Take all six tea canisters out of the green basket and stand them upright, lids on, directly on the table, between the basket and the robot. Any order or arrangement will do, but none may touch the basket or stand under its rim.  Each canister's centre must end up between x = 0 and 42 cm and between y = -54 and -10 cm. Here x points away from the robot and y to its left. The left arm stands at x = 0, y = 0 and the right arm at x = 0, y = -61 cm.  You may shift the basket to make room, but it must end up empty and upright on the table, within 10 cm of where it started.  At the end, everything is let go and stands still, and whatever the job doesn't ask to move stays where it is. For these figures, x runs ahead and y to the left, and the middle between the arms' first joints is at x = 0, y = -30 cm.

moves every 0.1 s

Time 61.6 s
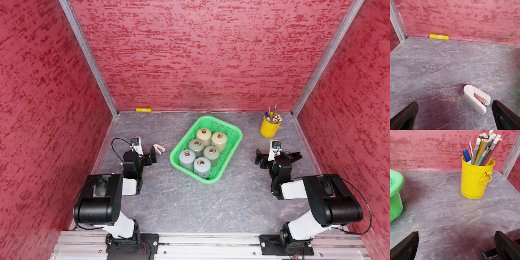C551 R587699383506530595600496496089 L433699384499532595599490504089

L505497498498503501500
L509494497495506501500
L516488495492510502500
L521479496492514503500
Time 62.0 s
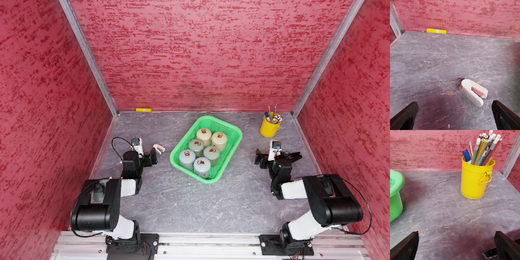C551 R587699383506530595600496496089 L435699383502537593600490501089

L527477495490517504500
L531482492487520504500
L534488488483522505500
L534491486482523506500
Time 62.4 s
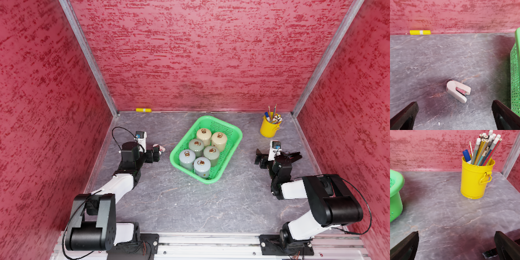C551 R587699383506530595600496496089 L442691382516547587599493486089

L536492483481523507500
L536492481482524508500
L536492480482524509500
L535492480483524509500
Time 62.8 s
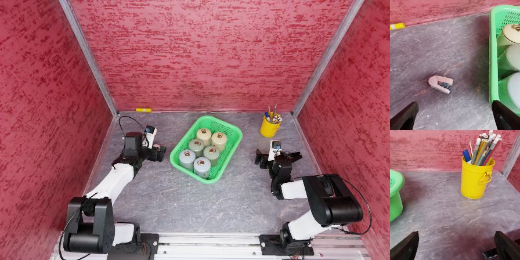C551 R587699383506530595600496496089 L451688380527560575595496469089

L534496480483524510500
L534502479483524510500
L533505478483524511500
L532504478484524512500
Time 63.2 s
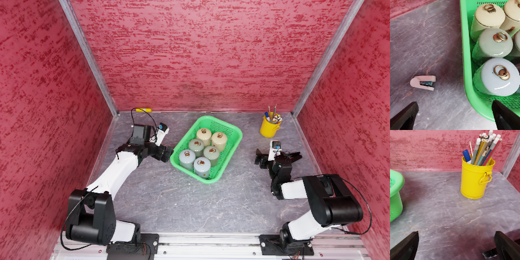C551 R587699383506530595600496496089 L463686376536574556585499447089

L532501480485524512500
L530501480485523512500
L529501480485523513500
L527502479486522513500
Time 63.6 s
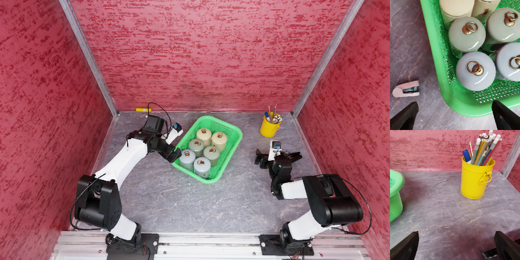C551 R587699383506530595600496496089 L473686373538584537570500429089

L525502478487522515500
L524502478487522515500
L523501479488522516500
L521501479488521517500
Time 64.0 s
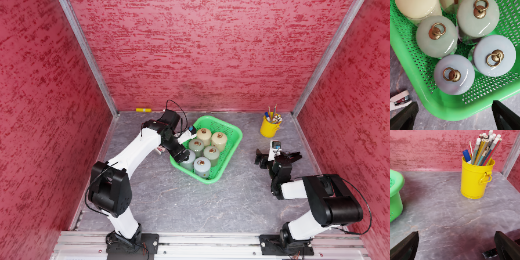C551 R587699383506530595600496496089 L483686369533592521553500415089

L520503479489521517500
L519503479490520518500
L517505480491519517500
L516506481492518517500
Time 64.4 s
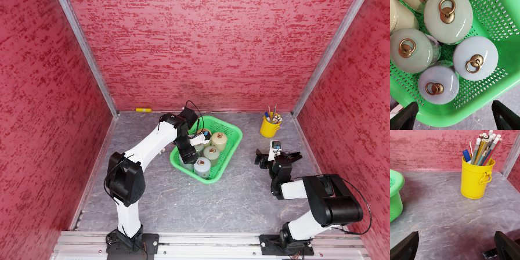C551 R587699383506530595600496496089 L492687366521597509535501406089

L513508483493515514500
L510508486494512512500
L506507488495509510500
L504506492496506507500
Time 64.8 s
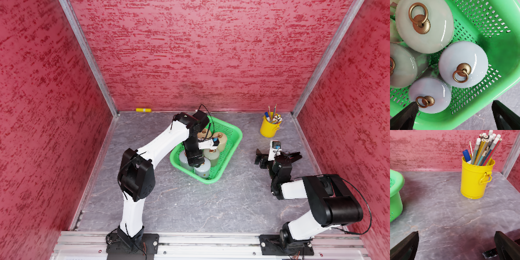C551 R587699383506530595600496496089 L497689364512599504524501403089

L503506494497504505500
L503506495497502503500
L504506496498502502500
L506507496498501502500
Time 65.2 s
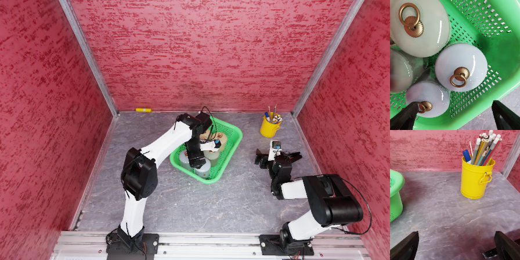C551 R587699383506530595600496496089 L498691363510599503522500402089

L507507497
L505506497
L503505497
L501502498
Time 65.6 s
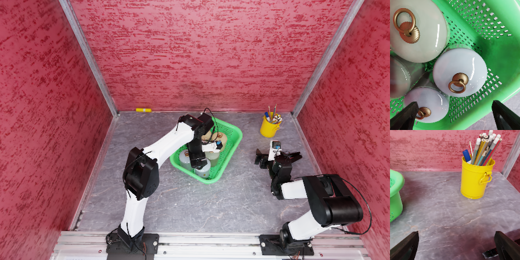C551 R587699383506530595600496496089 L500692363510599503521500402089

L501501497
L500501497
L500501497
L500501497
L500500497
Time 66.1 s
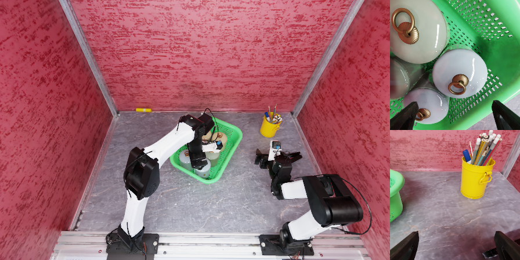C551 R587699383506530595600496496089 L500693363509600502521500402089

L500499497
L500499498
hold
hold
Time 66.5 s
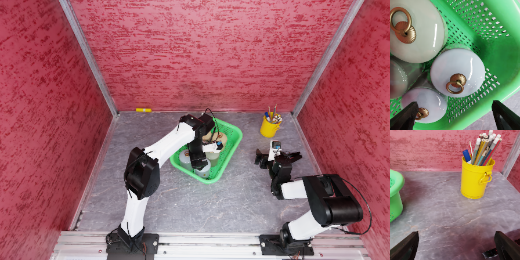C551 R587699383506530595600496496089 L500693362509600501522499402089

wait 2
L505505499
L510510498
L512518499
L511523501
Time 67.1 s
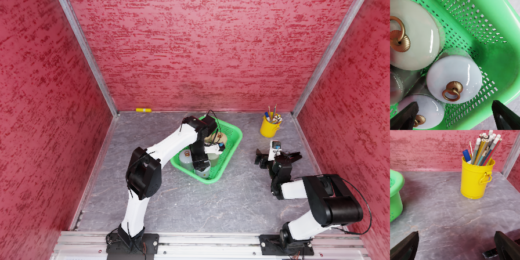C551 R587699383506530595600496496089 L502694362509600501521499402089

L507524502
L505523502
L505520503
L505517502
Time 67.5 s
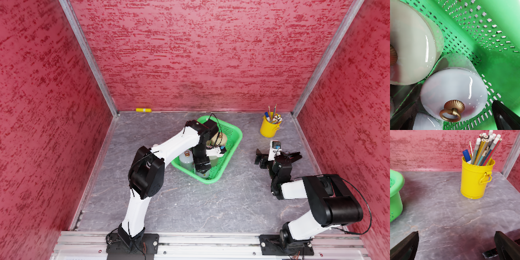C551 R587699383506530595600496496089 L504700362509600501521499402089

L504516502
L502514501
L502514500
L502514500
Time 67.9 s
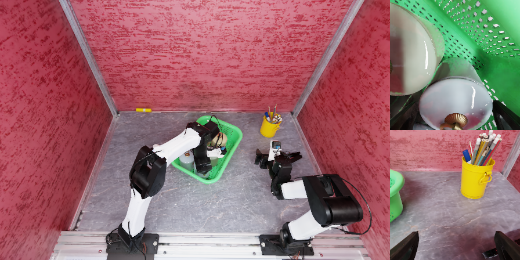C551 R587699383506530595600496496089 L505703363509600501521499402089

L502514499
L501512499
L500510499
L499508499
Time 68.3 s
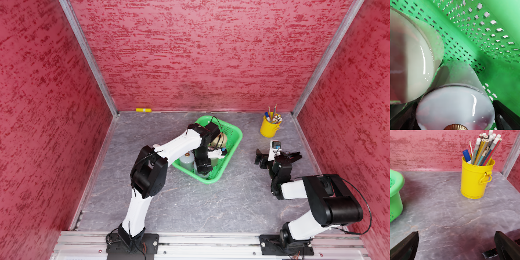C551 R587699383506530595600496496089 L506704363509600502521500402089

L499507499
L498507499
L498507498
L498506499
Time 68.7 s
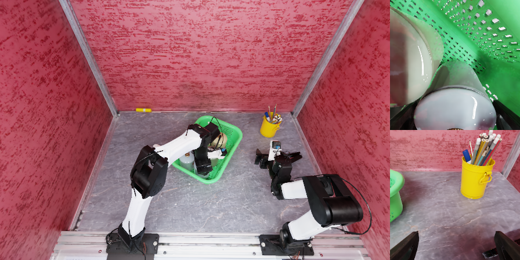C551 R587699383506530595600496496089 L506706362509600501521499402089

L499503499
hold
hold
hold
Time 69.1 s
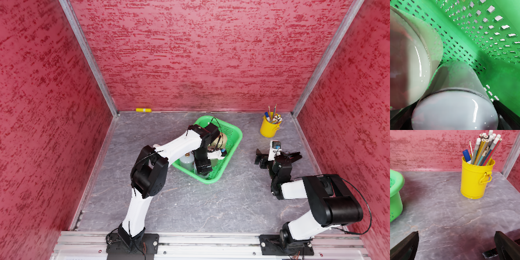C551 R587699383506530595600496496089 L506706362509600501522499402089

hold
R495498499498499500500 L500500500500500500460
R490496499496497501500 L500500500500501500460
R484491499493495501500 L500493500500500500460
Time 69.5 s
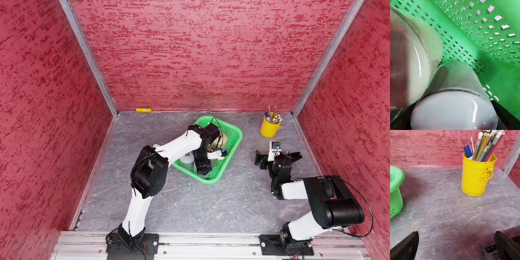C551 R587701382505532594600495496089 L506706362509600501522499402082

R478485500491494502500 L500486500500500500460
R474483501489493502500 L500472500500496500460
R471487498486492502500 L501457501501492499490
R472495495483492501500 L502445503502488497490
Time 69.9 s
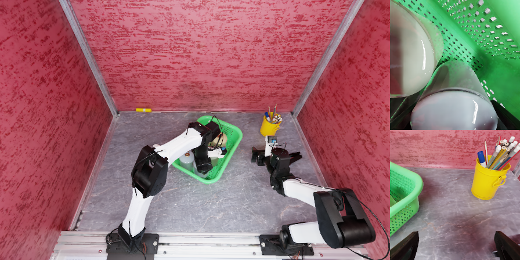C551 R578694382498540592600496504089 L506701362507600500525498403082

R472498493482492500500 L502440502503485496490
R479499493485493500500 L499450499502486496490
R479496493486493500500 L498451498502484495490
R477493493486493500500 L498448498503483493490
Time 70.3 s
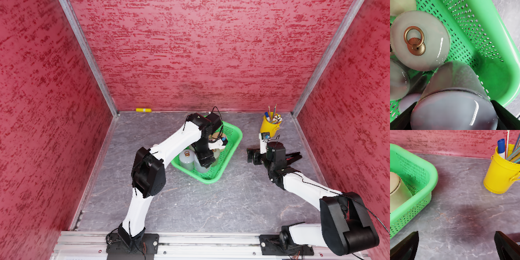C551 R572694381492554584599496512089 L506690363509600503539499408082

R478490495489494501500 L499450499504485492490
R475487495488493500500 L497446496506484490490
R474489493486493500500 L492443490507483489490
R469488493484491499500 L486444478507483490490
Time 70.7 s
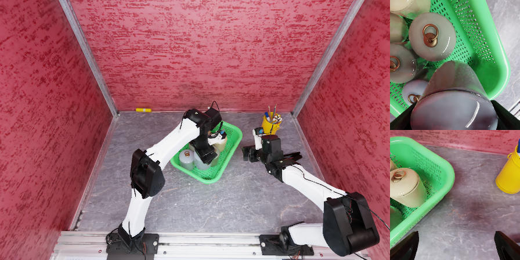C551 R564689381486562577598498520089 L506682362512599506552499415082

R468490493482491498500 L480446469507484492490
R469496490480491497500 L477461460504488496490
R470499488480491496500 L478475459502490499490
R470500487480491496500 L479484460501493500490
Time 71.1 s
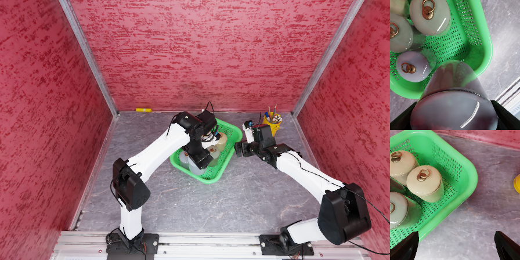C551 R554685381481573565595499530089 L499674350511599508561499421082

R470499487480491495500 L478485461501495499490
R470499487481491494500 L478484462503497498490
R470499486481491494500 L479483462504499498490
R471500485482491493500 L480490463503501498490
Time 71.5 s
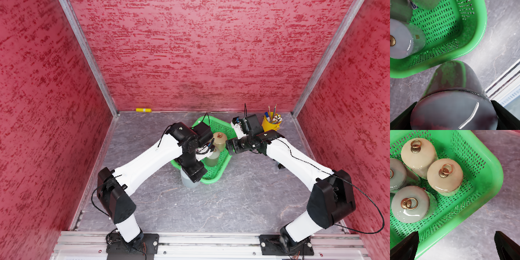C551 R543684380479584551592499539089 L493675336508600505562499422082

R472501486482491493500 L482498466502502499490
R473502486482491492500 L482507468501503500490
R474502486483491492500 L484510470502503499490
R476504486484491492500 L486511472504504497490
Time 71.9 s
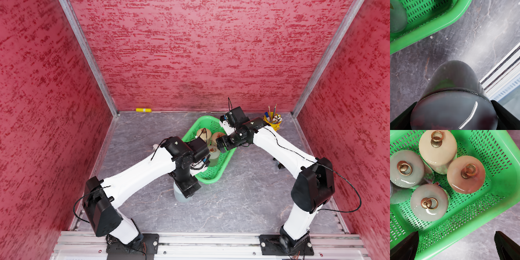C551 R533683379481591537589500546089 L486682324502600500559499419082

R477506486485491492500 L487511473505504495490
R486505487488493493500 L493502485505503494490
R488507488490494494500 L495501488505502494490
R491507489491495495500 L497502490505502494490
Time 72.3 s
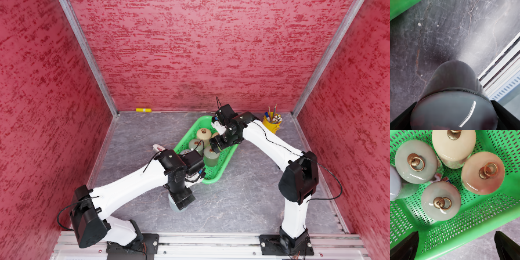C551 R527685378484595527586500551089 L482687317503600501556499417082

R488506492493496496500 L495505485505502494490
R491505494494496497500 L496500490504501495490
R493506494496497498500 L498497493504500495490
R495506495497498498500 L500496496505500494490
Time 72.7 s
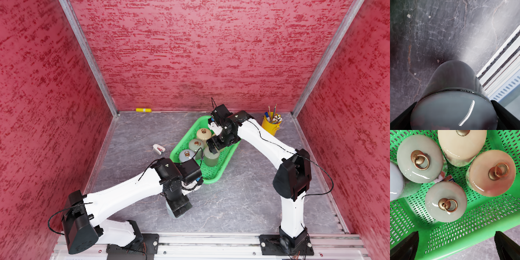C551 R525686377485596523585500553089 L480691312503600501554499416082

R494506497498498499500 L499498494504500495490
R493507497498498499500 L498497494504500495490
R493507499 L499496496504500495490
R493507499 L499496497504500495490
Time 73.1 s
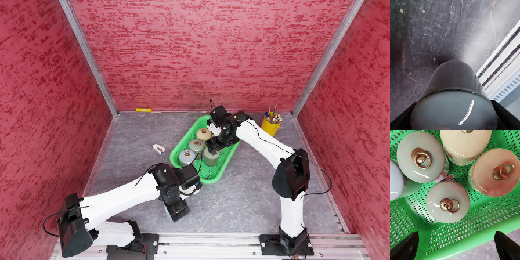C551 R524688377486596522584500554089 L479692310504600501553499415082

R493507500 L499496497503500496490
R493506501 L499496497503500496490
R494505500 L501495499503500496490
R495505500 L501493500504500496490
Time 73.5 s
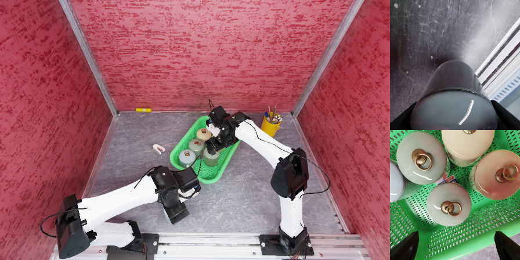C551 R523689377486596522584500554089 L477694308504600501553499415082

R496504499 L502491502504500495490
R496503499 L502491502504500495490
R496503499 L502491502503499496490
R496503498 L501492502503500496490
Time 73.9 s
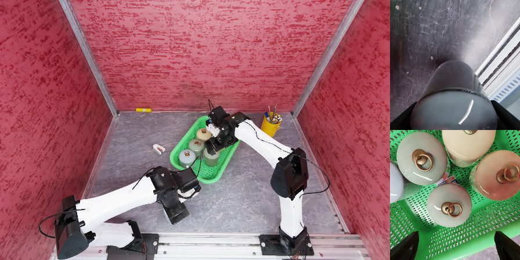C551 R523689377486597522584500554089 L478694308505600502553499415082

R497502499 L502493502503500497490
R498500499 L502494502502500497490
R499497500 L502496502
R500497500 L502497502
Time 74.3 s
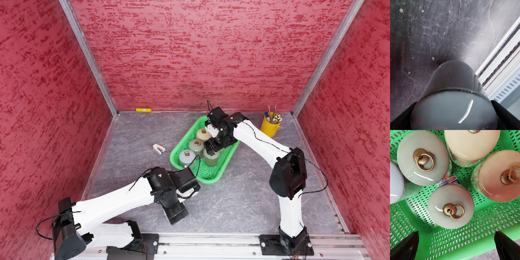C551 R522690377486597522584500555089 L478693308507600504553500415082

L502498502
R501501498 L502498502
R501501498 L502498501
L502498501
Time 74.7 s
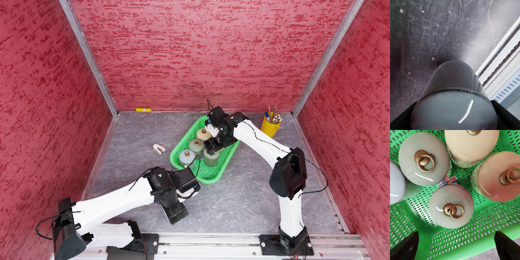C551 R522690377486597522584500555089 L478693308507600504553500415082

L502498501
L502498501
hold
hold
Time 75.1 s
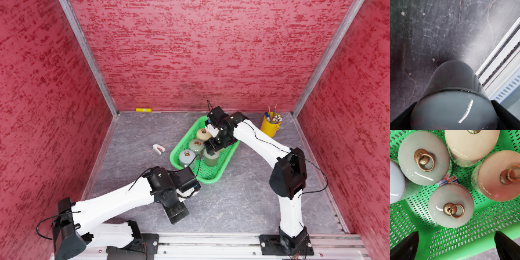C551 R522690377486597521584500555089 L478692308508600505553500415082

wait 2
R494513502 L499509500
R489524504 L499517500
R488526505 L499518499
R490529506 L497525498
R494525508 L497526499
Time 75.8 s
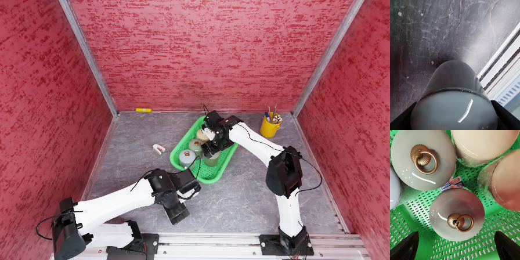C551 R519697377487597519583500555089 L479696309509599505553500415082

R496520508 L498526499
R496519508 L498523499
R496517508 L499519499
R497516507 L498518499
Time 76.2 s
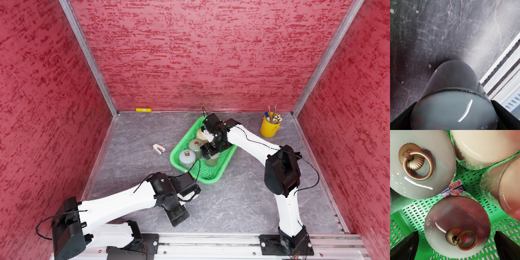C551 R518701378486597520583501555089 L479701309509599505553500415082

R497515506 L497517498
R498512505 L497515498
R498512505 L496515498
R499513504 L496515497
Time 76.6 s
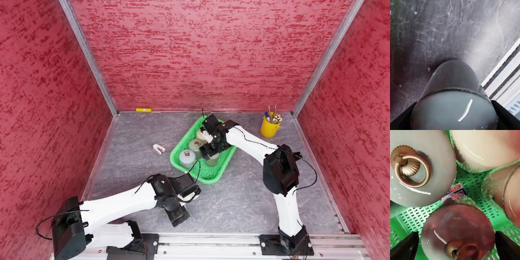C551 R517704380486597521583501555089 L479703309510599506553500415082

R499513503 L495516497498500503490
R500511503 L495513497498500503490
R500508503 L495512497498500503490
R500506502 L495511497498500503490
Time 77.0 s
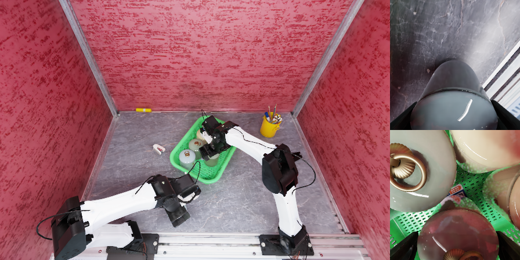C551 R517706380486597521583501555089 L479704309511599506553500415082

R500505502 L494511496498500504490
R501505501 L494511496498500504490
R501506501 L493511496498500504490
R501505501 L494509497498500503490
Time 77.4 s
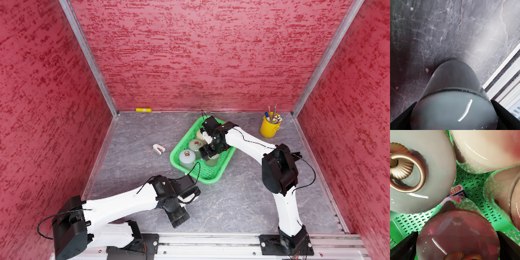C551 R517707380486597521583501555089 L478706309509599505553500415082

R501503501 L496505498
hold
hold
hold
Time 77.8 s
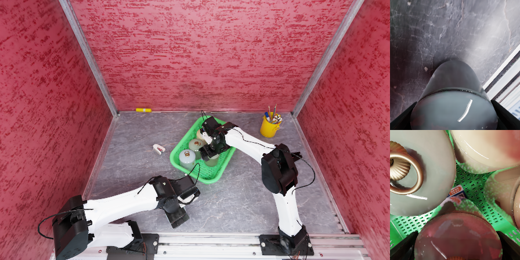C551 R517707380485597521584501555089 L478707308508600505553500415082

hold
hold
R500500500500500500460 L500500500500500501514
R500500500500500500460 L500500500500500500508
R500500500500500500460 L500500500500500500507
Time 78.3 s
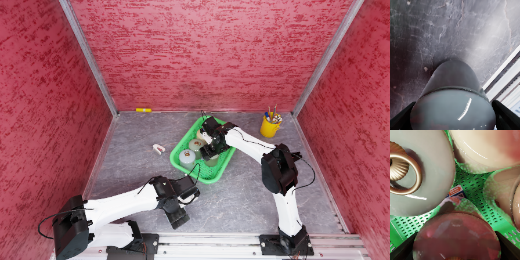C551 R517707380486597521584500555082 L478707308508600505553500415088

R500500500500500500460
R500500500499500500460
hold
R500492500 L499497499
R500486500 L499494499
R500473499 L500481499
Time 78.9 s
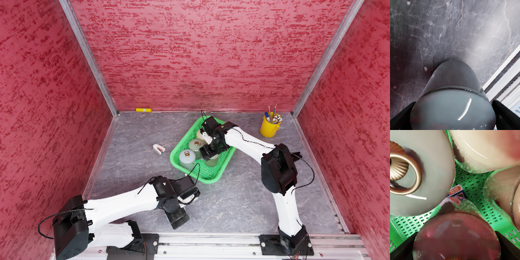C551 R517707380487597520584500555082 L478707308508600505553500415088

R499461498 L500468500
R497448496 L501459503500497500500
R496440495503500502490 L499459504500495500500
R496439490503499502490 L495467507499491502500
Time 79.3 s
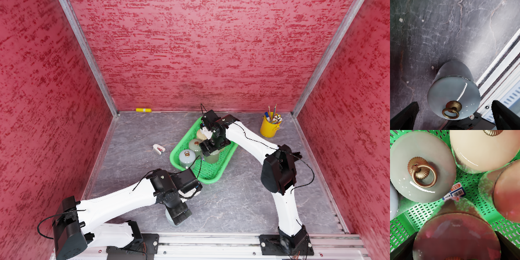C551 R517696380487597519584500554082 L481695310511599507554500416088

R496439485 L492474511498488503500
R498451486 L492484509498489503500
R500452483 L493488513498487503500
R502453479 L494489516498486502500
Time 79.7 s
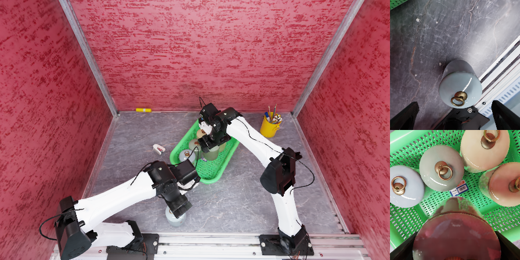C551 R515684376486597519583501555082 L480689314509599506562499422088

R502459482 L496490515499487502500
R505459478503499502490 L497491519500486501500
R511462472503499502490 L496491522500484501500
R519462464503499502490 L497491530500481500500
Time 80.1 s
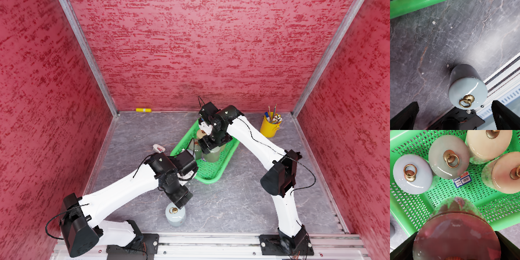C551 R516680370488598516583501556082 L479687321508599507572499431088

R523458459505499503490 L498492533501479500500
R524460458506499504490 L500493534501479500500
R523467459506500504490 L501494536501479500500
R520477462506500504490 L503494538501478500500
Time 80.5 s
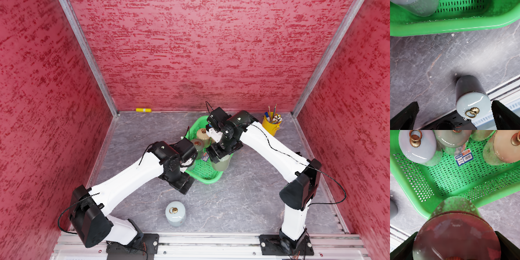C551 R523674357489598515582501557082 L479685330507599509583499444088

R518483464506500504490 L503495539501478500500
R517487466507500504490 L502496538501478500500
R517487467507500505490 L501496538501477500500
R516491467508501506490 L500497538501477500500
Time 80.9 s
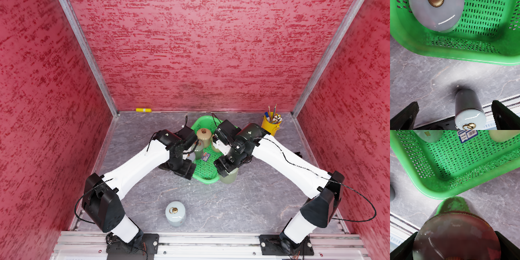C551 R531675342490599514582500558082 L481684343505599510593499464088

R515494468507501506490 L500497538501477501500
R514499469507501505490 L499498536501477501500
R512503472507501505490 L498499535501477501500
R511507473507501505490 L497500533501477501500
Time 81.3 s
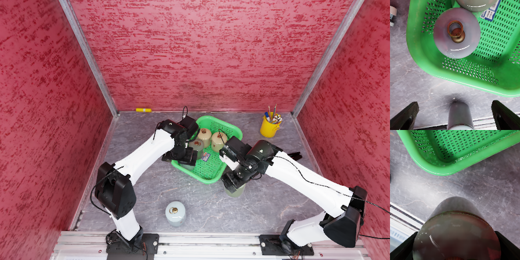C551 R537680329490598514581500558082 L482684355503599513599499484088

R510509474507501506490 L497501532500478502500
R509510475507501506490 L498503531500479502500
R508510477507502506490 L498505528500481502500
R503503487506502506490 L496505518499485502500
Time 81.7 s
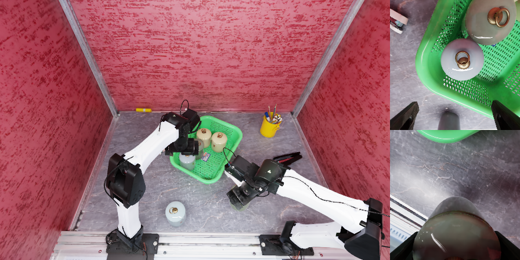C551 R542687318490598515580499559082 L484685365501599514600499501088

R502502490506503506490 L497505513499488502500
R501501492506502506490 L498505511499490502500
R502503490506501505490 L499506512499491502500
R502500492505501505490 L499507510499492502500
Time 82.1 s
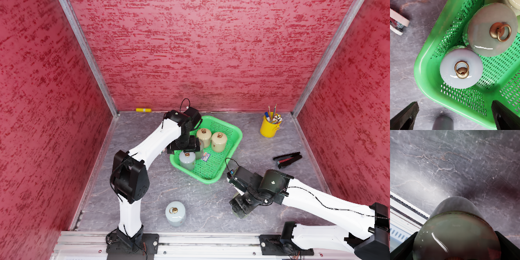C551 R544691313489598516581500559082 L485686369500599514600499508088

R501498495506502505490 L498508507499493502500
R500497498506502505490 L499508505500495502500
R500497498505502505490 L500508506500496502500
R499496499505502505490 L501509506500496502500
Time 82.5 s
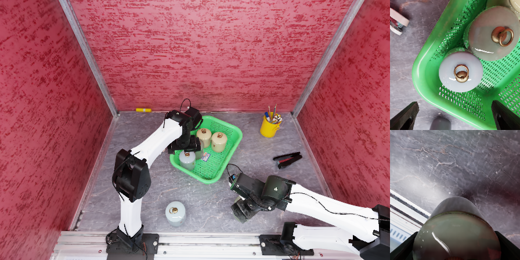C551 R545693310489598516581500559082 L485687369500599514599499511088

R499496499505501504490 L502511505500497502500
R499496499505501504490 L503510505500497502500
R499496500505501504490 L502509505
R499495502505501505490 L501509504500498502500
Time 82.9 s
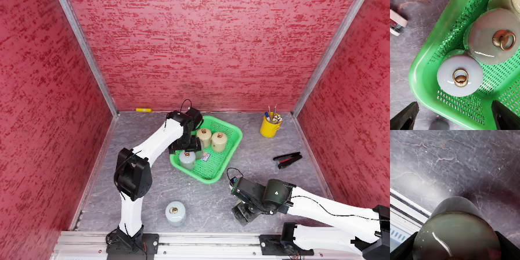C551 R546695308489598517581499558082 L486689371499599514599499512088

R498493504505501505490 L500507503
R497491505505501505490 L500505502
R496491505505500504490 L499505501
R496491505504500504490 L499506501
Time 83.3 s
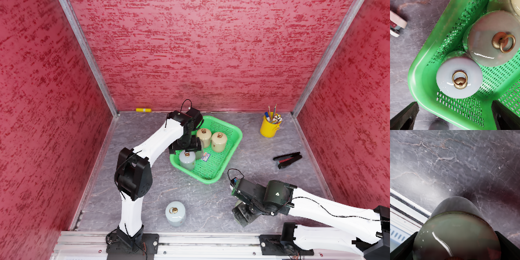C551 R546695308488598517581499558082 L486689371499599514599499513088

R497491505504500504490 L500505500
R497492505504500504490 L500504500
R497493504503500503490 L500502499
R497495503
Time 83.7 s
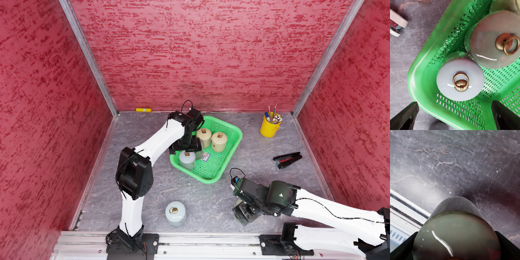C551 R546694309486597520582500558082 L486690371497599514599501514088

R498497502
R498497501
R498497501
R498497501
R498498501
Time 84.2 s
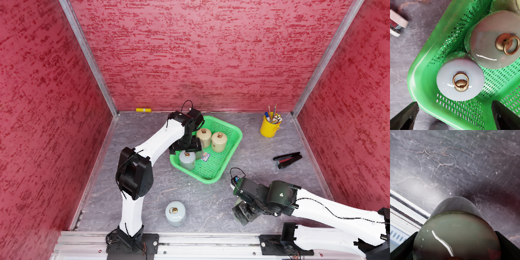C551 R545693309485597521582500558082 L486690371497599514599501514088

hold
hold
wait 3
R500509500 L502510502
R500518500 L505520505
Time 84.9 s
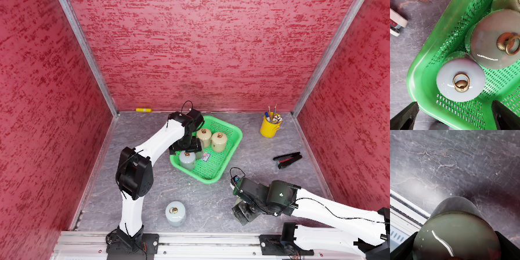C551 R545693310484597521582501558082 L486692371497599513599501514088

R500527499 L505526506
R503532498 L506526508
R503528498 L505522508
R501523499 L505518508
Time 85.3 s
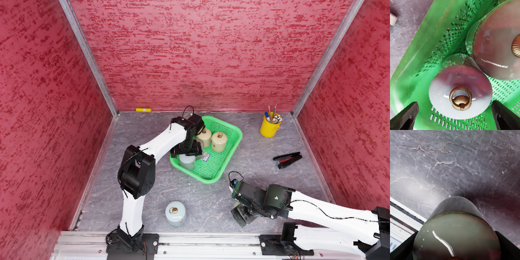C551 R545701309485597521582500558082 L486699372496599512599502514088

R500519499 L505515507
R501517499 L504513506
R502517498 L503513505
R503515498 L502512503
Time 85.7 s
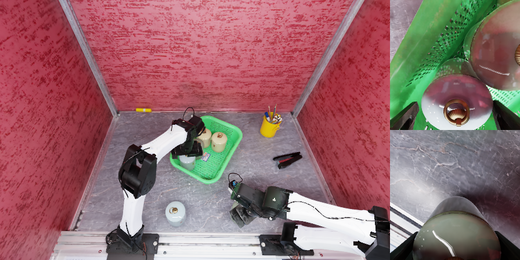C551 R544703310484596521582501558082 L487702373497599514599501514088

R504515498 L502512503
R504514497 L502511503
R505514497 L502510503
R505513497 L501508502
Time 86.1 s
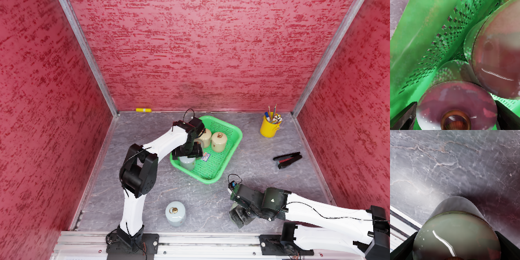C551 R544706310483596522582501558082 L487705373497599514599501514088

R505511497 L501505502
R505509497 L501504502
R506509496 L501503501
R506509496 L501503501
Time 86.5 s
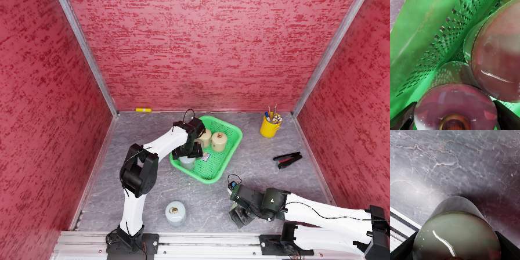C551 R544706310483596522582501558082 L487706374497599514599501514088

R506507497 L501503501
R503504498 L500502501
hold
hold
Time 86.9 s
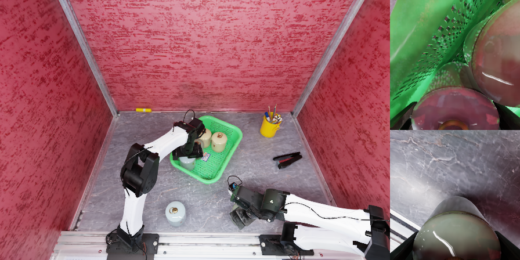C551 R545708309485597521582500558082 L488707374497599514599501514088

hold
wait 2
R500500499500500500514 L500499500500499500460
R500500499500500500507 L500499500500499500460
R500500500500500500507 L500499500500500500460
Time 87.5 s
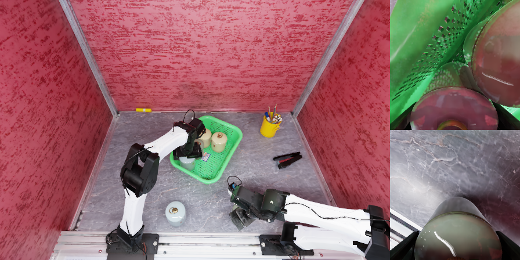C551 R545708309484597521581501558087 L488707374497599514599501514081

L500499500500500500460
R503500499 L500499500500500500460
R503500499
R503497499 L500492500
R503495499 L500485500
R502482499 L501476501500502500490
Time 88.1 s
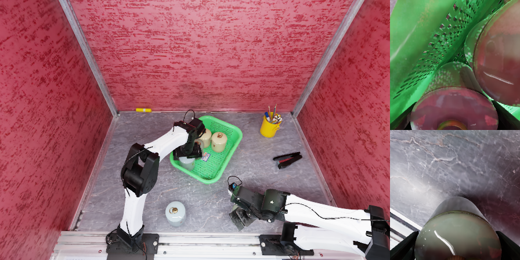C551 R545708309484597521581500558088 L487707373497599513599502514081

R501469500 L501467502501505499490
R496458505 L502460503502508498490
R496458509500501499500 L501457501501511499490
R499467519499502497500 L501455499501514499490
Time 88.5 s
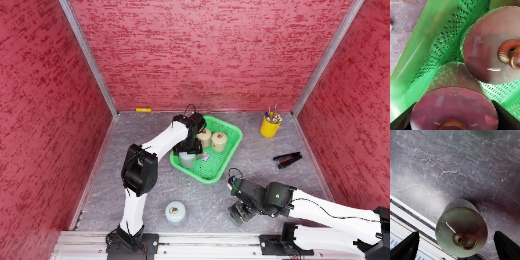C551 R542696311481596523582502558088 L488698374497599512599502510081

R502476528499502496500 L501454499501516499490
R503485534498500496500 L500456499502517499490
R500488536498498497500 L499457499502518499490
R497491538498497499500 L498459499504518499490
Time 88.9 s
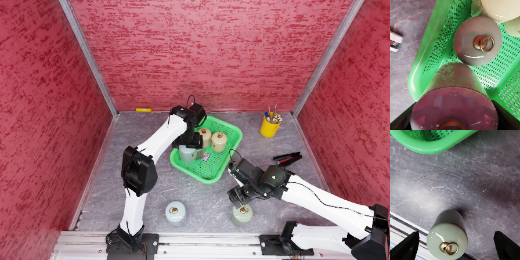C551 R543689324486596524586500551088 L489684374500599515600501494081

R494492539499496500500 L497460498505517499490
R493493540500496501500 L492462492506515499490
R490493542501496502500 L488460487507513498490
R489494544501496503500 L481462477506511498490
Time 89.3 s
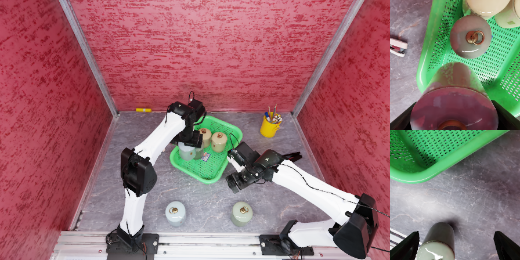C551 R543688335488596524587498550088 L488680373501599515598502483081

R488495545501497503500 L476462469506509497490
R488495545501497503500 L472470462503505497490
R488496546501498503500 L473478461501503497490
R489496546501498503500 L475485461501500498490
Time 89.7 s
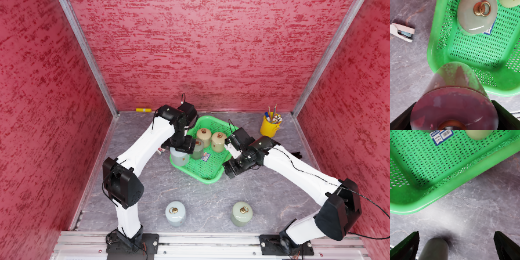C551 R541687351488596525587499549088 L480674361501599514598502478081

R490497546501498503500 L477488462501499498490
R490497546501498502500 L479489463502496497490
R490497546501499502500 L482489465503494497490
R491498546 L485496467503492496490
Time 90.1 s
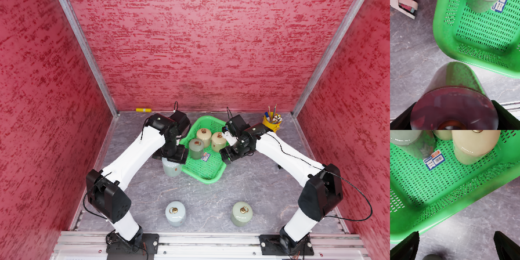C551 R538686367487595527588499547088 L473674349499599511598503481081

R492499544500499502500 L487503470503491497490
R494500542500499502500 L491511474503490497490
R494501541499499502500 L495515478504490497490
R494503541498499501500 L497518484506490496490
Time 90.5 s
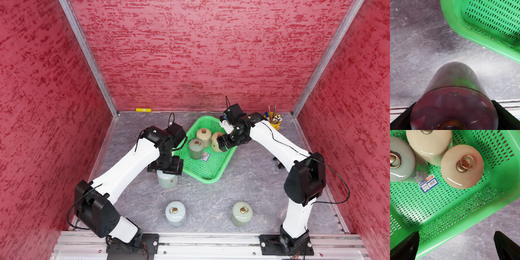C551 R536685380486595530589499545088 L469680340497600508599503489081

R494504539498500501500 L498518488507490496490
R496506526497499501500 L500510495507492496490
R497509519496499500500 L502506499508494496490
R496509516496498500500 L502504501508495496490
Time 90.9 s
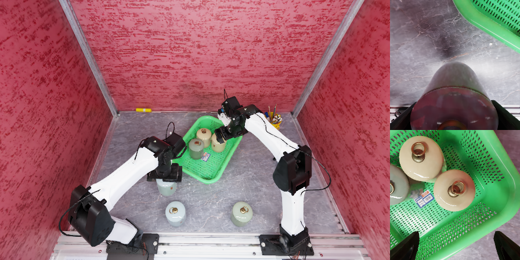C551 R534685392486594531590499544088 L468688335497600508600503498081

R495509518497498501500 L501505499507495497490
R496511515497499500500 L500504499506496497490
R499510509497499500500 L501500501506497497490
R498510506497499500500 L501498501506498497490
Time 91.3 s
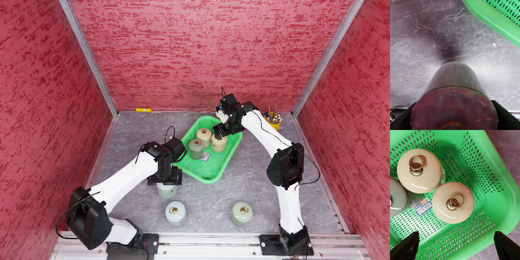C551 R533687397486594531590499544088 L468691333497600508600503502081

R497511504497498501500 L501497501506498497490
R496512505497498501500 L500498500506498498490
R495514505497498501500 L500499500506499498490
R494514505 L500499500506499498490
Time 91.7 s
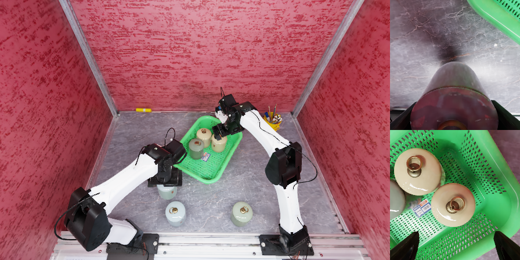C551 R532689397487595530590499544088 L468693333497600509600502504081

R493513505 L500498500505499498490
R494510504 L500496501505499498490
R494507504 L500494502505499498490
R495506504 L500494502505500498490
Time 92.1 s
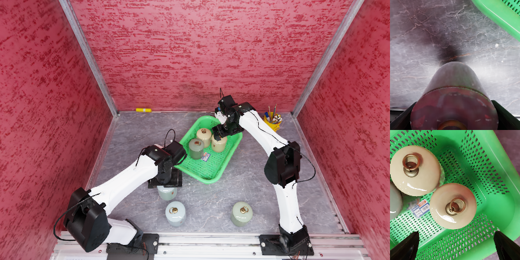C551 R532690398487595529590499544088 L468694332497600509600502505081

R495505504 L500493502505500498490
R496505504 L500493502505500498490
R496505504 L500493502505500498490
R496505504 L500494502504501499490
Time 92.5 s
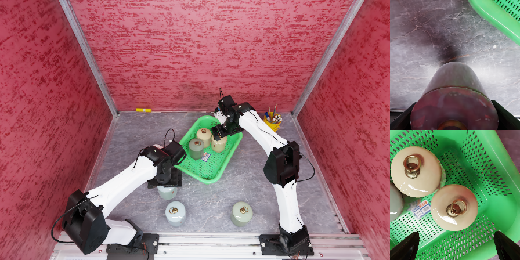C551 R531691398486595528590500544088 L468693333499599512600501505081

R496503502 L500497501
R498501501
hold
hold
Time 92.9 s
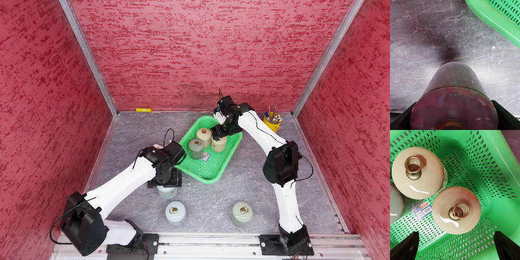C551 R531692398485595527589501545088 L468693333499599513600501505081

hold
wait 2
R498508504 L500509500
R496516509 L500518500
R495525510 L500525500
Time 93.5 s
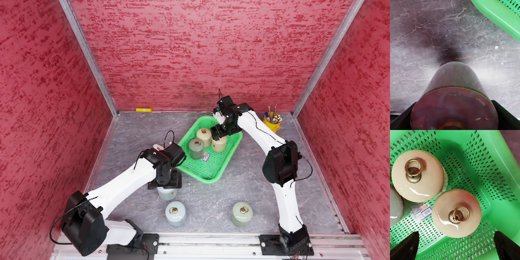C551 R530692399485595528589501545088 L467695332498599513600501505081

R496529509 L501524502
R497525506 L503519504
R499523503 L504515506502500498490
R499522502 L504513505
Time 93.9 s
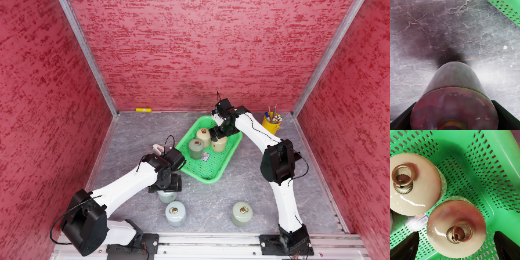C551 R529698402484594529589501545088 L467702332498599513600502505081

R500522501 L503511504
R500520500 L502511503
R501518499 L502509503
R501518498 L502509502
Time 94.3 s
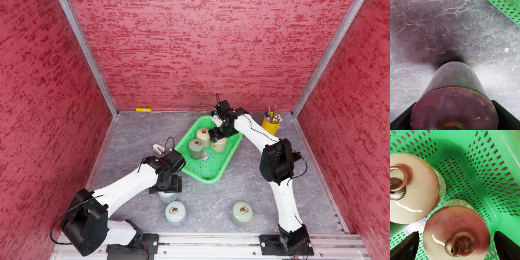C551 R528702403484594530589501545088 L467705332499599514600500505081

R501519499 L502509502
R501520498 L501509501
R501518497498501498500 L501508501
R502515496498501498500 L501506500
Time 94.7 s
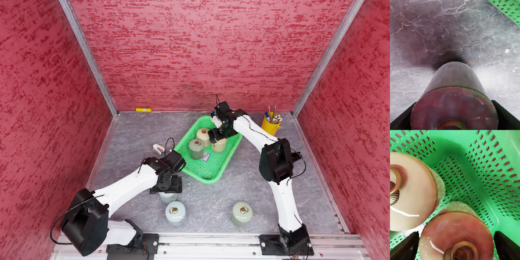C551 R528704404484594530589501545088 L467706333500599515600500505081

R503511496 L501505500
R504509497 L500505500
R504509496498501498500 L500505500
R504509496498501498500 L500504500
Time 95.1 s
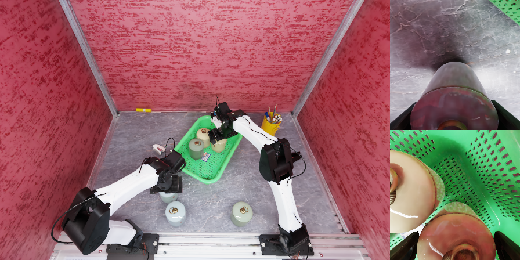C551 R528705404484594529589501545088 L467707333499599514600500505081

R503508496 L500502500
R502504498
R501502499
hold
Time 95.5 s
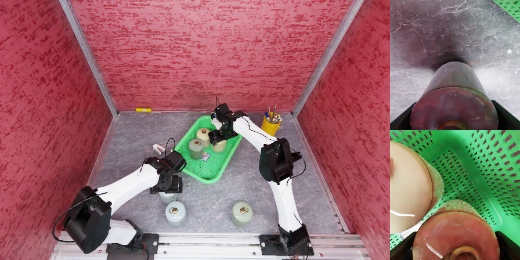C551 R528707403485595528589501545088 L467707333499599514600501505081

hold
R501500500500501500460 L501500499500500500514
R500500500500501500460 L501500499500500500509
R500500500499500500460 L500500500500500500508
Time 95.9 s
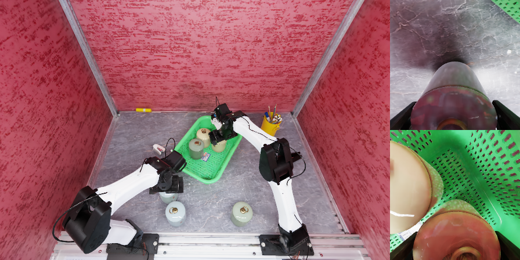C551 R529707403485595528589501545083 L468707333499599514600501505088

R500500500500500500460
R500500500500500500460
hold
R500493500 L500497499
R500486500 L500494499
R500474497 L500481499
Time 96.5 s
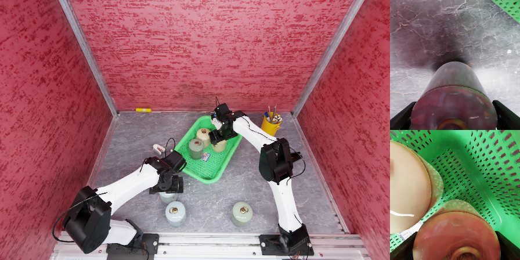C551 R529707403486595527589501545083 L467707333499599514600501505088

R500462494 L500468500
R499449490501501501490 L500462503
R497440487503502502490 L498463503
R495437482504502502490 L498470505499500501500
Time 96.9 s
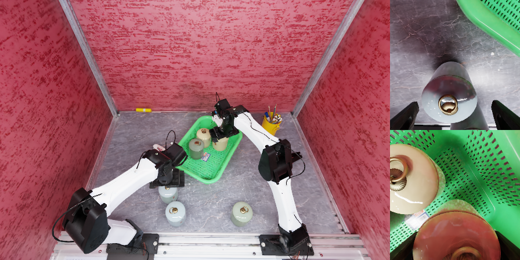C551 R529699400487596525590501543083 L469696336500599516600499505088

R493436476504501502490 L499476508499499502500
R494440479505501502490 L498485507
R494433478507502504490 L500490511498499502500
R495428477508502504490 L501490515499499502500
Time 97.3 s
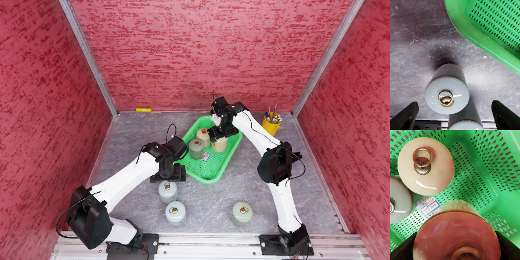C551 R527691394489597522591500542083 L471691339500599516600499505088

R497435481508502504490 L502491514
R499435477508503504490 L505491518
R502438472507504504490 L506492520500499502500
R509440466506505503490 L509492526501498502500
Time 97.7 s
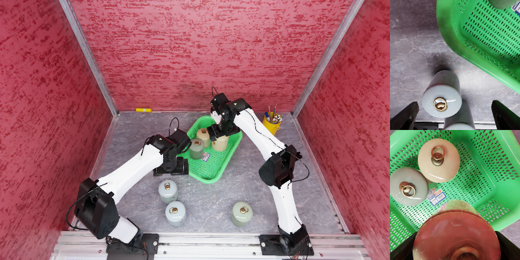C551 R526682389490597524591500540083 L473688344500599517600499505088

R513441462506505503490 L510493528501498502500
R520449459506506503490 L509494528501498502500
R525460457505507503490 L509495529501497502500
R527471459505508502490 L508496528502497502500
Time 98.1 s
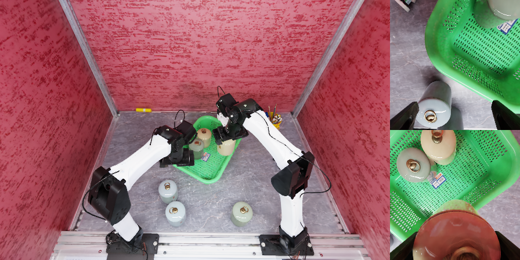C551 R533672375492597523594499535083 L479686354500598518600498506088

R524476464507508503490 L508497528502497502500
R521481468508508504490 L507498528502497502500
R520484469509508505490 L508498530501497502500
R520487470509508505490 L508499530501497503500
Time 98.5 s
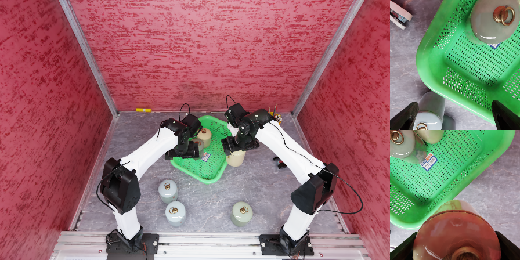C551 R541673362495597523596498527083 L484685363500598521600498507088

R519490471510509505490 L507499530501496503500
R518495472510509504490 L507500529501496503500
R517499474509509504490 L506500528501496502500
R516503475509509504490 L506501529501496502500
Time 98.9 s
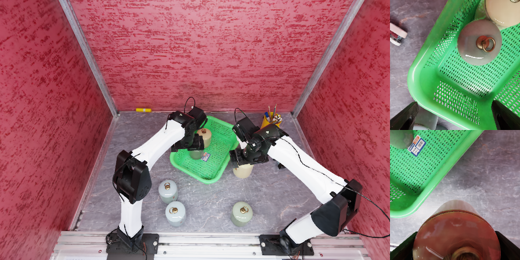C551 R548677350497597524598498519083 L489685373500597523600498508088

R515506477509509504490 L506502529501496502500
R514510478509508504490 L506504530501496503500
R513511480509508504490 L506505529500496503500
R507504491508506504490 L501505519500496503500
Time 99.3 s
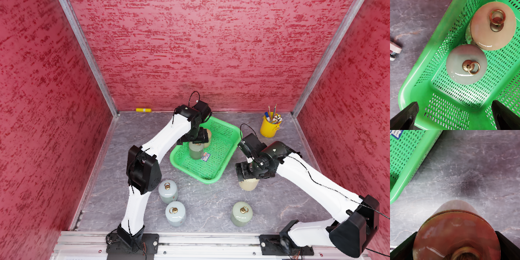C551 R554685339500597525599497512083 L494685383500597526600498509088

R505502494508506504490 L499507515499496503500
R503502497509505504490 L498508511499496503500
R504505493508504504490 L501508514500496502500
R504501495507503503490 L499509511499496502500
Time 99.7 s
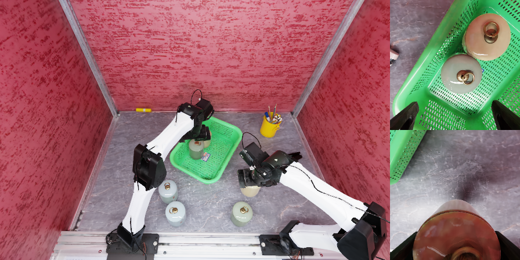C551 R556689336500597526600498508083 L496685386499596526600498510088

R502498499508503503490 L499511507499497502500
R501497501508502503490 L498510505499497502500
R501497500507502503490 L499510504499497502500
R502496500507502503490 L500511505499497502500
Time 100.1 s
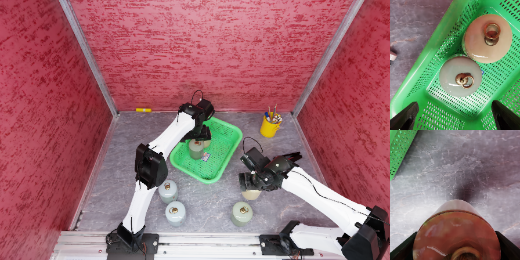C551 R558692333500596526600498506083 L497687387498597526599499510088

R501496501507502502490 L501512505499498502500
R501496501507501502490 L501511504
R501497501506501502490 L501510504
R501495502506501503490 L501508504
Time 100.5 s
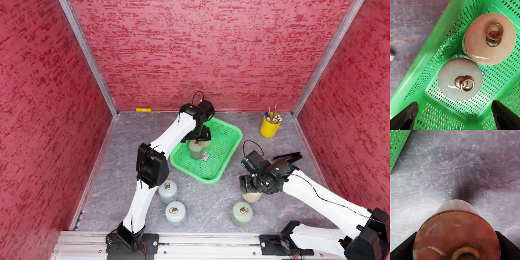C551 R558694332501596527600498505083 L497689388498597525599500511088

R500492503506501503490 L501508504
R499490505507500503490 L500507504
R498490505506500502490 L500507504
R498491505506500502490 L500506504
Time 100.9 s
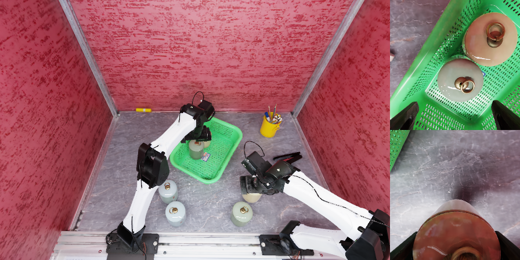C551 R559695331500596527600498504083 L497690388497597524599500511088

R499491505506500502490 L500505504
R499491505505500502490 L500503503
R500494504504500501490
R500497502 L500497501
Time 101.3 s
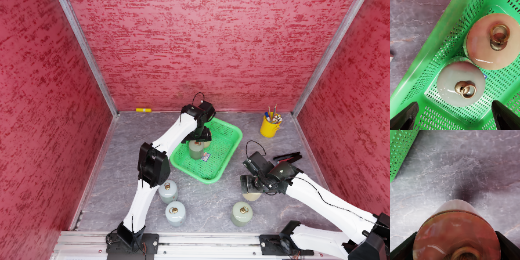C551 R559693332499595531600500504083 L497691389496597524599501513088

R499499502 L500497501
hold
hold
L499501498
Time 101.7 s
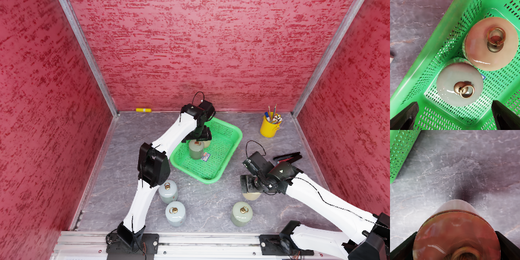C551 R558693333499595532600500504083 L497691390496597525599500513088

L499502498
L499501498
L499502498
L499502498
R500508500 L502511500
R500517500 L504520502
R500526500 L505526504
R501528499 L506526506
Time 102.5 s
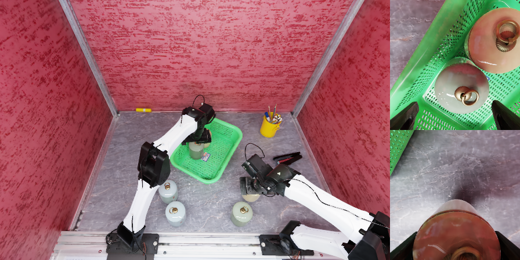C551 R559696332499595532600499504083 L497695389495597523599502513088

R499523501 L506522506
R498518502 L506518507
R497514503 L506515506
R498513502 L506514505
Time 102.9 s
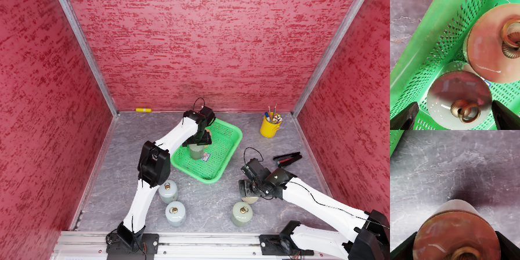C551 R559703333499595533600500504083 L498701391496597525599501513088

R499513501 L504515503
R500511500 L503514501
R500511499 L503514501
R501511499 L503514501
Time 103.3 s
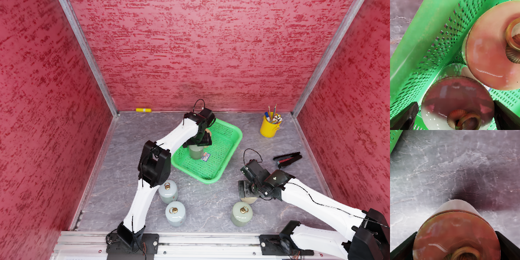C551 R558705333498594533600500504083 L498703391496597525599501513088

R501511499 L503514501
R501509499 L502511501
R501507499 L502508501
R501505499 L502506500
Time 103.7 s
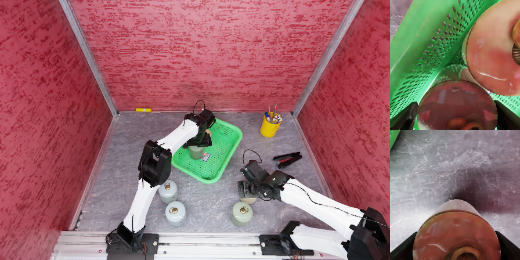C551 R558706333498594533600501504083 L499705392496597525599501513088

R502505498 L502506500
R502505498 L502506500
R502505498 L502506500
R501504498 L501505499
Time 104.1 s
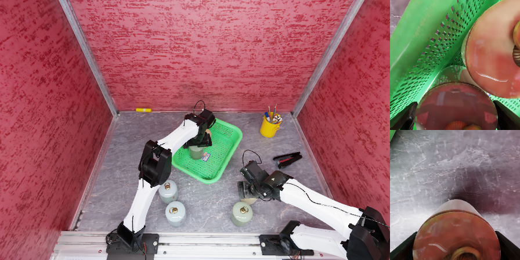C551 R558707333499595533600500504083 L499706392496597525599501513088

R501502499 L501504499
L501501499
hold
hold
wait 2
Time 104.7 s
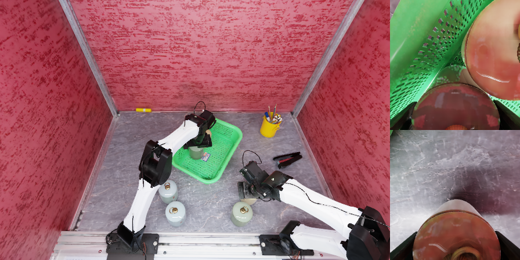C551 R558707333499595532600500504083 L499707391496597525599501513088

R500500500500500500514 L500500500500500500460
R500500500500500500506 L500500500500500500460
R500500500500500500506 L500500500500499500460
L500500500500499500460
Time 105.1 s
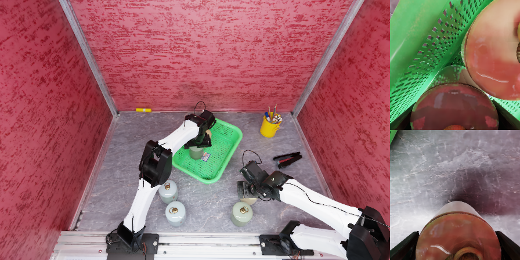C551 R558707333499594533600500504087 L499707392496597525599501513081

R501501497 L500500500500500500460
R501501497
R502498497 L500492500
R501495497 L500486500
R501482498 L499476497
R500468499 L499466493501502500490
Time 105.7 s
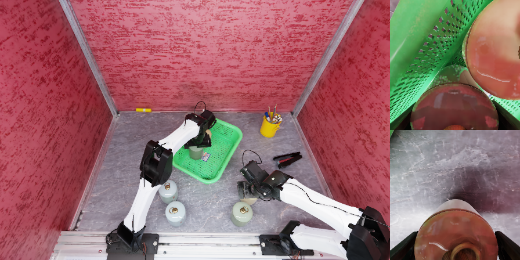C551 R558705333499595533600499504088 L499706391495597523599502513081

R499459505500498501500 L498456488502504499490
R501458507500497500500 L499447486503505498490
R498467513499495499500 L498439483504506497490
R493475518499493498500 L498428481506507496490
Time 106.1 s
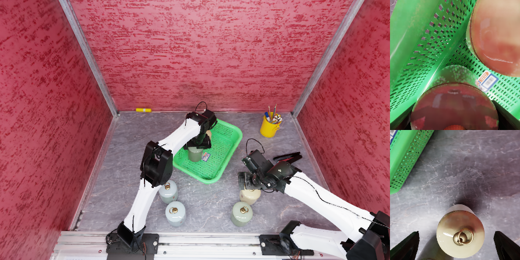C551 R557693337497593537600502505088 L498704387492598518599506511081

R485484524499491498500 L497422478507509495490
R480488528500490498500 L497421475508509494490
R476490532501490499500 L496427472507509495490
R474491536502490501500 L495433469506509495490
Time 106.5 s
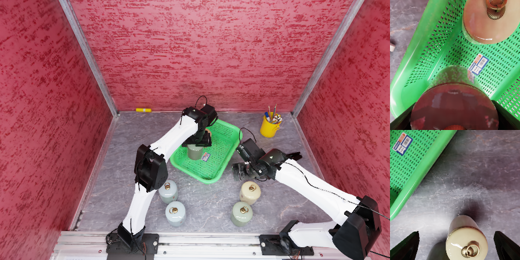C551 R551688347497593537599498512088 L497688379495598521600504504081

R473492539503489502500 L494441466505509496490
R473493540504489503500 L494447463504509496490
R472493541504489503500 L492453459504509497490
R472494541504489503500 L491459457503509497490
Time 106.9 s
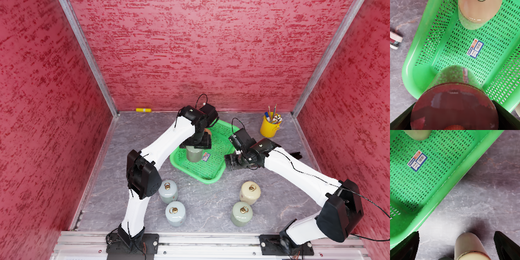C551 R543687358493592538598498520088 L497678369497597522600504497081

R472494542504489503500 L491464454503508497490
R472495541505489503500 L491467454504508496490
R473496541505489503500 L491471453504507496490
R473496541505489503500 L492474454505506495490
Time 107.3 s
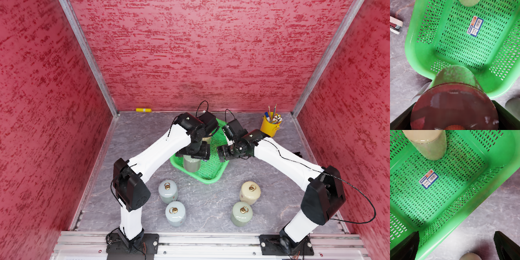C551 R535687370489591541596499528088 L494674354498598521599505489081

R474496542504489503500 L493478455505505495490
R474495543504488504500 L494482456505504494490
R474496542504488504500 L496487459505504494490
R474496542504488504500 L498491462506503494490
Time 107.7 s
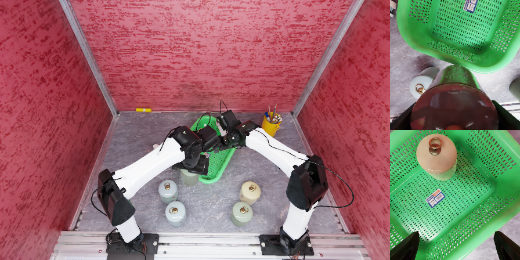C551 R528686383484589543593499536088 L493674339499598520598505482081

R473497541504488503500 L501498468506503494490
R473498542504488503500 L504503472506503494490
R474500541504488503500 L507511481506502494490
R476502538503488503500 L510514488506502494490
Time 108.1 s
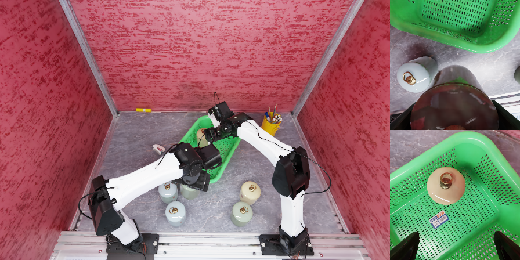C551 R520685396478586546590499544088 L494681328499598519597506477081

R483503526501491502500 L510507497507501493490
R486505520500492502500 L510505501507501492490
R488507515499493501500 L510502503507501492490
R488507516500494501500 L509503502506501493490
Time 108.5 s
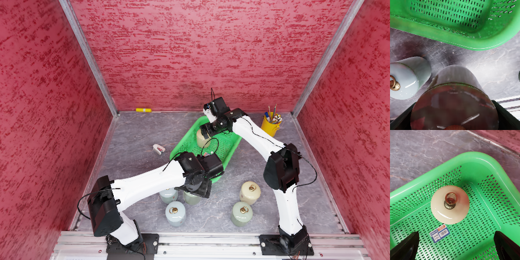C551 R515685403474584547587499549088 L496688326500598520597505475081

R490509514499494501500 L508500502506501493490
R492511510498495501500 L507499503506501493490
R493511507498496501500 L506497504506501494490
R495511505498497501500 L505495504505501494490
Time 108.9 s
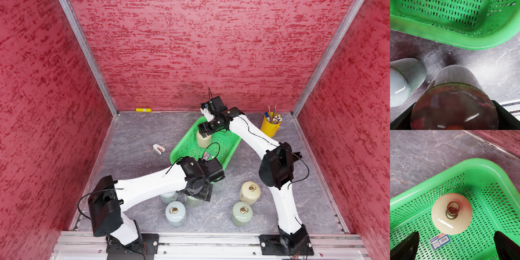C551 R513687405473584546586499551088 L497693325501598520596504474081

R495511504 L506494504505501494490
R493511505 L505495503505500494490
R492511506 L504496502505501495490
R492509505 L504494503505501495490
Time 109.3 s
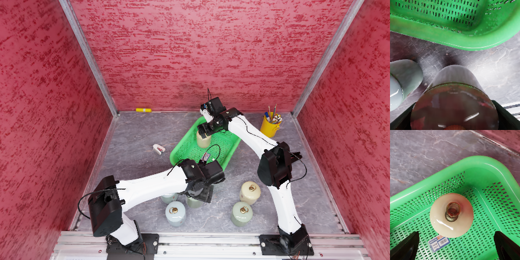C551 R512690406474585545586499551088 L498695324502598521596504473081

R494507505 L503491504505500495490
R495504505 L503488505504500495490
R495503505 L502487505504500496490
R495503505 L502488504504500496490
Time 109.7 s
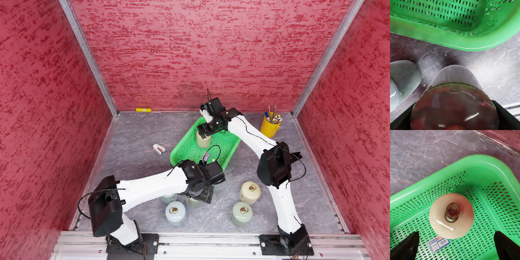C551 R512690406474585545586499551088 L499696325503598521596503473081

R495503504 L502487504504500496490
R496503503 L502488504504500496490
R496502502 L501489503503500496490
R497499502 L502492503502500497490
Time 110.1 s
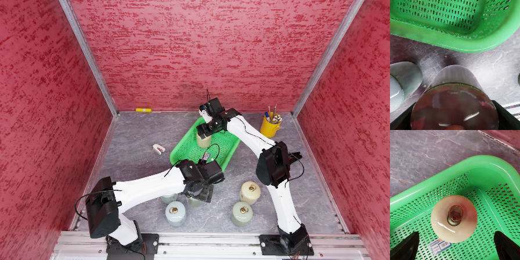C551 R511691406472585544585501553088 L499694325505597523596502474081

R499498502 L502495502
L502498502
L502499501
L502499501
L502499501
L501499501
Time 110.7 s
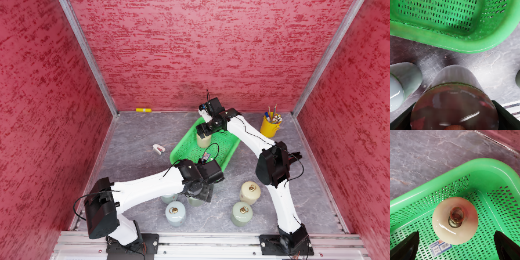C551 R510691407471585544584501554088 L499692325506597524596501474081

hold
hold
hold
R498510501 L500510500
R495519503 L500519500
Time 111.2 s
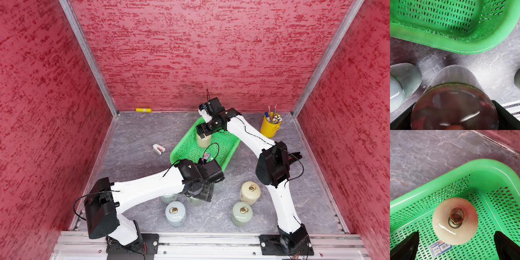C551 R510691407470584545584501554088 L500692326507597525596500474081

R494528504 L500528499
R495534504 L497534498
R496533502 L497530498
R497527502 L499526499
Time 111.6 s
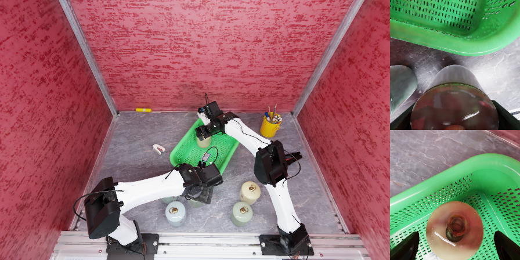C551 R509698409471585545584501554088 L499699326508596525596499474081

R497521502 L499523499
R497518502 L498522499
R497519501 L497522498
R498519499 L496520498499500503490
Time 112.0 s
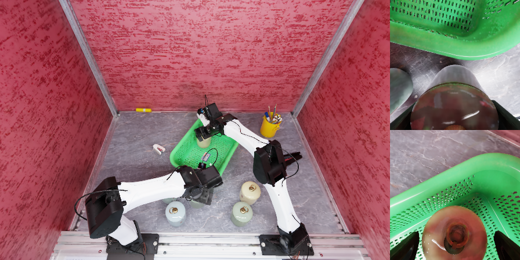C551 R508701410470584546584501554088 L500702326509596526596498474081

R498519498 L496519497499500503490
R498519498 L495518498499500503490
R499519498 L495518498498500503490
R500517497 L494517497498500503490
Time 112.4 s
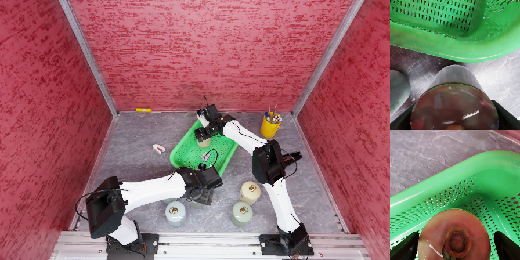C551 R508703411470584546584501554088 L500704326509596526596498474081

R500515496 L494515497498500504490
R500512496 L494514496498500504490
R500511496 L494513496498500504490
R500512496 L494512497498500504490
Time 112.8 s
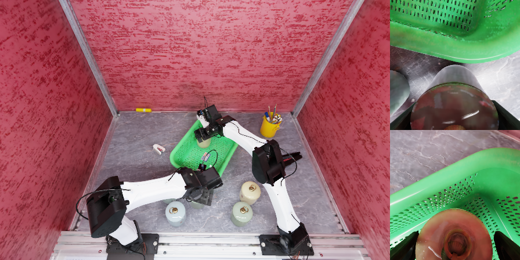C551 R508704411470584546584501554088 L500705326509596526596498474081

R501511497 L494512497498500503490
R501507498 L494511497498500503490
R500503499 L495507497
L498503498
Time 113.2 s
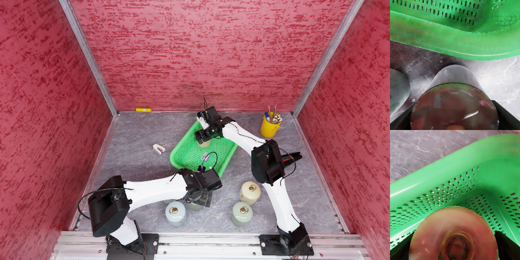C551 R508707410471585544584501554088 L499707326506597525596500474081

hold
hold
hold
R499499499500500500460 L500500500500500500514
R499499499501500500460 L500500500500500500509
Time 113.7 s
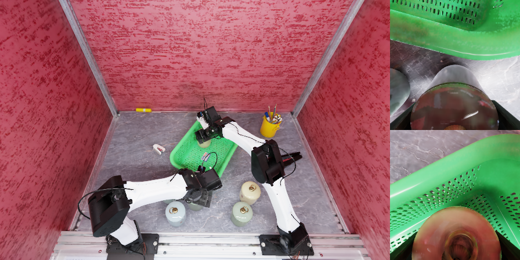C551 R508707410471585544585501553081 L499707326506597525596500474084

R500499500501500499460 L500500500500500500508
R500499500500500500460
R500499500500500500460
L498500499
R500492500 L498497499
R500485500 L498494499
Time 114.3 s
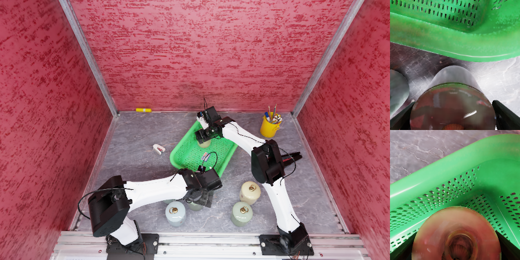C551 R508707410471585544585501553081 L499707326507597525596500474088

R501476494 L498481499
R502467489 L500468499
R503458483502498501490 L501461500
R505449475502498501490 L497462498
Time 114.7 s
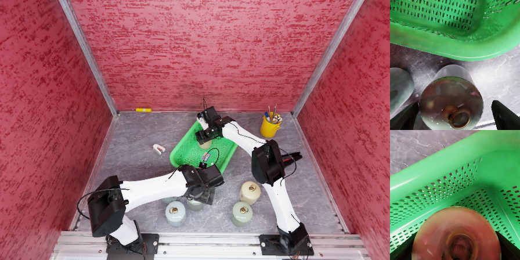C551 R509707407473587541585501553081 L500700326507597525596500474088

R507440469503497502490 L491469496
R505432469506497504490 L488475495
R505429470508497505490 L486478496500501501500
R505431470508496505490 L486480496
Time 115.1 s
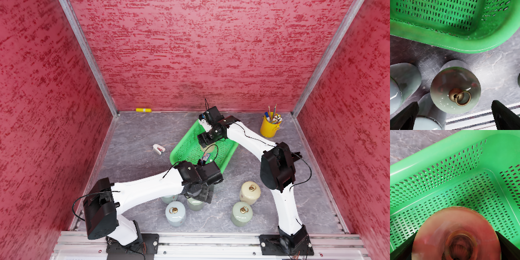C551 R512697396474588539583501556081 L498694325506597525596500473088

R505436469507496505490 L485481497
R506442468506496505490 L485482499
R507446466505496504490 L484484501
R507448464505496504490 L484486501501501499500
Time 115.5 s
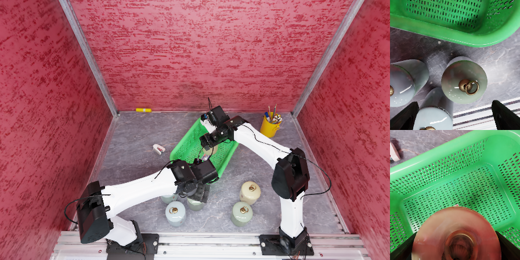C551 R514686385472588538581501558081 L494690324506597525596501473088

R507448463506496504490 L485487501
R508449462506496505490 L485489500
R510452461506496505490 L485494499
R511455461505497505490 L485497498500501501500
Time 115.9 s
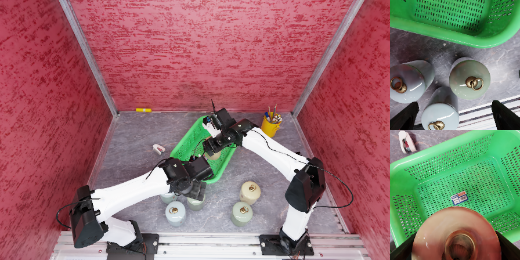C551 R516679374470588538579500561081 L491687325508596527596499472088

R512460460505497504490 L488499497
R512465459505497504490 L491500497
R513470458505497504490 L494500498
R514473458505498504490 L495500499
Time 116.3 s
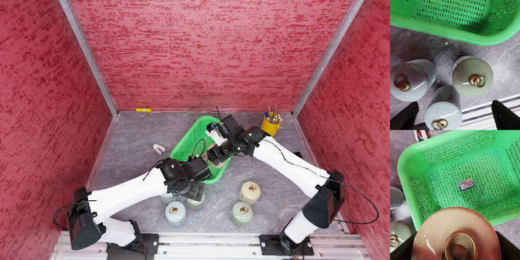C551 R520674361469588537576500565081 L489687325508596527596500471088

R513475459505498505490 L495500499
R512477459505499505490 L495500499
R511481460505499505490 L496500499
R511484460504499505490 L497500499
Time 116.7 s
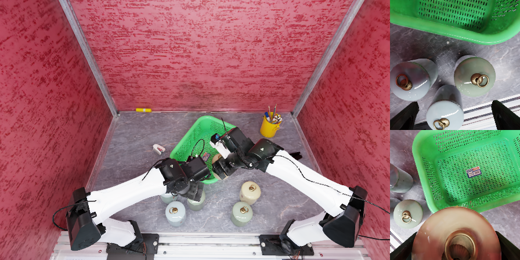C551 R524672344467587536573500568081 L488687325508596527596500471088

R510489462504499505490
R509492463504500505490
R506498467504500505490
R503503471504500505490
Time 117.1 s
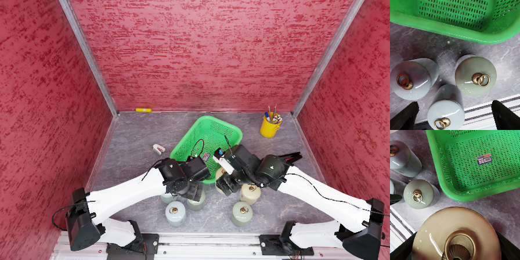C551 R526675330466588534571500571081 L488687325508596527596501471088

R499510481504501505490
R494514489505501506490
R489517498506502508490
R486519502507501509490
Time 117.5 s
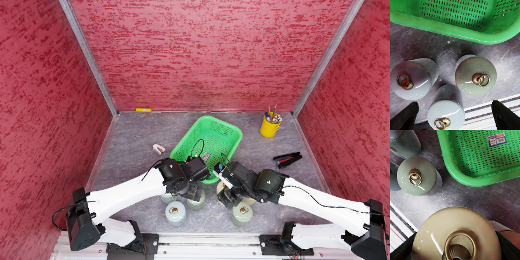C551 R528687323470590532570498572081 L488687325507596527596501471088

R484519506507501510490
R482517509507501511490
R483504510507501511490
R483503511507501511490
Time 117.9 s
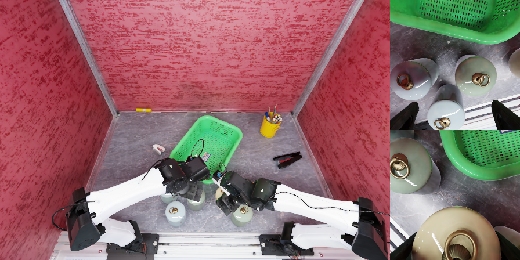C551 R527698323469589532569498572081 L488687325507596527596501471088

R484503511507501510490
R486507510506501509490
R488501508505501507490
R487497509505501508490
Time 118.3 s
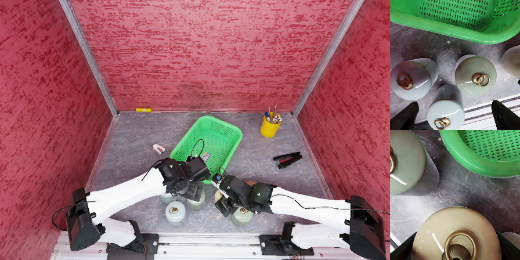C551 R527705323468589533570499572081 L488687325508596527596500471088

R486495509506501508490
R488497509505501508490
R490498508505501506490
R490496508504501507490
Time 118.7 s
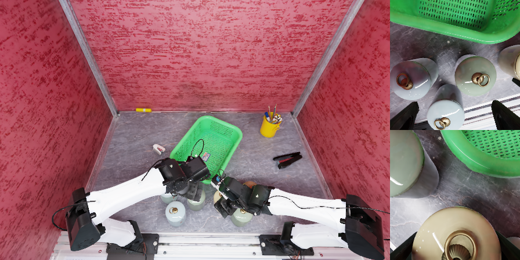C551 R526707323467588534570499572081 L488687325508596527596500471088

R489492508505501507490
R491495507504501506490
R493498506503501504490
R494499505503501504490
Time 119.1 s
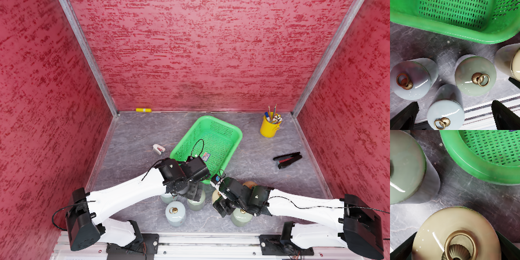C551 R524708324463586536570500571081 L488687325508596527596500471088

R496499504502500503490
R498499503
R499499502
R500499502
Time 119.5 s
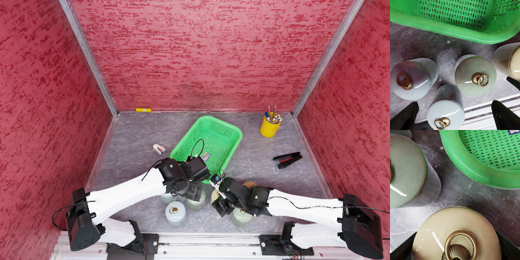C551 R524708325462585537570501571081 L488687325508596527596500471088

R500499502
R500499502
hold
hold
R500499501501500500514
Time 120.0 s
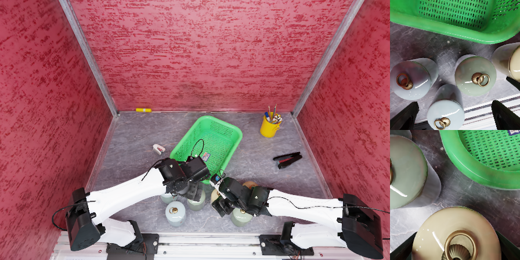C551 R523708325462585537570501571081 L488687325508596527596500471088

R500499500501500500508
R500499500501500500507
hold
hold
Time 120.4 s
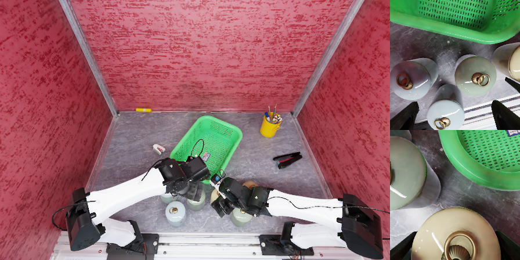C551 R523708325462584538570500571088 L488687325508596527596500471088

hold
R501496500
R501493500
R501480500
R500468500
R499455500
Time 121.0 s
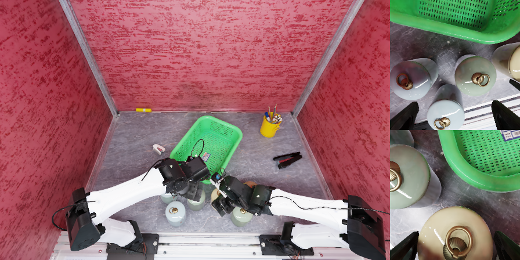C551 R523702325461584538570500571088 L488687325508596527596500471088

R501450499
R506457496
R509464495498499497500
R510480495498499496500
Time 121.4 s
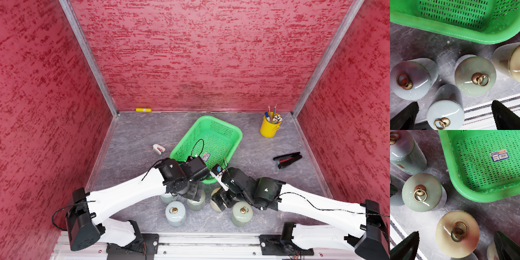C551 R522688326459582539570501571088 L488687325508596527596500471088

R508491495498499496500
R507497496498500497500
R504497498
R502495499
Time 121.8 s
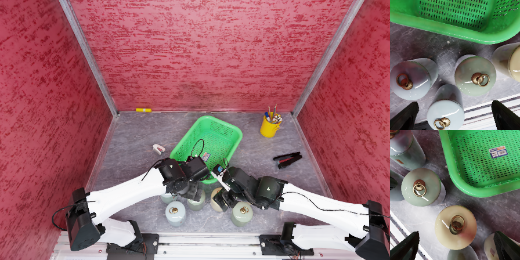C551 R524688325461584538570500572088 L488687325508596527596500471088

R501495500
R500494500
R499496500
R500497500
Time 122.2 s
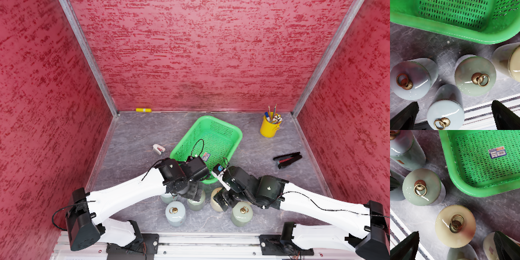C551 R524687325461584538570500572088 L488687325508596527596500471088

hold
hold
hold
hold
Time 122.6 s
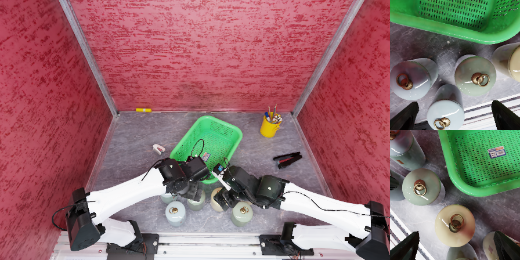C551 R524687325462584538570500572088 L488687325508596527596500471088

hold
hold
hold
hold
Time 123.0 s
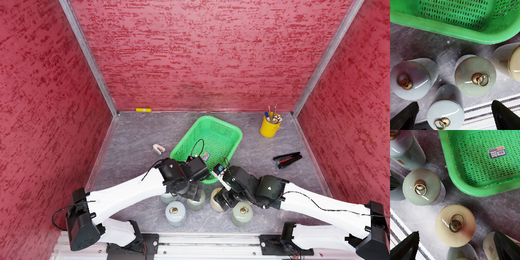C551 R524687325461584538570500572088 L488687325508596527596500471088

hold
hold
hold
hold
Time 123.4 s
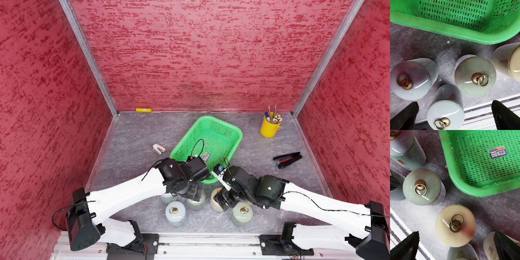C551 R524687325461584538570500572088 L488687325508596527596500471088

hold
hold
hold
hold
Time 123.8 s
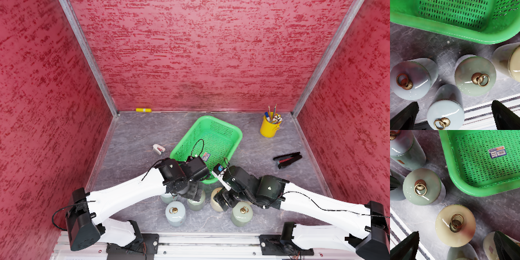C551 R524687325461584538570500572088 L488687325508596527596500471088

done
